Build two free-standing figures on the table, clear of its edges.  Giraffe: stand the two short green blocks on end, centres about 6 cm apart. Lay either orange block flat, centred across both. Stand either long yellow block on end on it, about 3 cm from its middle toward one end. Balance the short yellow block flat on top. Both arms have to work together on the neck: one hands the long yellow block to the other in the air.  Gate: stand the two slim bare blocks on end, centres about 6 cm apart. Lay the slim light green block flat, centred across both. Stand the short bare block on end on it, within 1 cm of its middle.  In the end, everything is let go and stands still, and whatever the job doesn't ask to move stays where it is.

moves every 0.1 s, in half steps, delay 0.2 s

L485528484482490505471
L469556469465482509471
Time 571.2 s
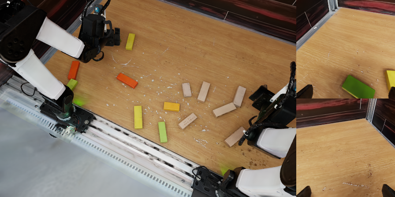C564 R613648329557533575579503438090 L454650406505545589600502494090

L468552467454472509485
L475532473453466507500
L484510480454460503500
L485504478451458500500
L482508470444452498500
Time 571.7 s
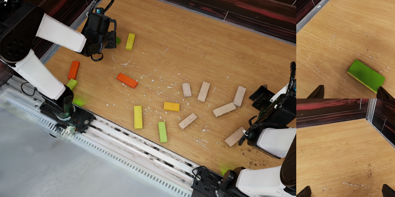C564 R613648329557533575579503438090 L453656404494564576600504505062

L481520460435450499500
L484524453427448494500
L488522447421446489500
L497514452419442479500
L499508458417438474500
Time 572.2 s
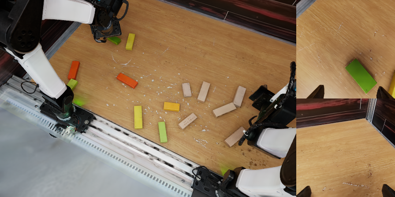C564 R613647329557533575579503438090 L455653405483585550595501530062

L501506463419436467500
L505504468420436460500
L504504477428438457500
L501502487434442457500
L494506489448452464500
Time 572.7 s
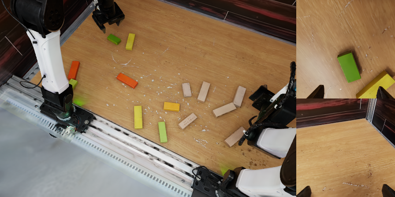C564 R613648329557533575579503438090 L457653411496599510578497563062

L491506493457460471500
L494506483468474482500
L497506482474484488500
L499506475481490494500
L497504475484494498500
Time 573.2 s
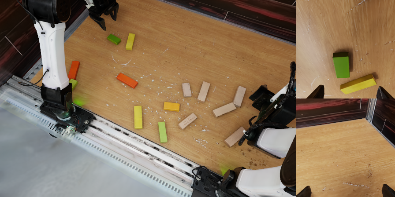C564 R613648329557533575579503438090 L456653415514599494561497579062

L494506479485494499500
L492506479485496501500
L492506479485496501500
L490506480486496503500
L492506484488496502500
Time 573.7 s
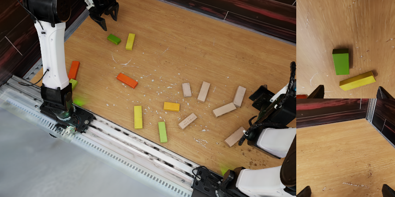C564 R613648329557533575579503438090 L456653414516598491560497580062

L496504489492498501500
L498502494
hold
hold
hold
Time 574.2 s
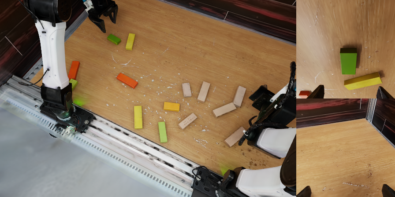C564 R613648329557533575579503438090 L455654412515598486559502581062

hold
L504514516508498499500
L510526531516496496500
L505556519510494498500
L502580499502494499500
L500580489496496501500
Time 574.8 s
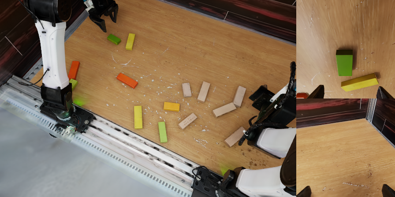C564 R613648329557533575579503438090 L456656414516598490558498582062

L498570490
L500548496500500500500
L501532497
L502520499
L501516497
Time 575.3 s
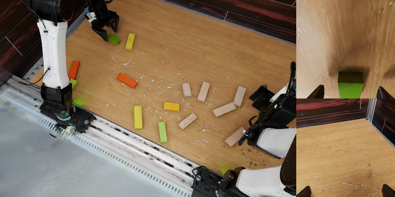C564 R613648329557533575579503438090 L455668411516598487557502582062

L500514496
L500512496
L500512494
L500512494
L500510494
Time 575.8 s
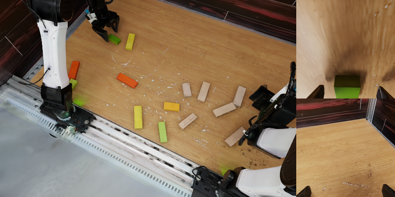C564 R613648329557533575579503438090 L455668412516598488557501582062

L501506497
hold
hold
hold
hold
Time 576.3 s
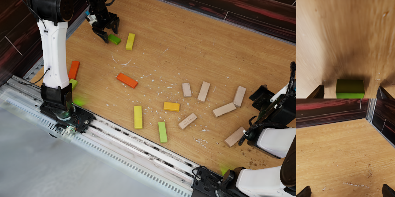C564 R613648329557533575579503438090 L455670411516598488557501582062

L499500498498500501460
L499500498498500501460
L499500498498500501477
L500498500498500501491
L500498500498500501491
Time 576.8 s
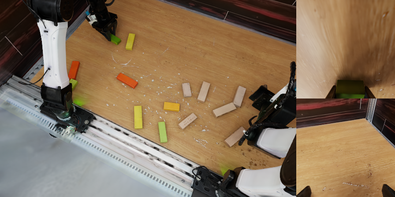C564 R613648329557533575579503438090 L455670411516598488557501582029

L500498500498500501491
L490492485494504507490
L480486469487506511490
L475452490502516521490
L472420521519526527490
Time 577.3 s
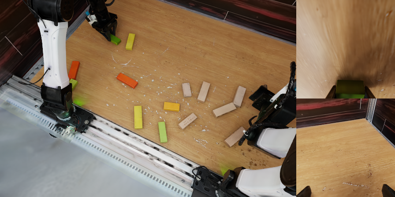C564 R613648329557533575579503438090 L455670409515598485557504582028

L503396548543544533490
L538382554559560537490
L572390543569572536490
L588402541575578534490
L586422540578576530490
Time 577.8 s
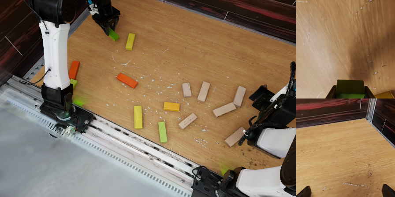C564 R613648329557533575579503438090 L460658412495600500575504566028

L582438541579572528490
L583440539582570520490
L590432541588570511490
L591420538589570503490
L595412537590568496490
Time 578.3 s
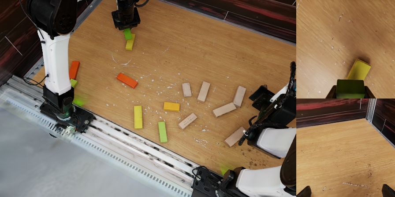C564 R613648329557533575579503438090 L477655410490592538598502521028

L592408533587564488490
L591408530585562482490
L592402527583558475490
L592396523582558469490
L596390517580558463490
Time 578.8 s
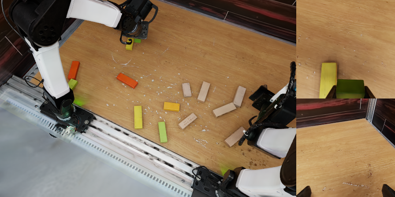C564 R613648329557533575579503438090 L490654407514573567598501479028

L599386507579560459490
L600384503577560454490
L599390496574560453490
L591428491563554457490
L581456488552548463490
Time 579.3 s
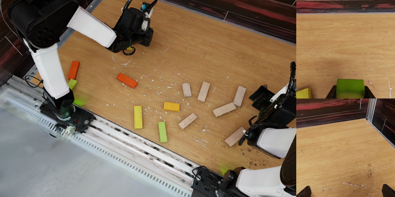C564 R613648329557533575579503438090 L503650405547545576585498448028

L571476490541538472490
L564486493532530477490
L554466496528520479490
L549450499524514480490
L535452495520510484490
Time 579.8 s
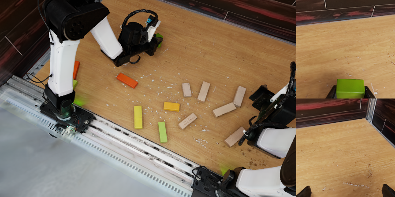C564 R613648329557533575579503438090 L513658403565532569573499431028

L525452497517508487490
L518452502517506487490
L516452502517506487490
L516452502517506487490
L517452504517504487490
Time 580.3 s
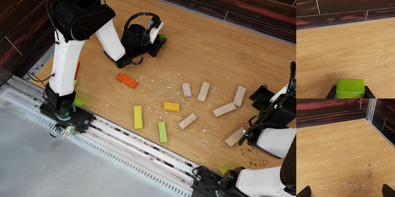C564 R613648329557533575579503438090 L515658402568530567571499429028

L515454505515504488490
L512460504513502489490
L508470503510502492490
L505478502507500495490
L503488501
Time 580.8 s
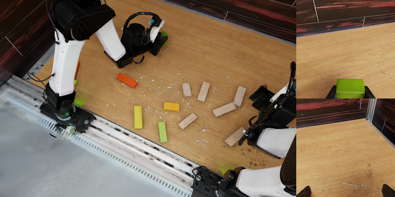C564 R613648329557533575579503438090 L517654402570523567569500428028

L501494502
L499496503
L497498503
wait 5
L501498504501500497490
L506498504504500494490
L506516504503500497490
L505538502
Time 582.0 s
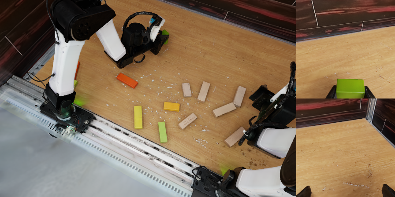C564 R613648329557533575579503438090 L518652402571521567569500428028

L500554500497500503490
L497554497495500504490
L499532496
L499518498
L499516498
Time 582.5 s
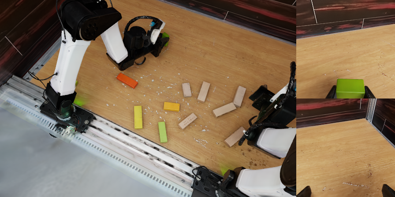C564 R613648329557533575579503438090 L518657403571521567569500428029

L499518498
L499520498
L499520498
L499520498497500503535
L499518496497500503535
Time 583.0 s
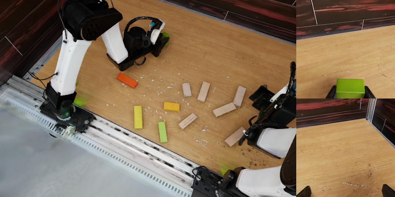C564 R613648329557533575579503438090 L519657403571519568569500428029

L499510498496500501522
L499506498
L499506498
L499506498
L499504498
L499504498
L499504498
L499504498
L499504498
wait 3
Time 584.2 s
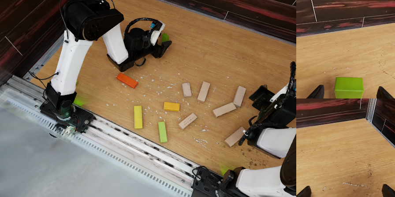C564 R613648329557533575579503438090 L518659403571521567569500428062

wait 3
L495500498
L492500495499498503500
L458520473487494516500
L426540451473490530500
L395512431467486536500
L384472425469482536500
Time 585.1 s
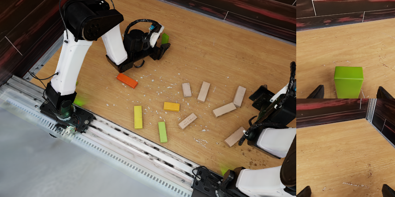C564 R613648329557533575579503438090 L513665398568532566570500428062

L385458428470480533500
L387474434468478534500
L387512434459476539500
L381536430452476544500
L379540429451476544500
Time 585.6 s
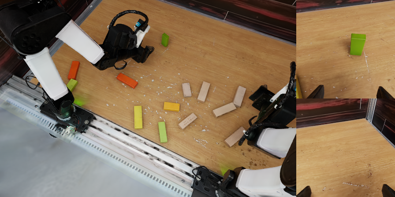C564 R613648329557533575579503438090 L495653386555551566577500436062

L376536427449476545500
L374530428446474544500
L375520430444474543500
L373506426441472542500
L372500416435474542500
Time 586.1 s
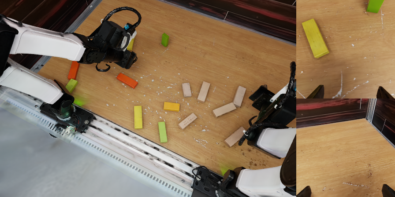C564 R613648329557533575579503438090 L477656375533578552584501445062

L367496409428476540500
L361492405424476537500
L351488407423476534500
L350486409421480530500
L350490416428478523500
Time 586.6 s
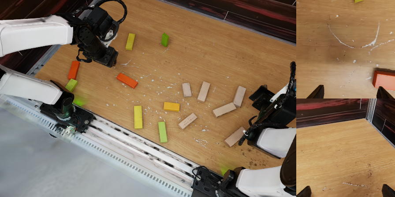C564 R613648329557533575579503438090 L453654366506597523593503463062

L356496420432480517500
L380496426447480507500
L405494436458482503500
L443492451472492500500
L467490463480498499500
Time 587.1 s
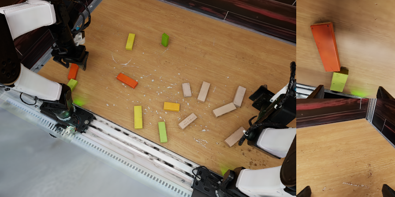C564 R613648329557533575579503438090 L425655357495599489599503486062

L486490473487504499500
L492488479491504499500
L495490482491502499500
L495490482491502499500
L495490482491502499500
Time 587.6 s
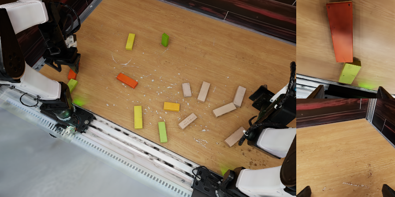C564 R613648329557533575579503438090 L422655355496599484599502488062

L495488482493502498500
L496490484494500500500
L498494488
L500496494
hold
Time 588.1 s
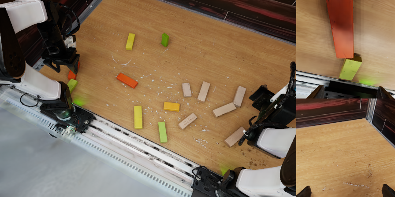C564 R613648329558533575579503438090 L421655353496598480599501487062

hold
hold
hold
L499508509506504500500
L499518515511508500500
L500536506513510499500
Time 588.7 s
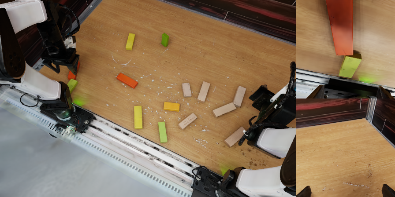C564 R613648329558533575579503438090 L421654352496598480599501487062

L503554492509512501500
L504564481503512501500
L502566484501510502500
L503558490500506500500
L503552490498504501500
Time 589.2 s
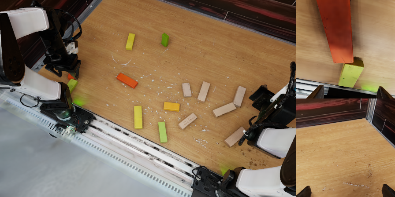C564 R613648329558533575579503438090 L421662350495598483598502482062

L503540492496504500500
L503532490
L502524493
L503520490
L503516490
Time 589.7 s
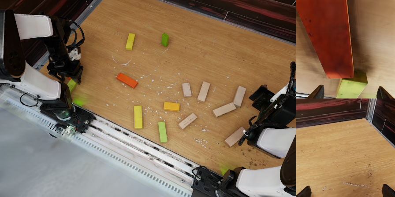C564 R613648329557533575579503438090 L422667349495598483598501482062

L502516489
L502516489494502500500
L502514489494502500500
L501512491
L500506496
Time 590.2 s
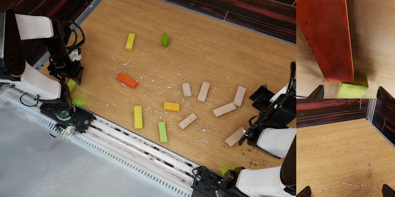C564 R613648329558533575579503438090 L422668349495598481598501481062

hold
hold
hold
hold
L501500497500500500460
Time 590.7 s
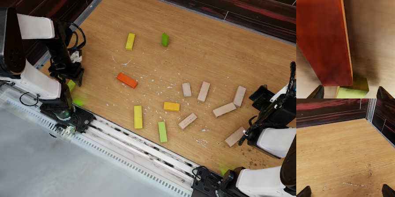C564 R613648329558533575579503438090 L422669348495598481598501481062

L501500497500500500460
L499500498500500500476
L500498500500500500490
L500498500500500500490
L500498500500500500490
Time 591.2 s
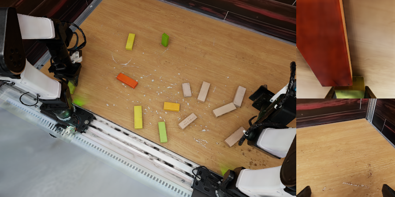C564 R613648329558533575579503438090 L422669348495598481598501480030

L501486474489500498490
L502474450476502498490
L505444474492494497490
L509418514516486496490
L544398582555492492490
L577394623581500488490
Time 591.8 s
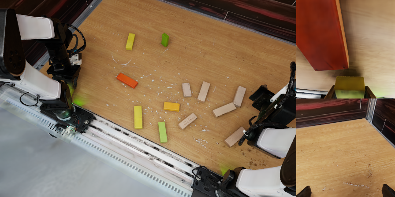C564 R613648329558533575579503438090 L422664345495597477598501480030

L625416626588516477490
L651434622590524468490
L662448610588528460490
L663452603587528454490
L648454591582524452490
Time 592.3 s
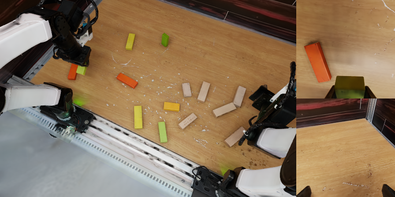C564 R613648329558533575579503438090 L444649363508596528592504462030

L639446588581522448490
L624438585576518447490
L619430581572518447490
L609424578568516448490
L604424572564516450490
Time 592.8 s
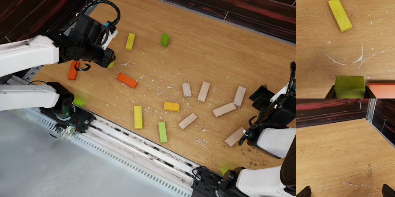C564 R613648329558533575579503438090 L467649371536575556583500445030

L597424564561516453490
L593420559559516452490
L590416558557516453490
L588414552554516452490
L589414549554516452490
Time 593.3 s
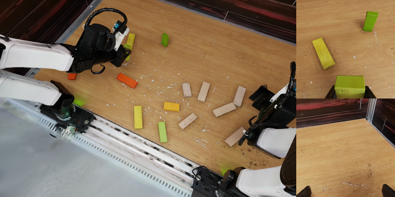C564 R613648329558533575579503438090 L480649379553553567578500438030

L590416545552518452490
L592440544546518457490
L595458547539516462490
L595470547533514468490
L588478546528512472490
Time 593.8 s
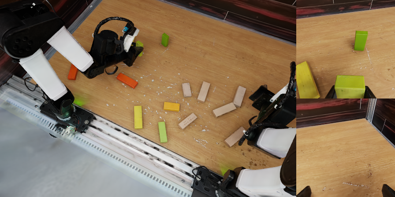C564 R613648329558533575579503438090 L493655386563537568573500432030

L567464535525510476490
L550458524519508478490
L533448513518506480490
L527452509515506484490
L522460507513506484490
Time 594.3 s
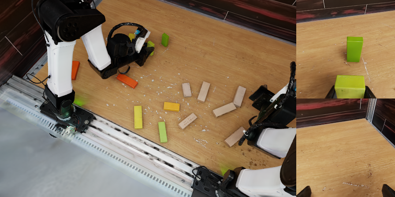C564 R613648329558533575579503438090 L503658391567530568571500429030

L520462507512504487490
L520462507512504487490
L518464508512504487490
L515468507510504488490
L510476503507504491490
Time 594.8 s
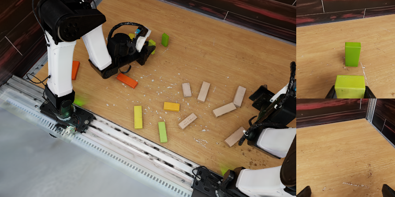C564 R613648329558533575579503438090 L504656391569526568570500429030

L504484500504502494490
L503492501
hold
hold
hold
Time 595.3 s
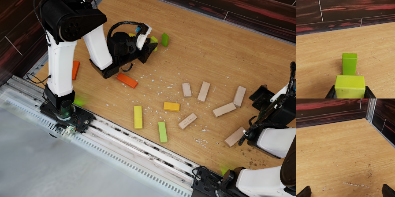C564 R613648329558533575579503438090 L505653392571521567569500428030

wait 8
L506500504503500497490
L513496506506498493490
L513516506505500496490
L511530502502500499490
L504532500
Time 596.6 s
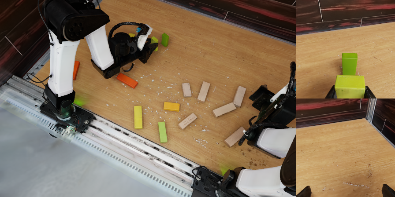C564 R613648329558533575579503438090 L507655392571521567569500427029

L502526499500498500490
L502508499
L499510496
L496510495
L496510495
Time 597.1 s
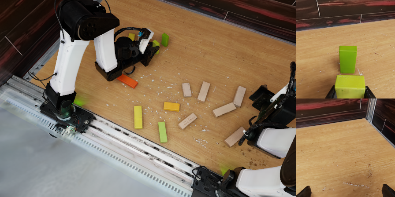C564 R613648329558533575579503438090 L508660393571520567568500427029

L496510495
L496510495
L497510497499498503535
L497510497497500503535
L497508497499500503522
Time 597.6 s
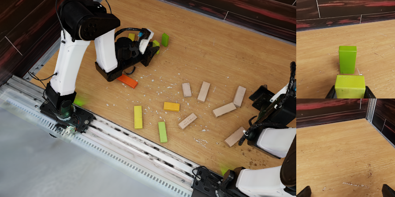C564 R613648329558533575579503438090 L508660392571520567568500427041

L496502500
hold
hold
hold
hold
hold
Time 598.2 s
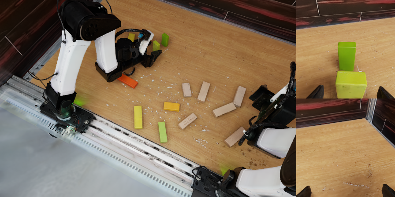C564 R613648329558533575579503438090 L508661392571521567568500427063

hold
L500500494499502503500
L498502488497504503500
L484522446485520516500
L470536409473536530500
L457510405471546530500
L452480420473552525500
L452472441477550524500
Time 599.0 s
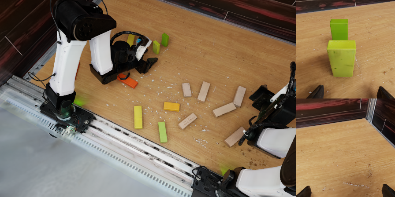C564 R613648329558533575579503438090 L502666381574538555560500420063

L455486438476552526500
L461506427475556529500
L463514426473558532500
L467504436479556529500
L466492440483556528500
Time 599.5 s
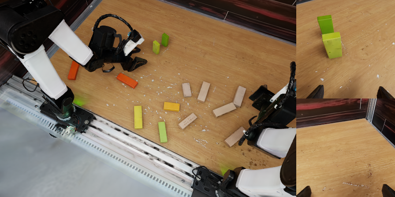C564 R613648329558533575579503438090 L493659375579552533539499408063

L463488437485558527500
L461488436485558529500
L455488432487562533500
L450488429490564536500
L442484432494568541500
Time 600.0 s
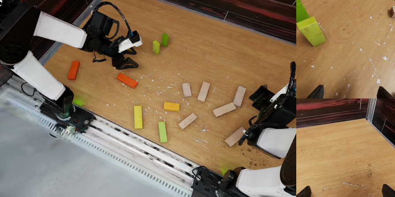C564 R613648329558533575579503438090 L487657370573568507510500400063

L437486436496572544500
L437488442500572545500
L440490444504570545500
L447490439505560536500
L455488438504550528500
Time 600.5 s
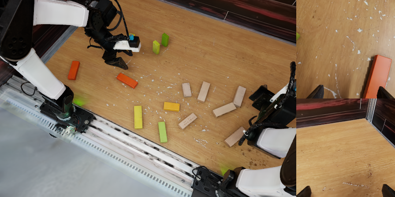C564 R613648329558533575579503438090 L479654365552584487470504405063

L466488449499532520500
L475484462500520511500
L484480476498510505500
L490482480497506503500
L493484481496504501500
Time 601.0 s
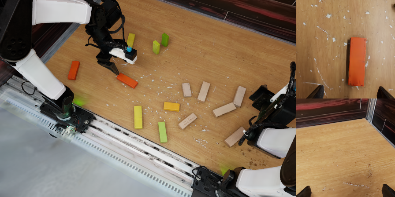C564 R613648329558533575579503438090 L474655359538591481451503413063

L494484483
L495484482
L495484482
L496486484
L498490488
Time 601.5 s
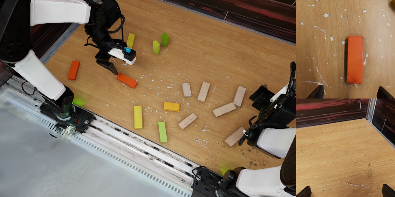C564 R613648329558533575579503438090 L473654358537591481449503414063

L500494494
L504496499
L505496502
L505496502
L505496502
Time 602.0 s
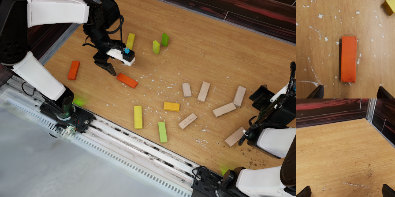C564 R613648329558533575579503438090 L472653356536591479449500414063

L505498502
L505498502
L503498501
hold
hold
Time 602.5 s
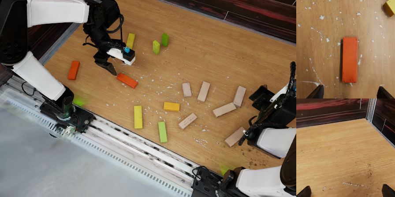C564 R613648329558533575579503438090 L473653356537591479449501414063

hold
L518510514507498495500
L536522527515496490500
L541550508511498494500
L534580483502500499500
L516592468491500505500
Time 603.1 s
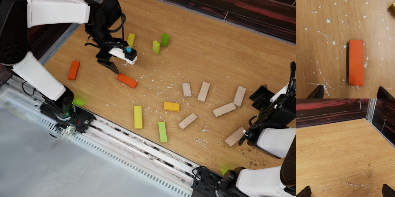C564 R613648329558533575579503438090 L477653358541590484448509415063

L502588471490498508500
L496562484494496507500
L496544489496496506500
L495530493496496506500
L493526492496496506500
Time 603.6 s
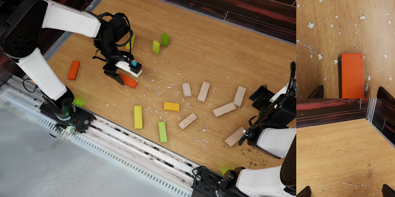C564 R613648329558533575579503438090 L480666353538590479445504416063

L490524491494496507500
L489522489494496507500
L488522490494496507500
L488522490494496507500
L490518491496496506500
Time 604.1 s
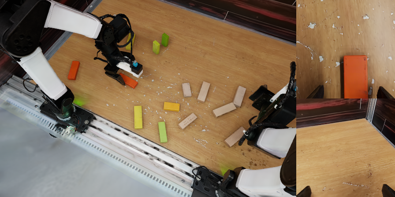C564 R613648329558533575579503438090 L480667353539590480446504416063

L493510494
L496504500
hold
hold
hold
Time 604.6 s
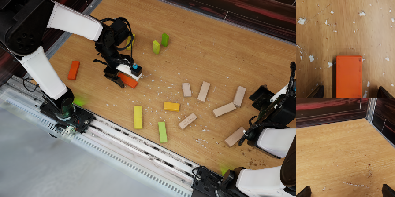C564 R613648329558533575579503438090 L479669352537590478447501415063

L498500501501500502460
L498500501501500502460
L498500501501500502475
L498500501501502502491
L498500501501500502491
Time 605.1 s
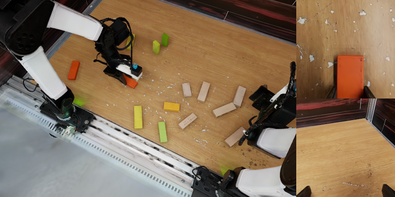C564 R613648329558533575579503438090 L479669352537590478447501415028

L498500501501500502491
L486496486492498507490
L474490471482494515490
L482456486487474516490
L493424505492456512490
L526394546503434501490
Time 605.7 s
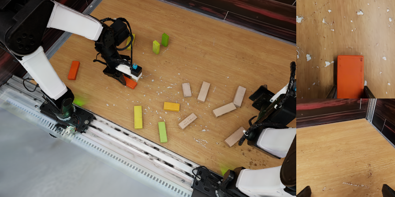C564 R613648329558533575579503438090 L477669350533591475450495413028

L553378578512420493490
L563402592511410494490
L559430593505404496490
L554454591501400497490
L555464595502398495490
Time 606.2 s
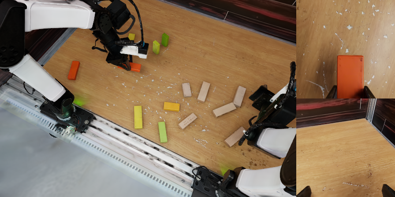C564 R613648329558533575579503438090 L484651362540592497492500400028

L561470599504400494490
L563470602506400493490
L578470609509412490490
L590470613511422489490
L587484604511442489490
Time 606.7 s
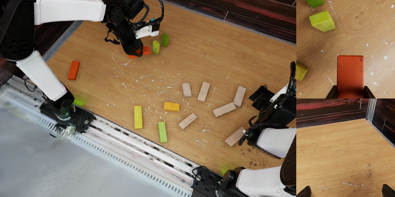C564 R613648329558533575579503438090 L494648376532593517547500412028

L578496592511458489490
L549500567510474492490
L533496547508484493490
L524486534508492493490
L521480528509496490490
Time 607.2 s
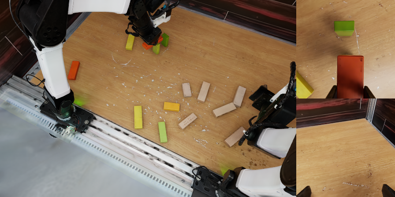C564 R613648329558533575579503438090 L505650389527593525567501426028

L520480524510498492490
L517484521508498493490
L517484521508498493490
L517484523508498493490
L516486520508498493490
L510490515507498495490
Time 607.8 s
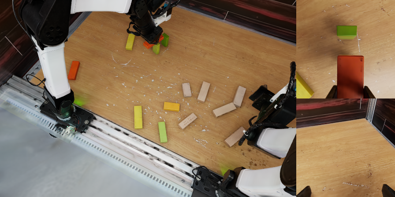C564 R613648329558533575579503438090 L506649391528592527568501427028

L505496509
L502498506
hold
hold
hold
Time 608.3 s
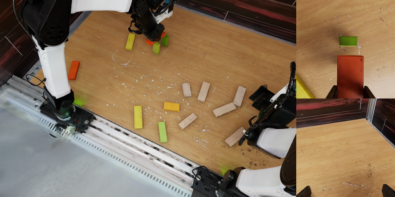C564 R613648329558533575579503438090 L508647393530590530569501427028

hold
L504502505
L511502511498500501490
L530504529499500498490
L546504542502500495490
L534522528499502498490
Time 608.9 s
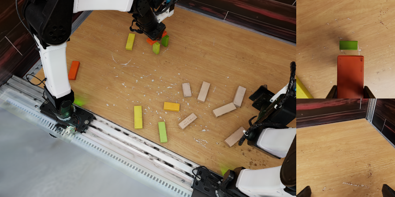C564 R613648329558533575579503438090 L510647395531590531569501427028

L514536510
L498538494495502504490
L494534489
L491530488495502504490
L491528486495502504490
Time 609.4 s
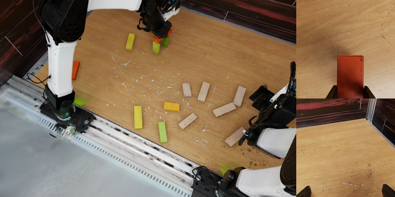C564 R613648329558533575579503438090 L515651400532589532569501427028

L491522488495502504490
L491520488
L491520488
L491520486
L491518488
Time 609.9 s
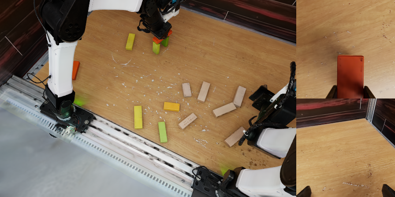C564 R613648329558533575579503438090 L515652399531590531569501427028

L495510491
L499504496
L499504496
L499502496498500501535
L497502499500500500535
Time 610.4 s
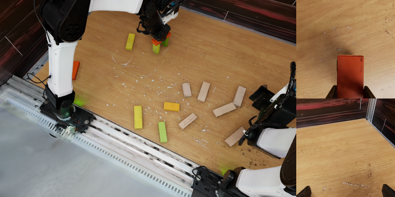C564 R613648329558533575579503438090 L514654398530590530569501427029

L497502499500500500522
hold
L503496501
L503494503
L503494503
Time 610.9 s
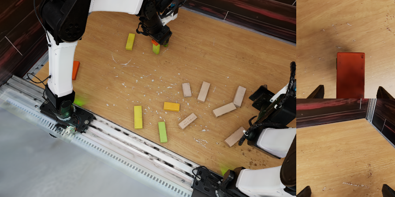C564 R613648329558533575579503438090 L513655398530591530569501427062

L503494501
L503494501
L503496501
L501496502
L501496502
L501496502
L501496502
L501496502
hold
hold
L502496499
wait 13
L492498495497500503500
L484498487494500507500
L464478479493490509500
L449458472491478510500
L443410479500462500500
L440374489509448490500
L417402512514434486500
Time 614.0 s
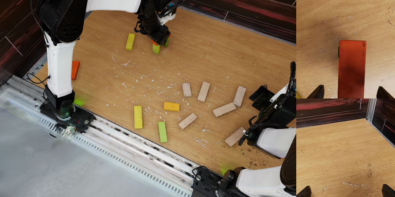C564 R613648329558533575579503438090 L509650395526592528573501432062

L392450531512422487500
L373538531501424497500
L368596531492428507500
L391608516489444511500
L411594508493458509500
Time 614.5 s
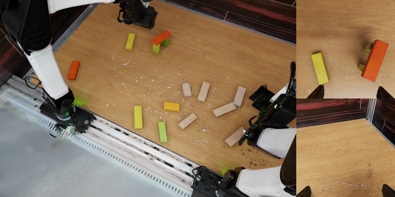C564 R613648329558533575579503438090 L491639398518589543594498466062

L443566507496472506500
L461548504498482505500
L479528506500490504500
L484526502500492504500
L481526501498494505500
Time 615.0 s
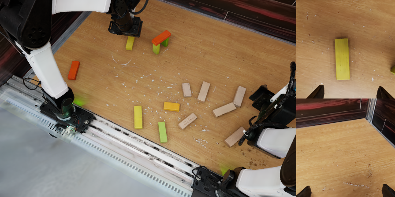C564 R613648329558533575579503438090 L481649399509590542598499482062

L480528497497494508500
L480528497497494508500
L481526496497494508500
L483524496496494506500
L489518498498496505500
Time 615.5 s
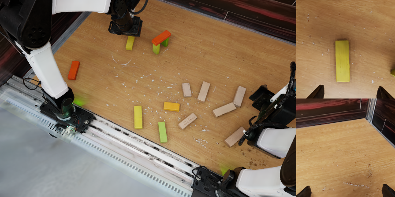C564 R613648329558533575579503438090 L480650400508590542599499483062

L493512498
L498504501
hold
hold
hold
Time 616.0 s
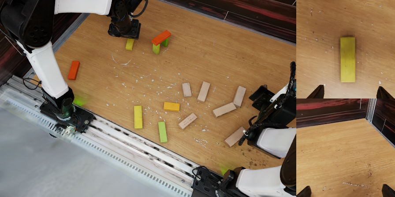C564 R613648329558533575579503438090 L478652399505591542599502485062

L509504514506500493500
L519510527513498489500
L512544519510498492500
L503576507503498497500
L494582496496498501500
L493570494496498501500
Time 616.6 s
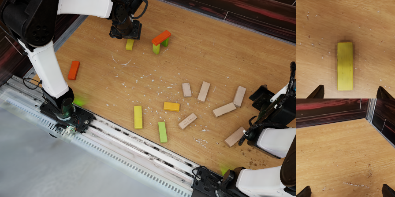C564 R613648329558533575579503438090 L479659401507590544599500485062

L500538500500500500500
L503520503
L504508505
L501506502500500500500
hold
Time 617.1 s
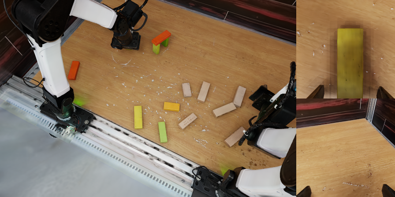C564 R613648329558533575579503438090 L478669400505591542599501486062

hold
hold
hold
hold
L500498500500500500460
L500498500500500500460
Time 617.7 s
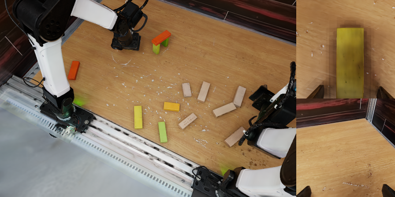C564 R613648329558533575579503438090 L478669399505591541599501486062

L500498500500500500475
L500498500500500500491
L500498500500500500491
L500498500500500500491
R478516498496496512460 L492498490495502504490
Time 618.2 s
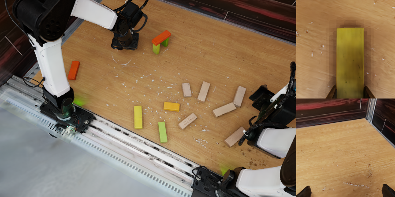C564 R613648329558533575579503438090 L478669399505591541599501486028

R457534495491492523460 L483498479489504511490
R410522504494476534475 L495456493500512506490
R368508514499462541495 L508414510511520500490
R337482521508446548500 L537368501532536490490
R324472520511436556500 L568330493553550477490
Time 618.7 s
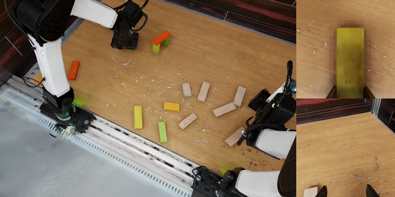C564 R604647330547538579583511445048 L476668398502592539599504483028

R327472512506432562500 L590346449560564471490
R328470510503426565500 L602384408558576472490
R333464512499426565500 L600424387551580470490
R337450517496426563500 L600436385549580466490
R343440519495430560500 L598430388548578458490
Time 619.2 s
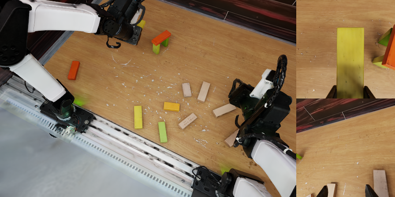C564 R573638335499537593589543484047 L489644386533575558587500450028

R349438519492432557500 L600422385548576452490
R352448522487438550500 L594430383540570453490
R357454522484444542500 L587440379532564456490
R374460518488454530500 L576450390523552464490
R394462513491464523500 L566456402516544470490
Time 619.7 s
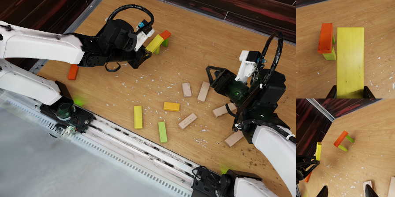C564 R545627341452532582571569515047 L502640363568555549558501419028

R429474506494476513500 L550456434513530473490
R454482503495486508500 L537460456511522479490
R478490500496492506500 L522468474509514484490
R487494501497494503500 L516474481506512487490
R492494501 L513478484504510488490
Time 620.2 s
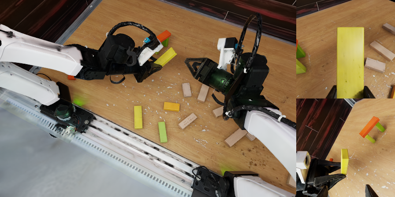C564 R532623343438529573562575523047 L510637351579546540544501410028

R492494501 L511478485505510490490
R492492501 L511478485504510488490
R492492501 L511478485505510490490
R492494501 L510480486505508490490
R494498500 L508484488503506492490
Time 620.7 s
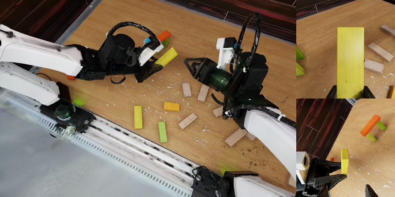C564 R531622343437529572561576523047 L510636351581545539543500410028

R496500500 L504488494502504495490
L502492499
hold
hold
hold
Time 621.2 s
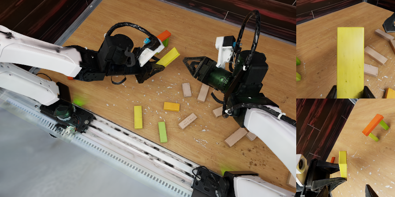C564 R531622343436529571561576524047 L511634349584541537540500408028

hold
R498494516504506499500
R493490533508512499500
R470498550507510497500
R453504563506506498500
R453508561506504498500
R462508553506504498500
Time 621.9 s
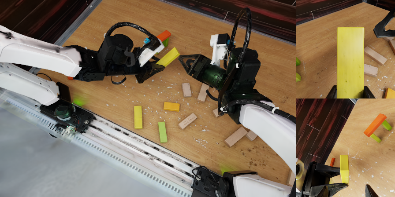C564 R524624347435530570561576523047 L511634349584541536540500408028

R482502537506506500500
R494498528506506500500
R502492521506506500500
R504492516506506500500
R504492511506506500500
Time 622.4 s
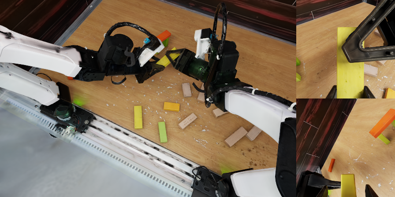C564 R518627353434531568561576524047 L511634349584541536540500408028

R505494509506506498500
R505496509506506498500
R507496508504506499500
R505496507504504499460
R504498505502502499460
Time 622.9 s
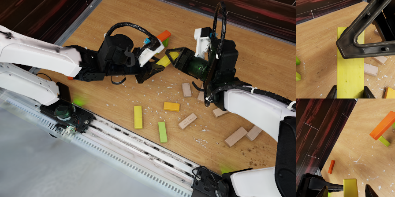C564 R518626354435530570561575524047 L511634349583542536540500408028

R503500503502502499479
R500498500503500501493
R500498500503500501493
R500496500503500501493
hold
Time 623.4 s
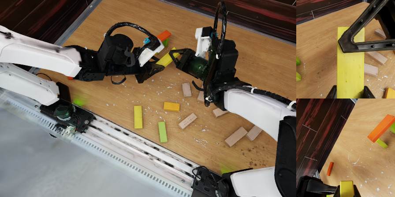C564 R519626355436530571562575524014 L511634349583541537540500408028

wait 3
L500500500500500500532
L500500500500500500532
L500500500500500500520
R501510497
R500512496493500498490
R500514496493500498490
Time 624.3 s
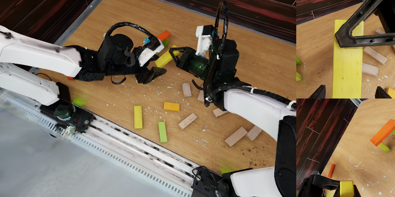C564 R519624355436527572561575526014 L511634349583541537540501408058

R500514494493498498490 L490510495498500505500
R500514494493498498490 L479520491495500510500
R501520491492496495490 L463514486496500512500
R504522488492492490490 L450506481495498510500
R511514511501488474490 L443494479498498505500
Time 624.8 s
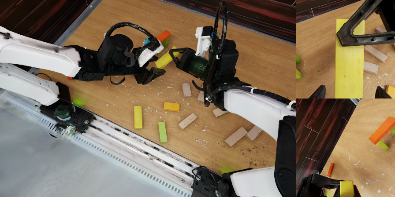C564 R519626355436530571562575524014 L510635348582544536540501408058

R516502537513482461490 L442490477499500503500
R506484573531472446490 L451490478499500503500
R496480591541466433490 L461490481498500501500
R482490588545460427490 L475502486
R477498579548458424490 L484512491498500505500
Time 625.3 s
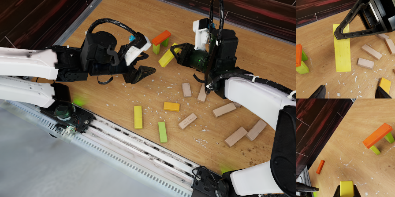C564 R519625364438538568574557536014 L501626345585539537540501408058

R475502576546462431490 L490520495498500505500
R469502576547464437490 L492518497
R468510572538472453490 L495514498
R469518570530480465490 L495512498
R480524544516488479490 L495512498
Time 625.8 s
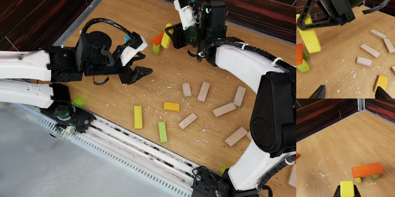C564 R514624381439543566577513563014 L499627344584540536539501408058

R490524523508492486490 L496510500
R495512508503494492490 L497506499
R496502506503496497490
R496500506
R496500506
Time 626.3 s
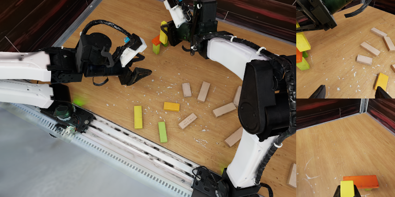C564 R512628386439544566574503567014 L499628344584541536539501408058

R496498506
R496500506
R496500506
R497500503
hold
hold
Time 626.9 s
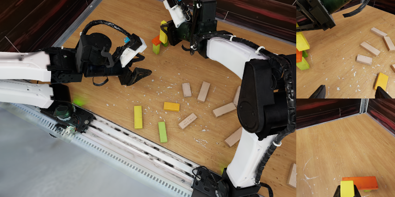C564 R512628387439544566574502567014 L499628344584541536539500408058

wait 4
R493504505497500499490
R488508513
R472500534502498499490
R460496552507498502490
R469512542504498500490
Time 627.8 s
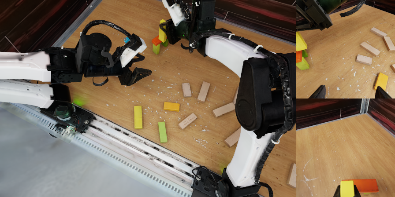C564 R510628389438544565573502568014 L499628344584541536539500408058

R483534522
R500542504497502499490
R505536502497504499490
R504526500
R506524498
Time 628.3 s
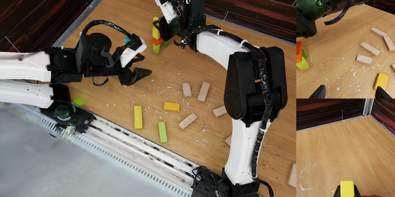C564 R505631394437544564571501570014 L499628344584541536539500408058

R506522498
R506522498
R506520498
R506520498
R504516499
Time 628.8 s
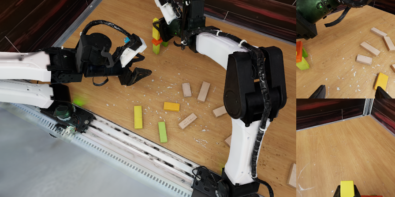C564 R505632394437543564571501570014 L499628344584541536539500408058

R503508501
hold
hold
R500500500498500501534
R500502500498500501534
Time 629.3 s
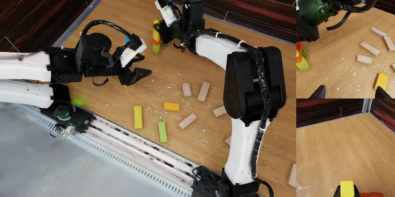C564 R506634394438544565572501569014 L499628344584541536539500408058

R500502500498500501524
hold
hold
hold
hold
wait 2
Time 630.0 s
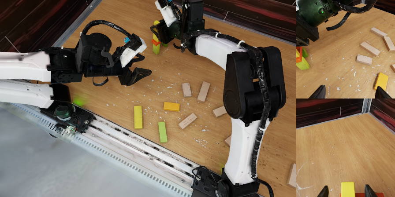C564 R506634394438544565573501569046 L499628344584541536539500408058

hold
R502498493497498499500
R502496489
R526488473495502498500
R551476459494508496500
R589460430490520491500
R620428416493532488500
R642426407494544485500 L504524483494508513500
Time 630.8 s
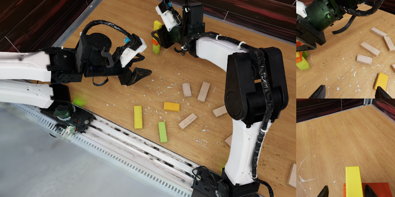C564 R510639387440551562574505567046 L499628344584541536539500408058

R649444403490552485500 L507548467490516525500
R649486396479558484500 L518574451485528546500
R649518392470562484500 L527584441483538562500
R646530389466564485500 L538570443483544568500
R645528387467564487500 L541556444486546570500
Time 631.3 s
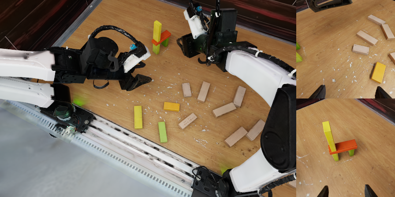C564 R535630368465561571591503542046 L501638339577558526531502405058

R642520388469562491500 L549544449487544563500
R637518388471560492500 L558540450490542559500
R632518392472554494500 L561542451493538548500
R628520391473548495500 L558542450493532539500
R625518397478544498500 L534532461495524526500
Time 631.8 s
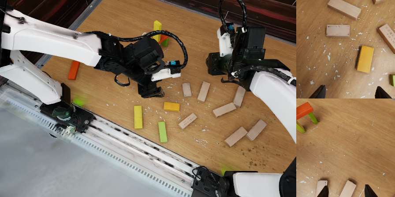C564 R561634349494575566600502506046 L516648331552585506506503400058

R622516400480540499500 L517522472496516519500
R605514411485534499500 L501510485496510512500
R591510425489528500500 L498504490497506508500
R558508444493516498500 L500502494496506506500
R533504462495508498500 L500502494497506503500
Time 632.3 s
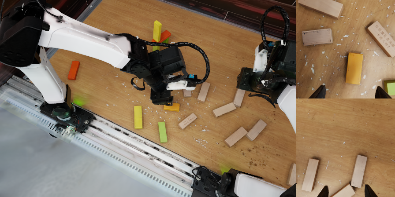C564 R585637334512582556597502477046 L520652326544590501498503400058

R509498477 L502502493497504503500
R502496484 L502502493497504503500
R502494484 L502502493497504503500
R502494484 L502502493
R503494486 L499502496
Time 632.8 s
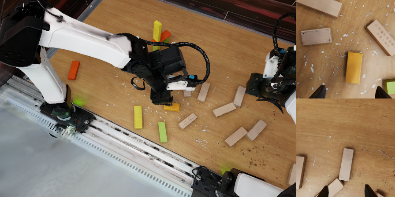C564 R589639331514584553596501473046 L521652326543590501497502400058

R501494487
R500494489
R499498492
R499502496
R499504498
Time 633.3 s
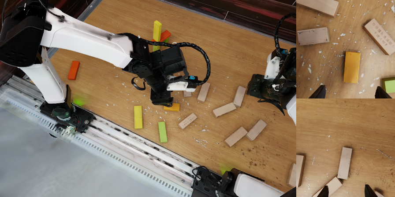C564 R589637329515583554596500473046 L520653325542591499495501400058

hold
hold
hold
L520504497501506491500
L540508493502512484500
L538542492502514489500
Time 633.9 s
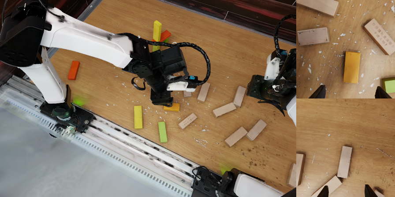C564 R589638329514583553596500474046 L520653325542591499495501400058

L527572492500514496500
L508584493499510503500
L491582493498506505500
L489556494499504503500
L494536496
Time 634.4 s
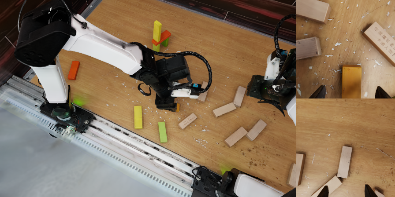C564 R589638329514583553596500474046 L524665324542591496488501401058

L497520497
L495516498500500500500
L490514497
L490514497
L490514497
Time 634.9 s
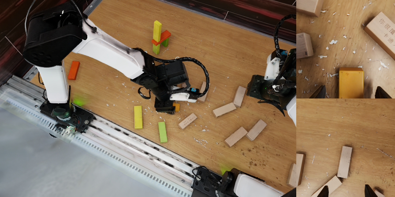C564 R589638329514583553596500474046 L525667324543590496488501401058

L490514497
L490512497
L491510499
L496504500
hold
hold
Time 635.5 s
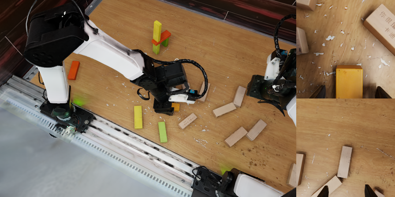C564 R589638329514583553596500474046 L524669323541591496487501401058

hold
L498500501500500500460
L500500500500500500460
L500500500500500500480
L498500501500500500491
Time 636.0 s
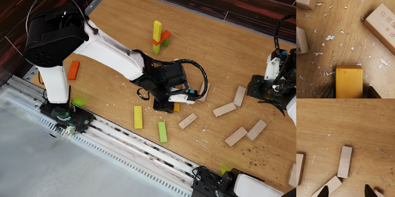C564 R589638329514583553596500474046 L524669323542591496487501401028

L498500501500500500491
L500500500500500500491
L478502500498498511490
L458506497497496520490
L451472501497488525490
L446436505497478527490
L460386507501470519490
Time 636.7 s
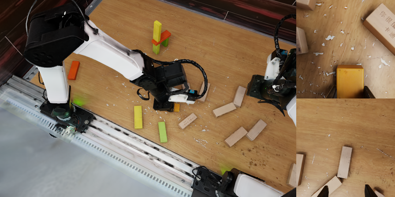C564 R589638329514583553596500474046 L523669323540592495488500401028

L485342510505466507490
L497322537507460495490
L490328564505454492490
L461366600505446496490
L443394626504440500490
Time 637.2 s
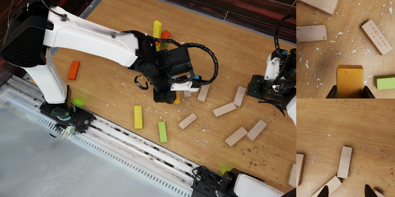C564 R589638329514583553596500474046 L521643325538592501505499400028

L434416641504438505490
L434422641503438503490
L438422641506444500490
L441424642506448498490
L447428647508454493490
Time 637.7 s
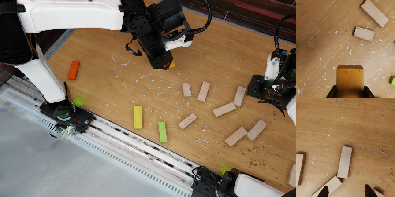C564 R589638329514583553596500474046 L512629352534593515543499410028

L454438650510458492490
L457474628506468498490
L460498603503476501490
L470506561501488504490
L482500537
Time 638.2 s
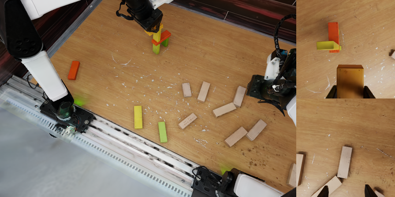C564 R589638329514583553596500474046 L502621380531591528567500426028

L494488519
L499486513
L500486511
L499486513
L501486513
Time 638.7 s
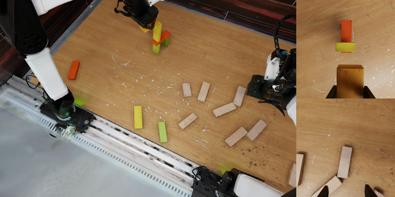C564 R589638329514583553596500474046 L500623383529592528568501427028

L501486513
L500486511
L501486508
L502488506
L501490504
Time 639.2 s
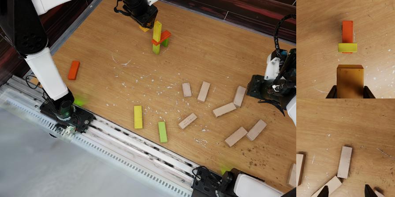C564 R589638329514583553596500474046 L500623384529591529568501427028

L501494502
hold
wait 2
L505500507498500501490
L511502511497500503490
L540500536500500500490
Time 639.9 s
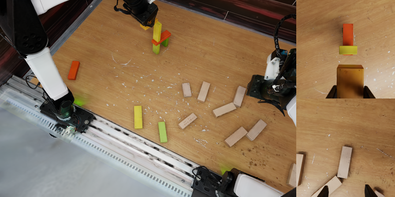C564 R589638329514583553596500474046 L500621385530591530568501427028

L562504556501500497490
L549530545
L526552524495500504490
L503554501494500507490
L495552493492500507490
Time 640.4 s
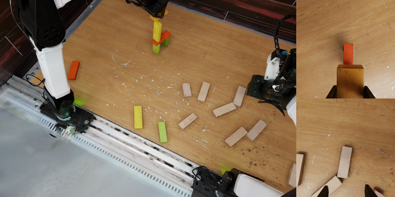C564 R589638329514583553596500474046 L509621394533589532568502427028

L493548492492500507490
L495540491494500507490
L495532493493500505490
L496530495493500505490
L496528495495500504490
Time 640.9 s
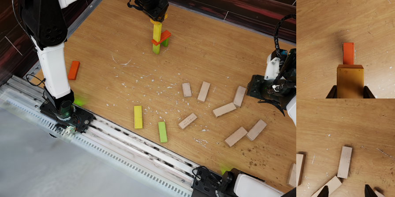C564 R589638329514583553596500474046 L509624394531590531568502427028

L495528493495500504490
L495528493493500505490
L495522493495500504490
L499512496
L499510496
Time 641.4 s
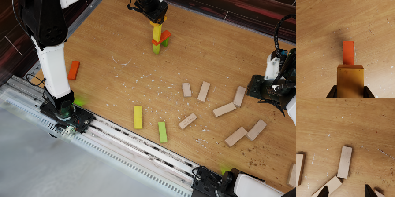C564 R589638329514583553596500474046 L509627393530590530568502427028

L501504497
L501504497
hold
hold
L502500499500500500536
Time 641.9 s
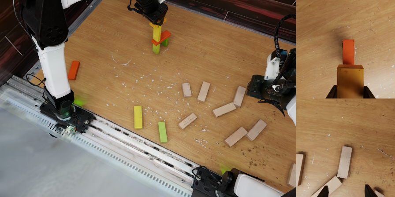C564 R589638329514583553596500474046 L509628393530591529568501427028

L502500499500500500536
L500500500500500500522
hold
hold
hold
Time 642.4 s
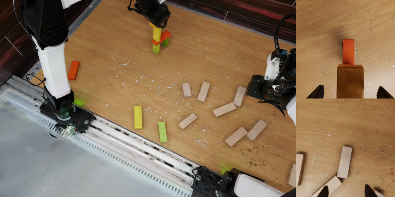C564 R589638329514583553596500474046 L509628393530591529568501427062

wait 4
R494512474490490502518 L493500492497500503500
R490524450480480503518 L483500483492500507500
R508534409466480506510 L475480473492502507500
R525540379458482507500 L468460467494504507500
R545538359449488511500 L452424465502508499500
R551532352444488511500 L438388466509510490500
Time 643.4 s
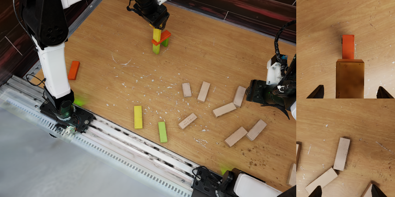C564 R593642320511589544597499478064 L506629391526593525568501427062

R557526356438488513500 L405392463512510487500
R560524359437486513500 L376420462513508489500
R563526361435486514500 L357478456506506498500
R564526358435486514500 L360514457499504503500
R560526366441488514500 L383524468499502503500
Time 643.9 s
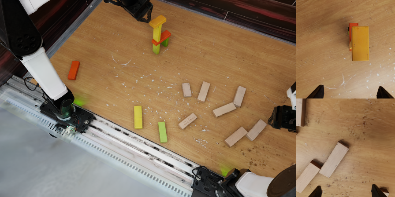C564 R610648295505599512597498477064 L488616385532590530567501426062

R558526371448492515500 L405518474501500502500
R541522388461496515500 L442502483
R530516405469498514500 L468492489503502497500
R509506434479496512500 L489488494505504496500
R499500458485496510500 L495490491
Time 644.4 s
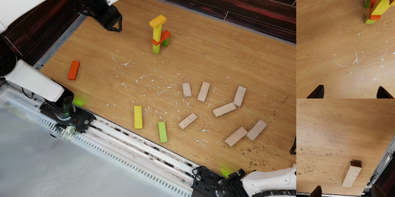C564 R623655273498599485597498476064 L469621381528592528569501428062

R490496474489496511500 L497488493
R487494482491496510500 L498484494505502496500
R485494484493498509500 L498484494505502496500
R484494485493498509500 L498484494505502496500
R484494485493498509500 L499486496
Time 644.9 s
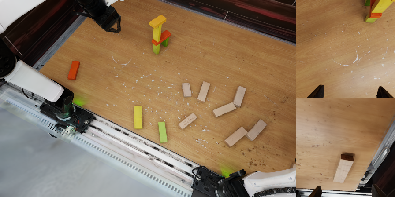C564 R625655270498598483597498477064 L468622381528592528569500428062

R484494485493498509500 L499492498
R484496487495500508500 L497500499
R489498489496500506500 L498502501
R493500494
R497500497
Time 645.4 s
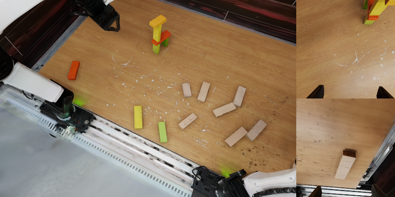C564 R623655268495598480597501477064 L468620380530591529568501427062

hold
hold
hold
R520514507503504492500
R537526514505506485500
R531554509505508490500
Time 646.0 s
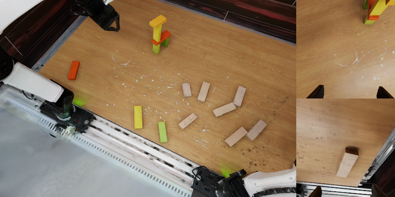C564 R623655268494598479597502477064 L468620380530591529568501427062

R520574501502510495500
R500576494500510500500
R490568495499508503500
R493544498
R496530501502504499500
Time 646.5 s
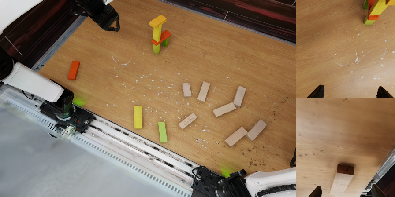C564 R625666268493598479597502474064 L468620380530591529568501427062

R496520501
R496516501
R494514500
R493512498
R493512498
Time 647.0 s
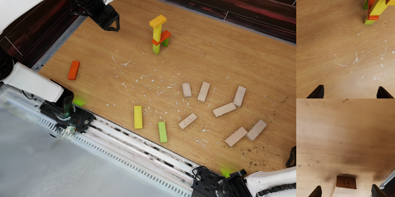C564 R626668268494598480597501474064 L468620380530591529568501427062

R490512497
R493510498
R497506499
hold
hold
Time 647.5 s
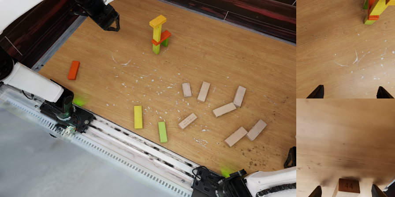C564 R624670267493598479596501473064 L468620380530591529568501427062

hold
hold
hold
R498500501500500500460
R498500501500500500460
R498500501500500500468
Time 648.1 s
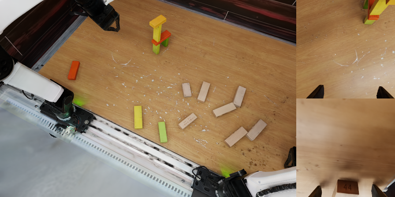C564 R625670267493598479596501473046 L468620380530591529568501427062

R500498500500500500487
R501498502500500500488
R501498502500500500488
hold
R480490497497498510490
R459480492497496520490
R472444506509504512490
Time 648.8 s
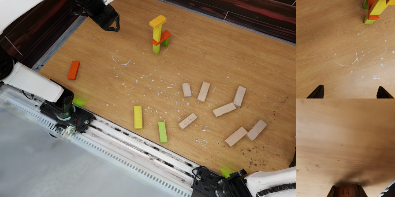C564 R624670267493598479596501472026 L468620380530591529568501427062

R495408526523512500490
R514386582543512479490
R519380628557510465490
R491408666569504467490
R472432690577500471490
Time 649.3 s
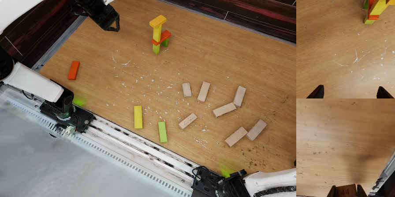C564 R624656274497600493595501468026 L468620380530591529568501427062

R464446698584500472490
R463448696589500470490
R462442692594498471490
R464432691597496467490
R466426680594496471490
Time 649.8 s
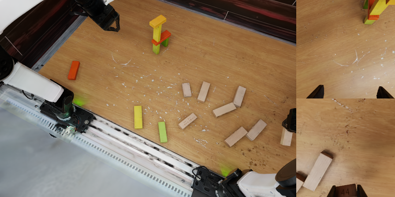C564 R613650306511593535596499472026 L468620380530591529568501427062

R469420672592496471490
R473414660591498474490
R472408652589498475490
R474406645587500475490
R475408638583502477490
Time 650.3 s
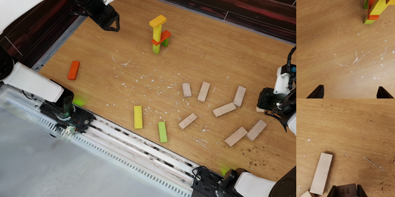C564 R601647333516568571597500477026 L468620380530591529568501427062

R474412634580504480490
R471410633580506480490
R460434637571502484490
R448456640562500487490
R454468631550498492490
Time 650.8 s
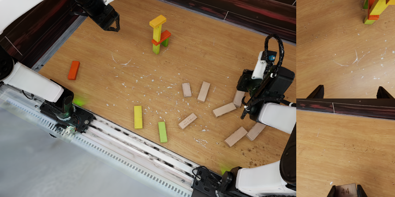C564 R590649355516543589598501482026 L468620380530591529568501427062

R462468619544500492490
R481456584538502494490
R490460553528502496490
R498460529522504496490
R499460520518502497490
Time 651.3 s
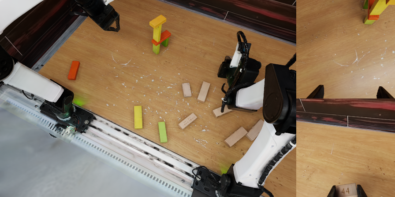C564 R582654373514531594599501485026 L468620380530591529568501427062

R498462518518502497490
R498462518518502495490
R498462518518502495490
R498462518516502496490
R498462516516502496490
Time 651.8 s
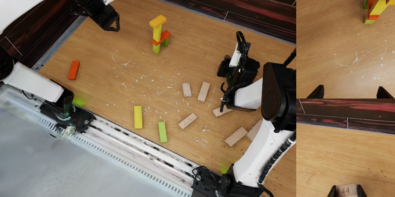C564 R582654374514530594599501485026 L468620380530591529568501427062

R501466513514502497490
R501478508510500498490
R501488504
R501496502
hold
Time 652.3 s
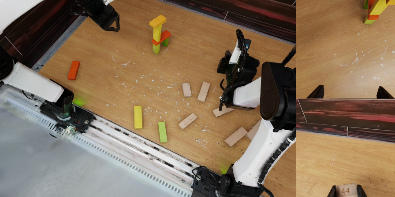C564 R581649376515522596599500484026 L468620380530591529568501427062

R501504497
R501504497
R499504498
R499504498
R499504498
R502504499
R501504497
R499504498
R499504498
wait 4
R499504498 L524482512515514484500
L548466525528526468500
L550456519543536449500
L545444513554542439500
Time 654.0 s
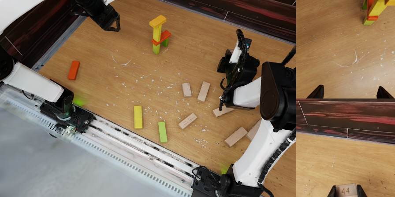C564 R581649376515522596599500484025 L470620381534589529566500425062

L522450502553538437500
L511454500552534440500
L503474501541524450500
L498488501533518462500
L505482502524516474500
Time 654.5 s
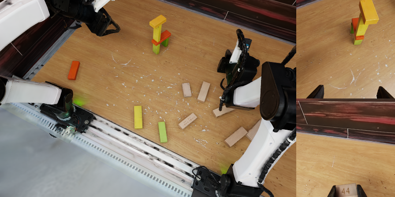C564 R581649376515522596599500484025 L469620380564566540555497417062

L508478505521512481500
L513470506518510487500
L510474503516508492500
L507476502515506494500
L507478502513506495500
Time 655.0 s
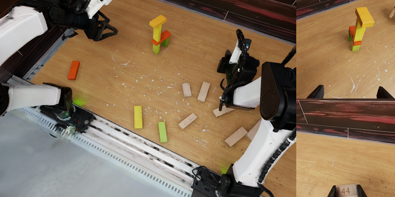C564 R581649376515523596599500484025 L468621380571557540551496414062

L505480502511506496500
L505482502511504496500
L504484500509504496500
L503488501506502498500
L502494499
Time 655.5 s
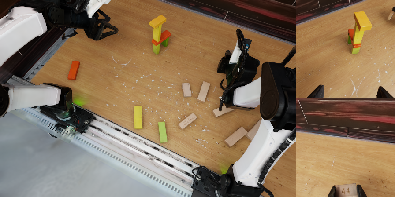C564 R581649376515523596599500484025 L469619380573554541550499413062

hold
hold
R502498506505508509490
R505496509511514517490
R502508510509514518490
R498512511509512514490
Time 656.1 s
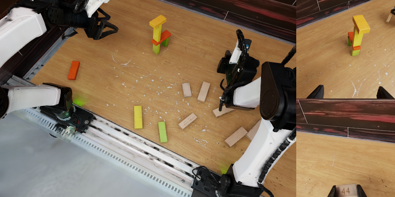C564 R582651376516524596598503483025 L469619380574553542549500413062

R496506512507508508490
R499500513508506503490
R500502511503504503490
R499502509
R498502507
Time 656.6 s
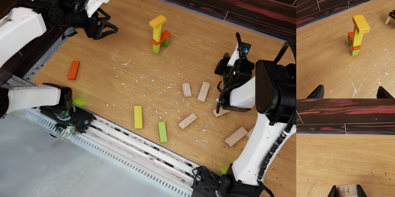C564 R582654376519522596597509479025 L469619380574553542549500413062

R498504505
R498502505
R498502505
R499502503500502500539
R499502503500500500539
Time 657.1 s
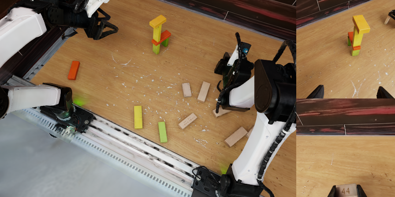C564 R582654377519522596597510478025 L469619380574553541549500413062

R501500502500500500525
R501492502
R501488504
R501488504
R501488502
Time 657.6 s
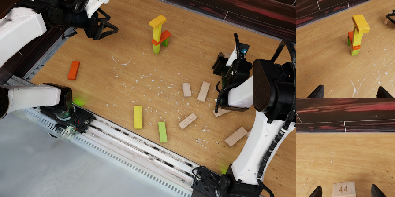C564 R581656377519524595597510478062 L469618380574553541549500413062

R501490502
R500492500
R500492500
R500492500
R500492500
R500492500
R500492500
R500492500
R500494500
R500494500
R500494500
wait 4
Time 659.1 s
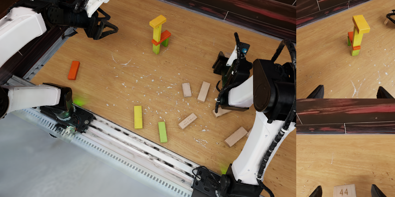C564 R581655377520522595597510478062 L469618380574553541549500413062

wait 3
R500504494
R500506489496502500500
R501526452478506504500
R504546419462512506500
R491536398450516508493
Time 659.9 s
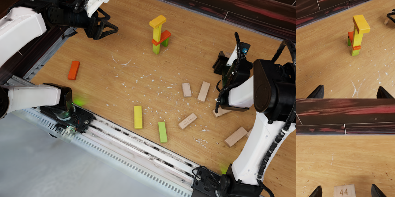C564 R582654375520523595597510477062 L469619380574554542549500413062

R482520396448518509493
R473514401447518512495
R476522402445520512500
R477546402437522515500
R478560397431522516500
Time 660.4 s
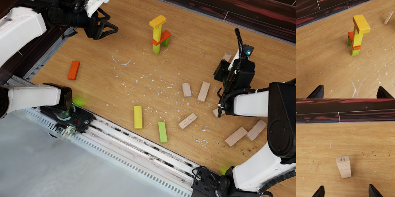C564 R577647360526541587594509468056 L469619380574554542549500413062

R475556400432524517500
R473542407434524519500
R469534407435526520500
R467532401434528523500
R461534393429530527500
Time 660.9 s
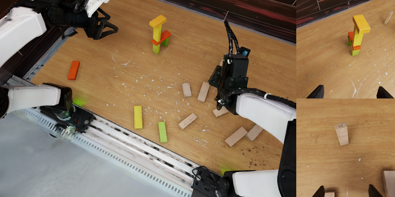C564 R570649347527569567590507456056 L469619380574554542549500413062

R457532388426532530500
R447526388422532538500
R433528386418532544500
R424532385415534552500
R417532384416536555500
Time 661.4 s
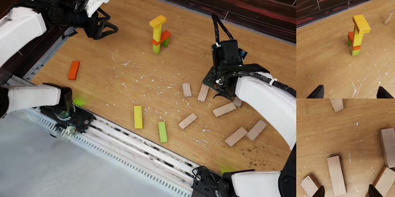C564 R560648336519590538580508441056 L469619380574554542549500413062

R420530385422536553500
R421528389427534551500
R433526393438526541500
R444524399447520531500
R462520416458512520500
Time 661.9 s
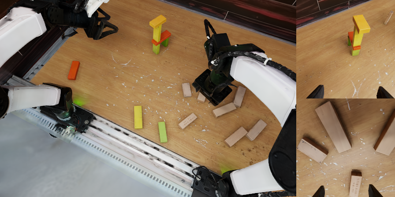C564 R547651323492600504566508425056 L469619380574554542549500413062

R477520428464508512500
R488514445472504506500
R494510455476504505500
R497510458477502502500
R500508460479502502500
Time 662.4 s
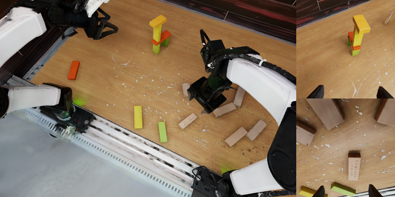C564 R542653317485599496562506422056 L469619380574554542549500413062

R500510460479502502500
R500510460479502502500
R501508463481502501500
R501506474485502499500
R502506484489500500500
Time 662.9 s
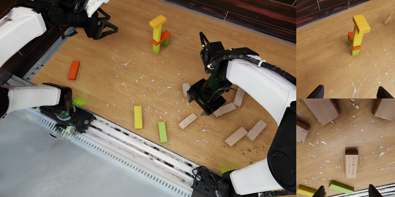C564 R542653314484598491561503421056 L469619380574554542549500413062

R501506491493500498500
R501502497
hold
hold
R500500504
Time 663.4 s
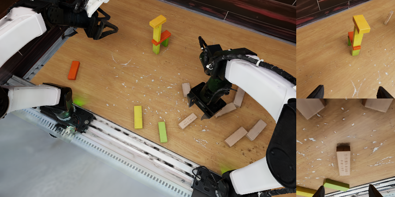C564 R542654312484598486561499421056 L469619380574554542549500413062

R500500504
R500500504
R500498504
R500498504
R500498504
R500498504
R500498504
R500498504
R500498504
R500498504
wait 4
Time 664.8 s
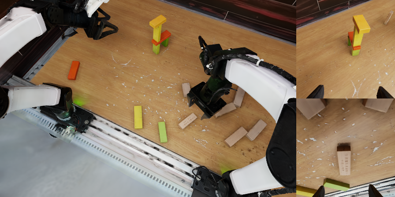C564 R542653312484598486561499421056 L469618380574554542549500413062

R497514520510498503500
R493528539519498504500
R494558530511496502500
R499582509502496499500
R504586488493496498500
R504572481493498498500
R501546487
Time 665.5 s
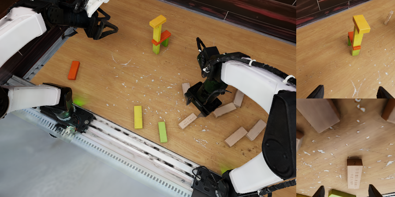C564 R541664315483598488561501421056 L469618380574554542549500413062

R503532490498498501500
R503520490
R502516489
R504512488
R503510486
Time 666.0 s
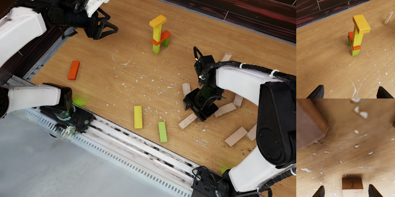C564 R541669315484598488562501421056 L469618380574554542549500413062

R504510483
R504510483
R504508488
R502504495
hold
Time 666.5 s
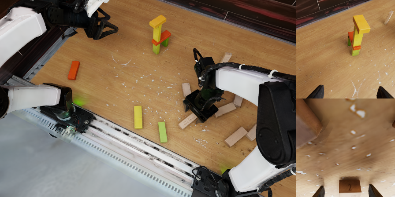C564 R541670313484598487562500422056 L469618380574554542549500413062

hold
R501500497500500500460
R502500499500500500460
R500500500500500500476
R500498500500500500490
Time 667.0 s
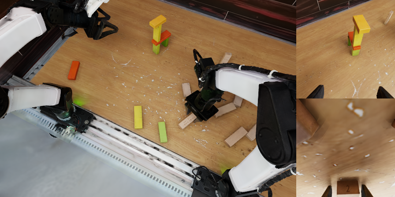C564 R541670313484598486563499422024 L469618380574554542549500413062

R500498500500500500490
R500498500500500500490
R508492482492500495490
R519486465485500489490
R530450489500492477490
R539416519521482464490
R540386577553470454490
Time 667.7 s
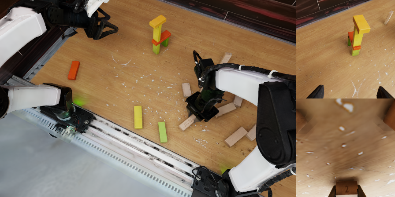C564 R543670310487597481563494422024 L469618380574554542549500413062

R539370618575458450490
R547388630583456447490
R555410633586458444490
R555426622584460446490
R552434613585462448490
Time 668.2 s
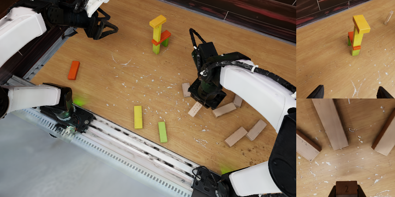C564 R549652326513597520579502439024 L469618380574554542549500413062

R545434603584464455490
R542428600584468462490
R537420597582472469490
R538414595582474473490
R534412590581476478490
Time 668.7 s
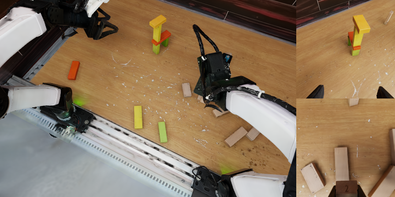C564 R557650337524578558592500461024 L469618380574554542549500413062

R532408584581476482490
R526404580580476485490
R522402579580474486490
R520410576577474488490
R522416569572474487490
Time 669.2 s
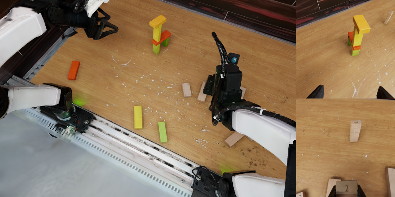C564 R565647346522552583597500474024 L469618380574554542549500413062

R529434564565478490490
R534448560557482491490
R537474552542488493490
R537488546532492494490
R525472542528494496490
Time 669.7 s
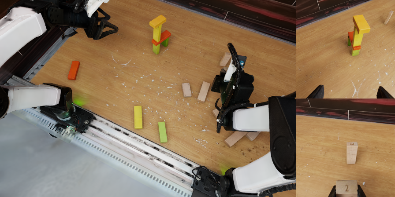C564 R574652354518535592598500481024 L469618380574554542549500413062

R516454543529494498490
R506448532525496497490
R503450525523496498490
R502452521521498498490
R502452521521498498490
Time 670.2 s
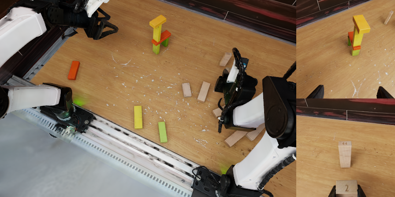C564 R578655357516532593599499483024 L469618380574554542549500413062

R503454520521498498490
R503454520519498499490
R503460518517498500490
R502470512513500499490
R500482506508500499490
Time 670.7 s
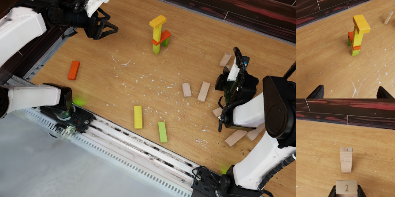C564 R578651359515527595599500484024 L469618380574554542549500413062

R501492502
hold
hold
hold
hold
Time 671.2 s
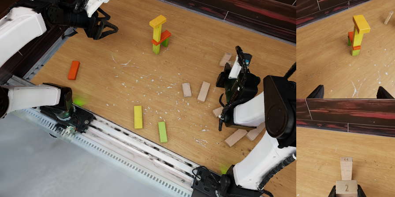C564 R578649360515523596599500484024 L469618380574554542549500413062

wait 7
R502500506504500500490
R502496512508500499490
R502512512506500500490
R501524508504500500490
R501526504502500499490
R500522500
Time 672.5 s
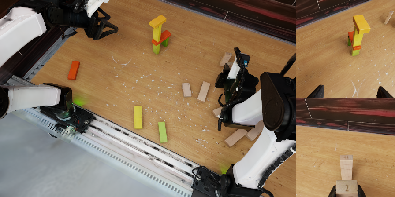C564 R578653361515523596599500484024 L469618380574554542549500413062

R501504502504500500490
R500504500
R502504499
R501504497
R501504497
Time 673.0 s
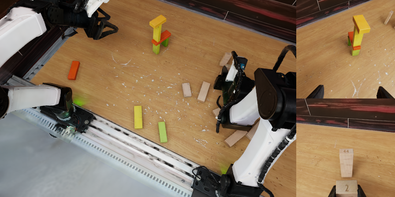C564 R578655361515522596599500484024 L469618380574554542549500413062

R499504498
R499504498498500501534
R499504498498500501534
R499504498498500501522
R499504498
R499504498
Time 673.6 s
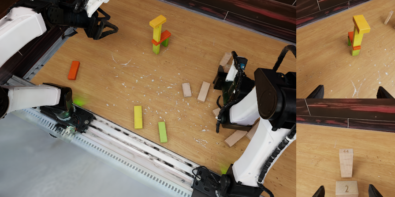C564 R578656361515522596599500484056 L469618380574554542549500413062

R499504498
R499504498
R499504498
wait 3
R500504494498500501500
R499508487494500500500
R494522455480502503500
R489532427467502504500
R477506402465500505500
R467480397469500503500
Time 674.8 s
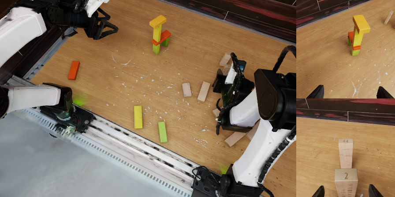C564 R577661355515533593599500484056 L469618380574554542549500413062

R455474399469498503500
R446488403467496502500
R447512405460498502500
R450530403453500501500
R450540403451502500500
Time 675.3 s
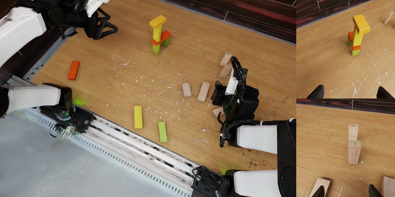C564 R568651338510544589599501488056 L469618380574554542549500413062

R450540401449502500500
R445536401448504498500
R444524404448504498500
R435510407451502500500
R430502405451502500500
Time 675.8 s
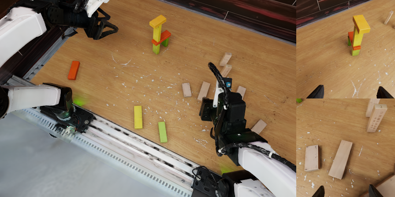C564 R553654322504566575600501495056 L469618380574554542549500413062

R414498402451500500500
R403494402452498499500
R401496407457496495500
R400498412465494492500
R417496427475492490500
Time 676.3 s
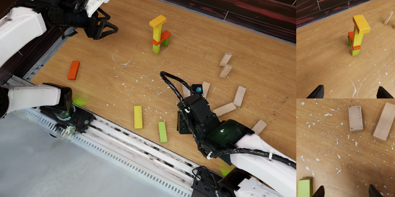C564 R529653306494585552600503507056 L469618380574554542549500413062

R430494441484492491500
R461492466493498494500
R481490479498500494500
R496490491
R501488497
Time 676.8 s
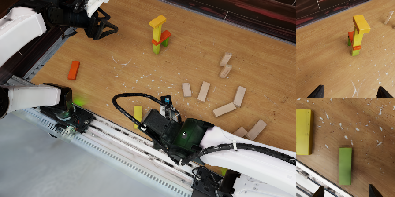C564 R514655295493591540599501514056 L469618380574554542549500413062

R503486501
R503486501
R501486502
R501486502
R501488504
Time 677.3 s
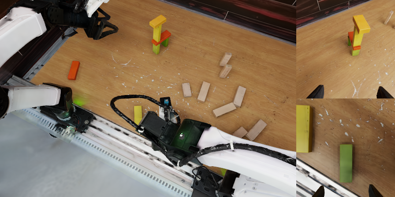C564 R514655294494592539599500513056 L469618380574554542549500413062

R503492503
R503494503
R501496502
R501496502
hold
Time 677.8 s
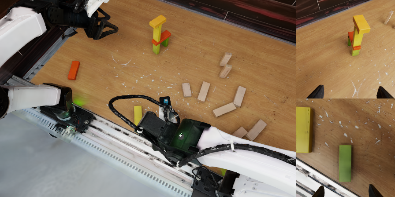C564 R514654294496591541599498514056 L469618380574554542549500413062

hold
R479502517506498511500
R457508533512498519500
R466542539508502514500
R486578535501504504500
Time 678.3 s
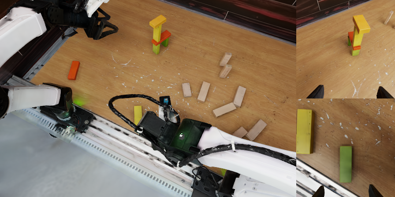C564 R511653296492590543599502514056 L469618380574554542549500413062

R510594522495504493500
R518588508493502492500
R510558505494500496500
R507542502
R506530500
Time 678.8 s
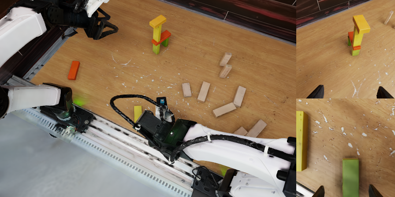C564 R511665299496590542599500511056 L469618380574554542549500413062

R509526496
R511524494
R511524494494500496500
R512524493494500496500
R512522493494500496500
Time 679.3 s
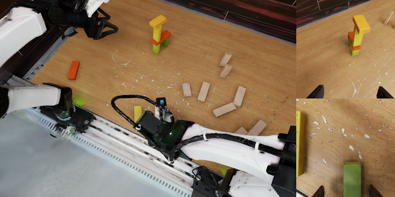C564 R511666300494590543599501511056 L469618380574554542549500413062

R511518494
R505510496
R499506498
hold
hold
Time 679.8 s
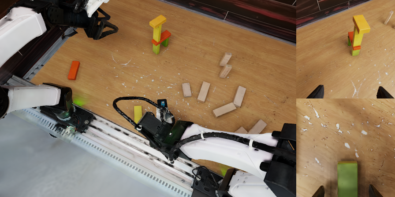C564 R512669299496591542599499511056 L469618380574554542549500413062

hold
hold
R502500499500500500460
R502500499500500500460
R502500499500500500475
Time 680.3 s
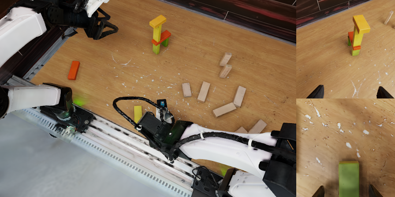C564 R512669299496591541599499512038 L469618380574554542549500413062

R500498500500500500490
R500498500500500500490
R500498500500500500491
R526500484491500488490
R551500466484502476490
R531456473487490482490
R506414483491480488490
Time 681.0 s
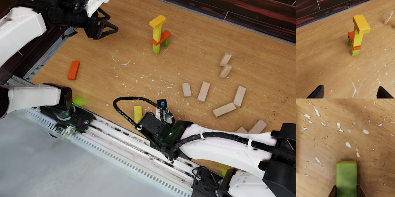C564 R513669299497591540599498511024 L469618380574554542549500413062

R510382532499482503490
R523370577508490514490
R574404604505502509490
R600436605503504501490
R610458604499506498490
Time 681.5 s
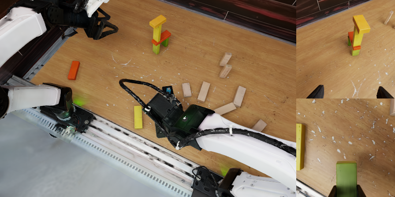C564 R520651308496591541599500512024 L469618380574554542549500413062

R609460606500506500490
R605460612501506502490
R604462615501506502490
R602462617501504504490
R601462620503504503490
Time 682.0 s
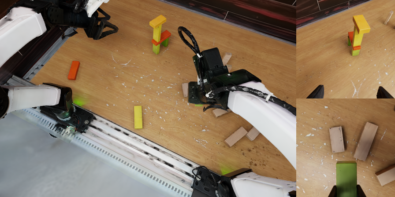C564 R548646330503592539600499495024 L469618380574554542549500413062

R603466625505504502490
R602470628509506501490
R588488608507504502490
R571504586505504502490
R539508552
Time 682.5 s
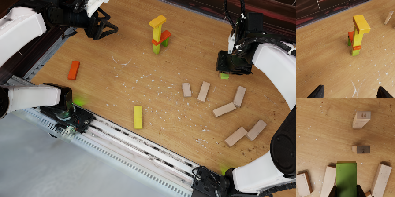C564 R573642355508592539599498483024 L469618380574554542549500413062

R515502535
R498490524505496502490
R495484526507496502490
R496484523507496502490
R494488519505498502490
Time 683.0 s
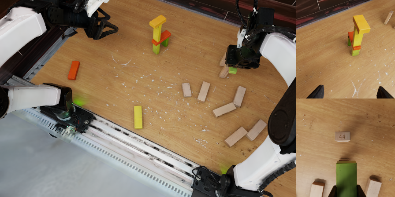C564 R579645359508592538598499482024 L469618380574554542549500413062

R494488519505498502490
R496488519505498502490
R497490514
R497494508
R498498505
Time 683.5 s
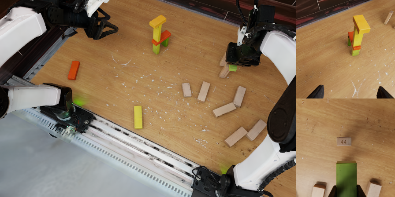C564 R578644361507592539599500483024 L469618380574554542549500413062

R499498503
hold
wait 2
R500498511
R502498521
R506504543504500499490
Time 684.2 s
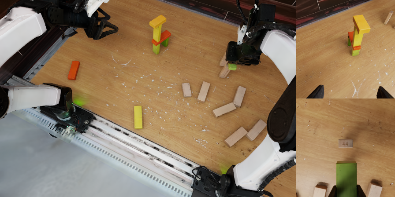C564 R578644361507591540599500483024 L469618380574554542549500413062

R509510557506500500490
R506528538502500499490
R502538516
R499534498497500499490
R496532491496500500490
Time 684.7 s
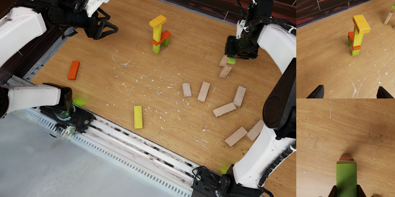C564 R579646370507591542599500483024 L469618380574554542549500413062

R498528490
R499528487
R499524487
R498522488
R498520488
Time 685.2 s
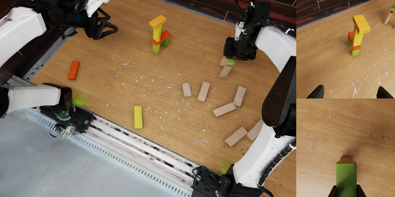C564 R579648370507590542599500483024 L469618380574554542549500413062

R498520488
R500518489
R500510496
hold
hold
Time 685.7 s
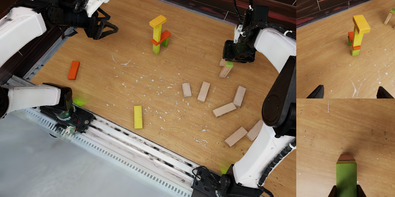C564 R579650368507591540599500483024 L469618380574554542549500413062

R502500499500500500534
R501500497500500500534
R501500497500500500522
hold
hold
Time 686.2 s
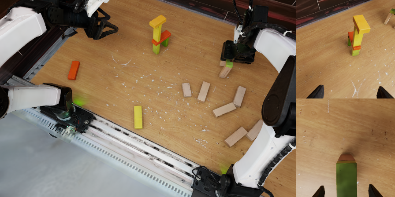C564 R579651368507591540599500483056 L469618380574554542549500413062

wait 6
R498498490496500501500
R496498478490500502500
R487486438478500504500
R480470403465498505500
R466438393457494506500
R451412394455490506500
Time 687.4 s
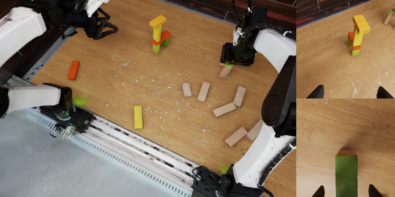C564 R578652363505595532599500484056 L469618380574554542549500413062

R424420413447484507500
R401444416436478507500
R385494441433476504500
R381544462430478503500
R379572469442484501500
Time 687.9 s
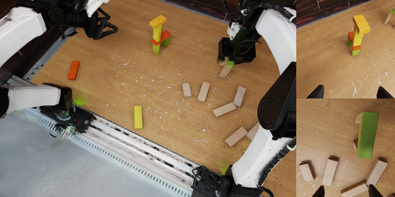C564 R564638354500600509600500496056 L469618380574554542549500413062

R379572473457490499500
R397550456470494499500
R414532454478496500500
R449516457483500500500
R473514463485504499500
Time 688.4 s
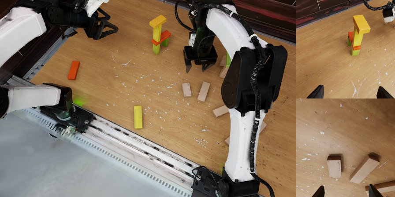C564 R540652352502599486599500510056 L469618380574554542549500413062

R491506476489506500500
R497504480489506500500
R500502483491504499500
R498500484491504499500
R498500484491504499500
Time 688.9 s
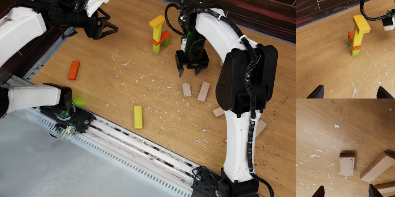C564 R537653349502599483599500510056 L469618380574554542549500413062

R498500484491504499500
R498500484491502499500
R499502487494502500500
R499502492
R499502496
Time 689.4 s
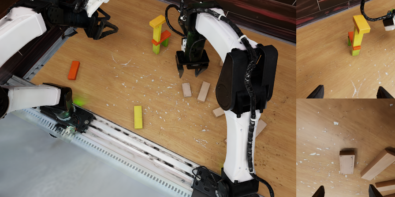C564 R537653348502598481600500509056 L469618380574554542549500413062

R499502496
hold
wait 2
R498518516507500502500
R493534533516500502500
R498562522511500502500
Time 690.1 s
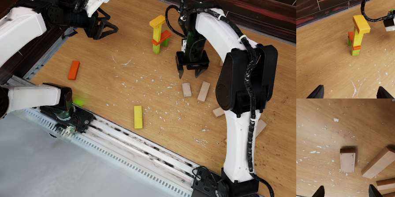C564 R537653348502598480600500508056 L469618380574554542549500413062

R503580507504500500500
R504576499500500500500
R504566500500500500500
R502544506
R501528508
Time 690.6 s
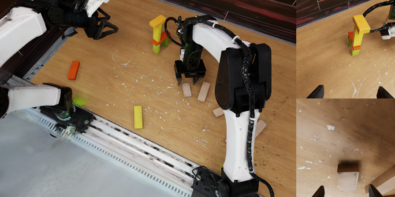C564 R538667345502597478600499508056 L469618380574554542549500413062

R502514510
R501508513
R501502513
R502500510
R501500508
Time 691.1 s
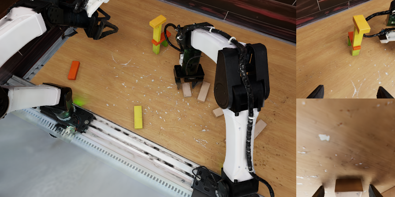C564 R538670345502598479600500508056 L469618380574554542549500413062

R503500507
R502500506
R503500503
hold
hold
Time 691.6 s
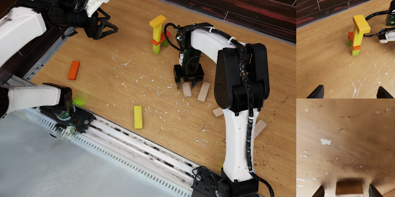C564 R537670346502598480600500508056 L469618380574554542549500413062

R501498502500500500462
R501498502500498500462
R501498502499498498479
R503498501499498498490
R503498501499500498490
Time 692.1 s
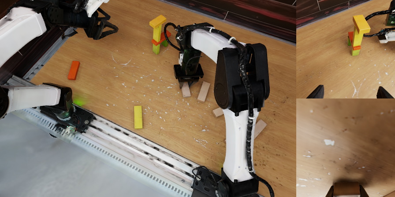C564 R537671346501598480600501508029 L469618380574554542549500413062

R503498501499500498490
R503492503
R504488505501502497490
R499448543530506499490
R494412579558510501490
R496366581588512505490
R503328570610514507490
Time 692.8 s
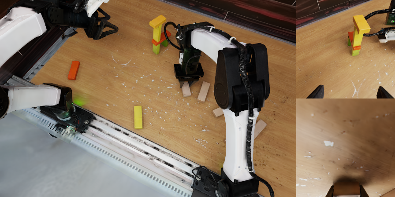C564 R537669349501599486600500507029 L469618380574554542549500413062

R524330546616514507490
R535344547620514506490
R547372544615516505490
R555386543613516504490
R562390540610516503490
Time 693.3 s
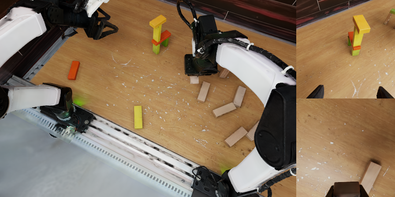C564 R543644349500590544600499502029 L469618380574554542549500413062

R565384537611514500490
R562380534611512499490
R561376530608510497490
R559378527602508498490
R559376520599504496490
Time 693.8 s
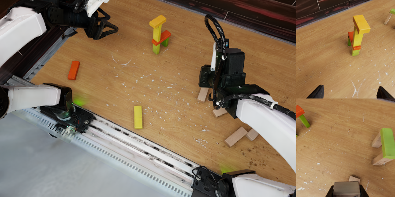C564 R555638346506557582600499494029 L469618380574554542549500413062

R563412514578504496490
R566448511556502496490
R569458534540504498490
R568462555529504498490
R540452555527500498490
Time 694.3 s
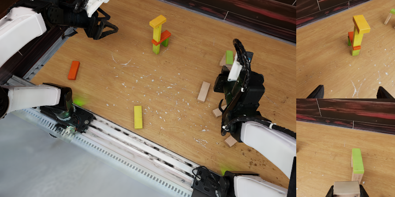C564 R572637347515532593599499484029 L469618380574554542549500413062

R517438551527496498490
R498434535529494498490
R497440525525494497490
R498448518523496498490
R498448518521496498490
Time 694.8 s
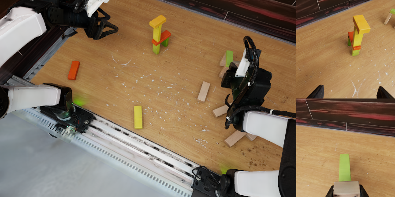C564 R577638352517530594598499483029 L469618380574554542549500413062

R500450517521498498490
R499450515519498499490
R501456515519498499490
R500466511515498499490
R500478506509500501490
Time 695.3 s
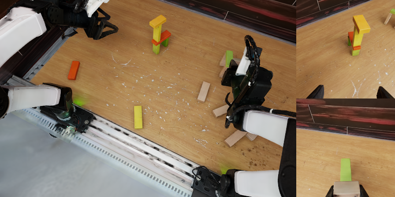C564 R577634354516525595599500484029 L469618380574554542549500413062

R501490502
hold
hold
hold
R501502508
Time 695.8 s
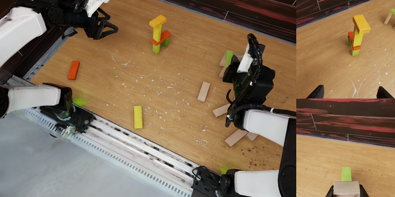C564 R577631355515521597599500484029 L469618380574554542549500413062

R503504518
R507502542
R510502560500500500490
R512500566504500499490
R512498566506500498490
R509518541
R504536522498500501490
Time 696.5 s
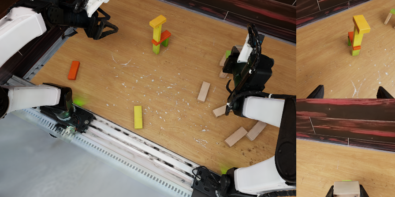C564 R579630366516519597599500484029 L469618380574554542549500413062

R501544504
R499540498494500500490
R499528496
R500522494
R500522494
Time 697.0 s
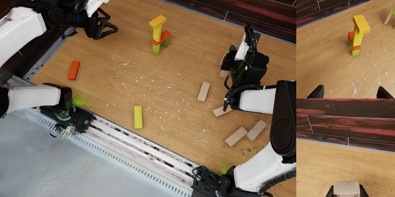C564 R579635369516520597599500484029 L469618380574554542549500413062

R500522494
R499524492494498500490
R499524492494500500490
R499524492494500500490
R499522492494500500490
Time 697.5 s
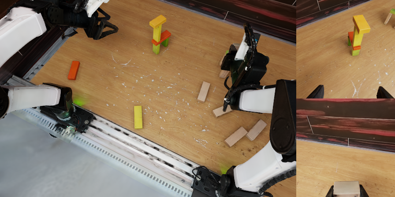C564 R579635370515519597599500484029 L469618380574554542549500413062

R498518494
R499508498
R499504498498500501534
R499504498498500501534
R499504498498500501522
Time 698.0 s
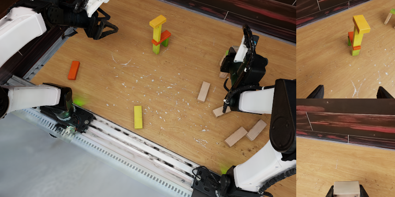C564 R579637369515521597599500484039 L469618380574554542549500413062

hold
hold
hold
hold
hold
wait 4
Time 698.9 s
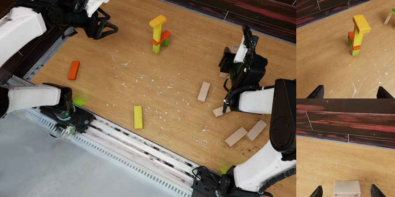C564 R579638369515522596599500484061 L469618380574554542549500413062

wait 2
R499504496497500499500
R498510490494500500500
R494504466490500502500
R490494446487500501500
R486452418497500499500
R484418401507500497500
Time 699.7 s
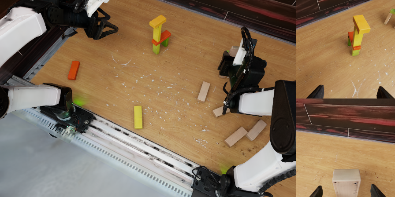C564 R579641364515529595599500484061 L469618380574554542549500413062

R485424403512500498500
R485442416512500498500
R490478446
R494500468
R498504488
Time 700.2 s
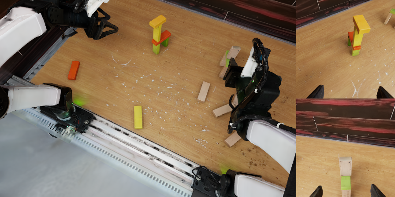C564 R576627346515520597599500484061 L469618380574554542549500413062

R498502494
R499496496
R499492498
R499490498
R500490500
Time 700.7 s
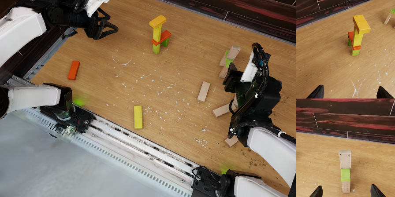C564 R576628344515523596599500484061 L469618380574554542549500413062

R500492500
R500494500
R500496500
R498496501
hold
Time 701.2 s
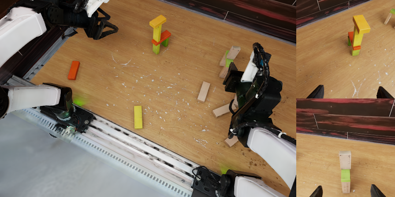C564 R576627344515522596599500484061 L469618380574554542549500413062

hold
hold
hold
hold
hold
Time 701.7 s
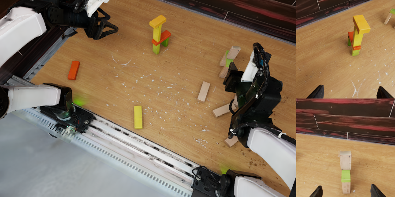C564 R575627344515522596599500484061 L469618380574554542549500413062

hold
hold
hold
hold
hold
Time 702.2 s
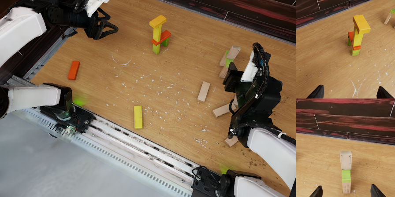C564 R575627344515522596599500484061 L469618380574554542549500413062

hold
hold
hold
hold
hold
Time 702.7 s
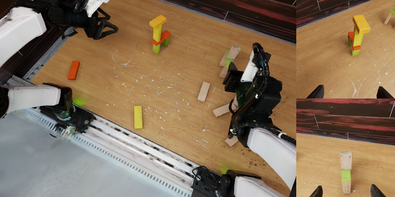C564 R575627344515522596599500484061 L469618380574554542549500413062

done
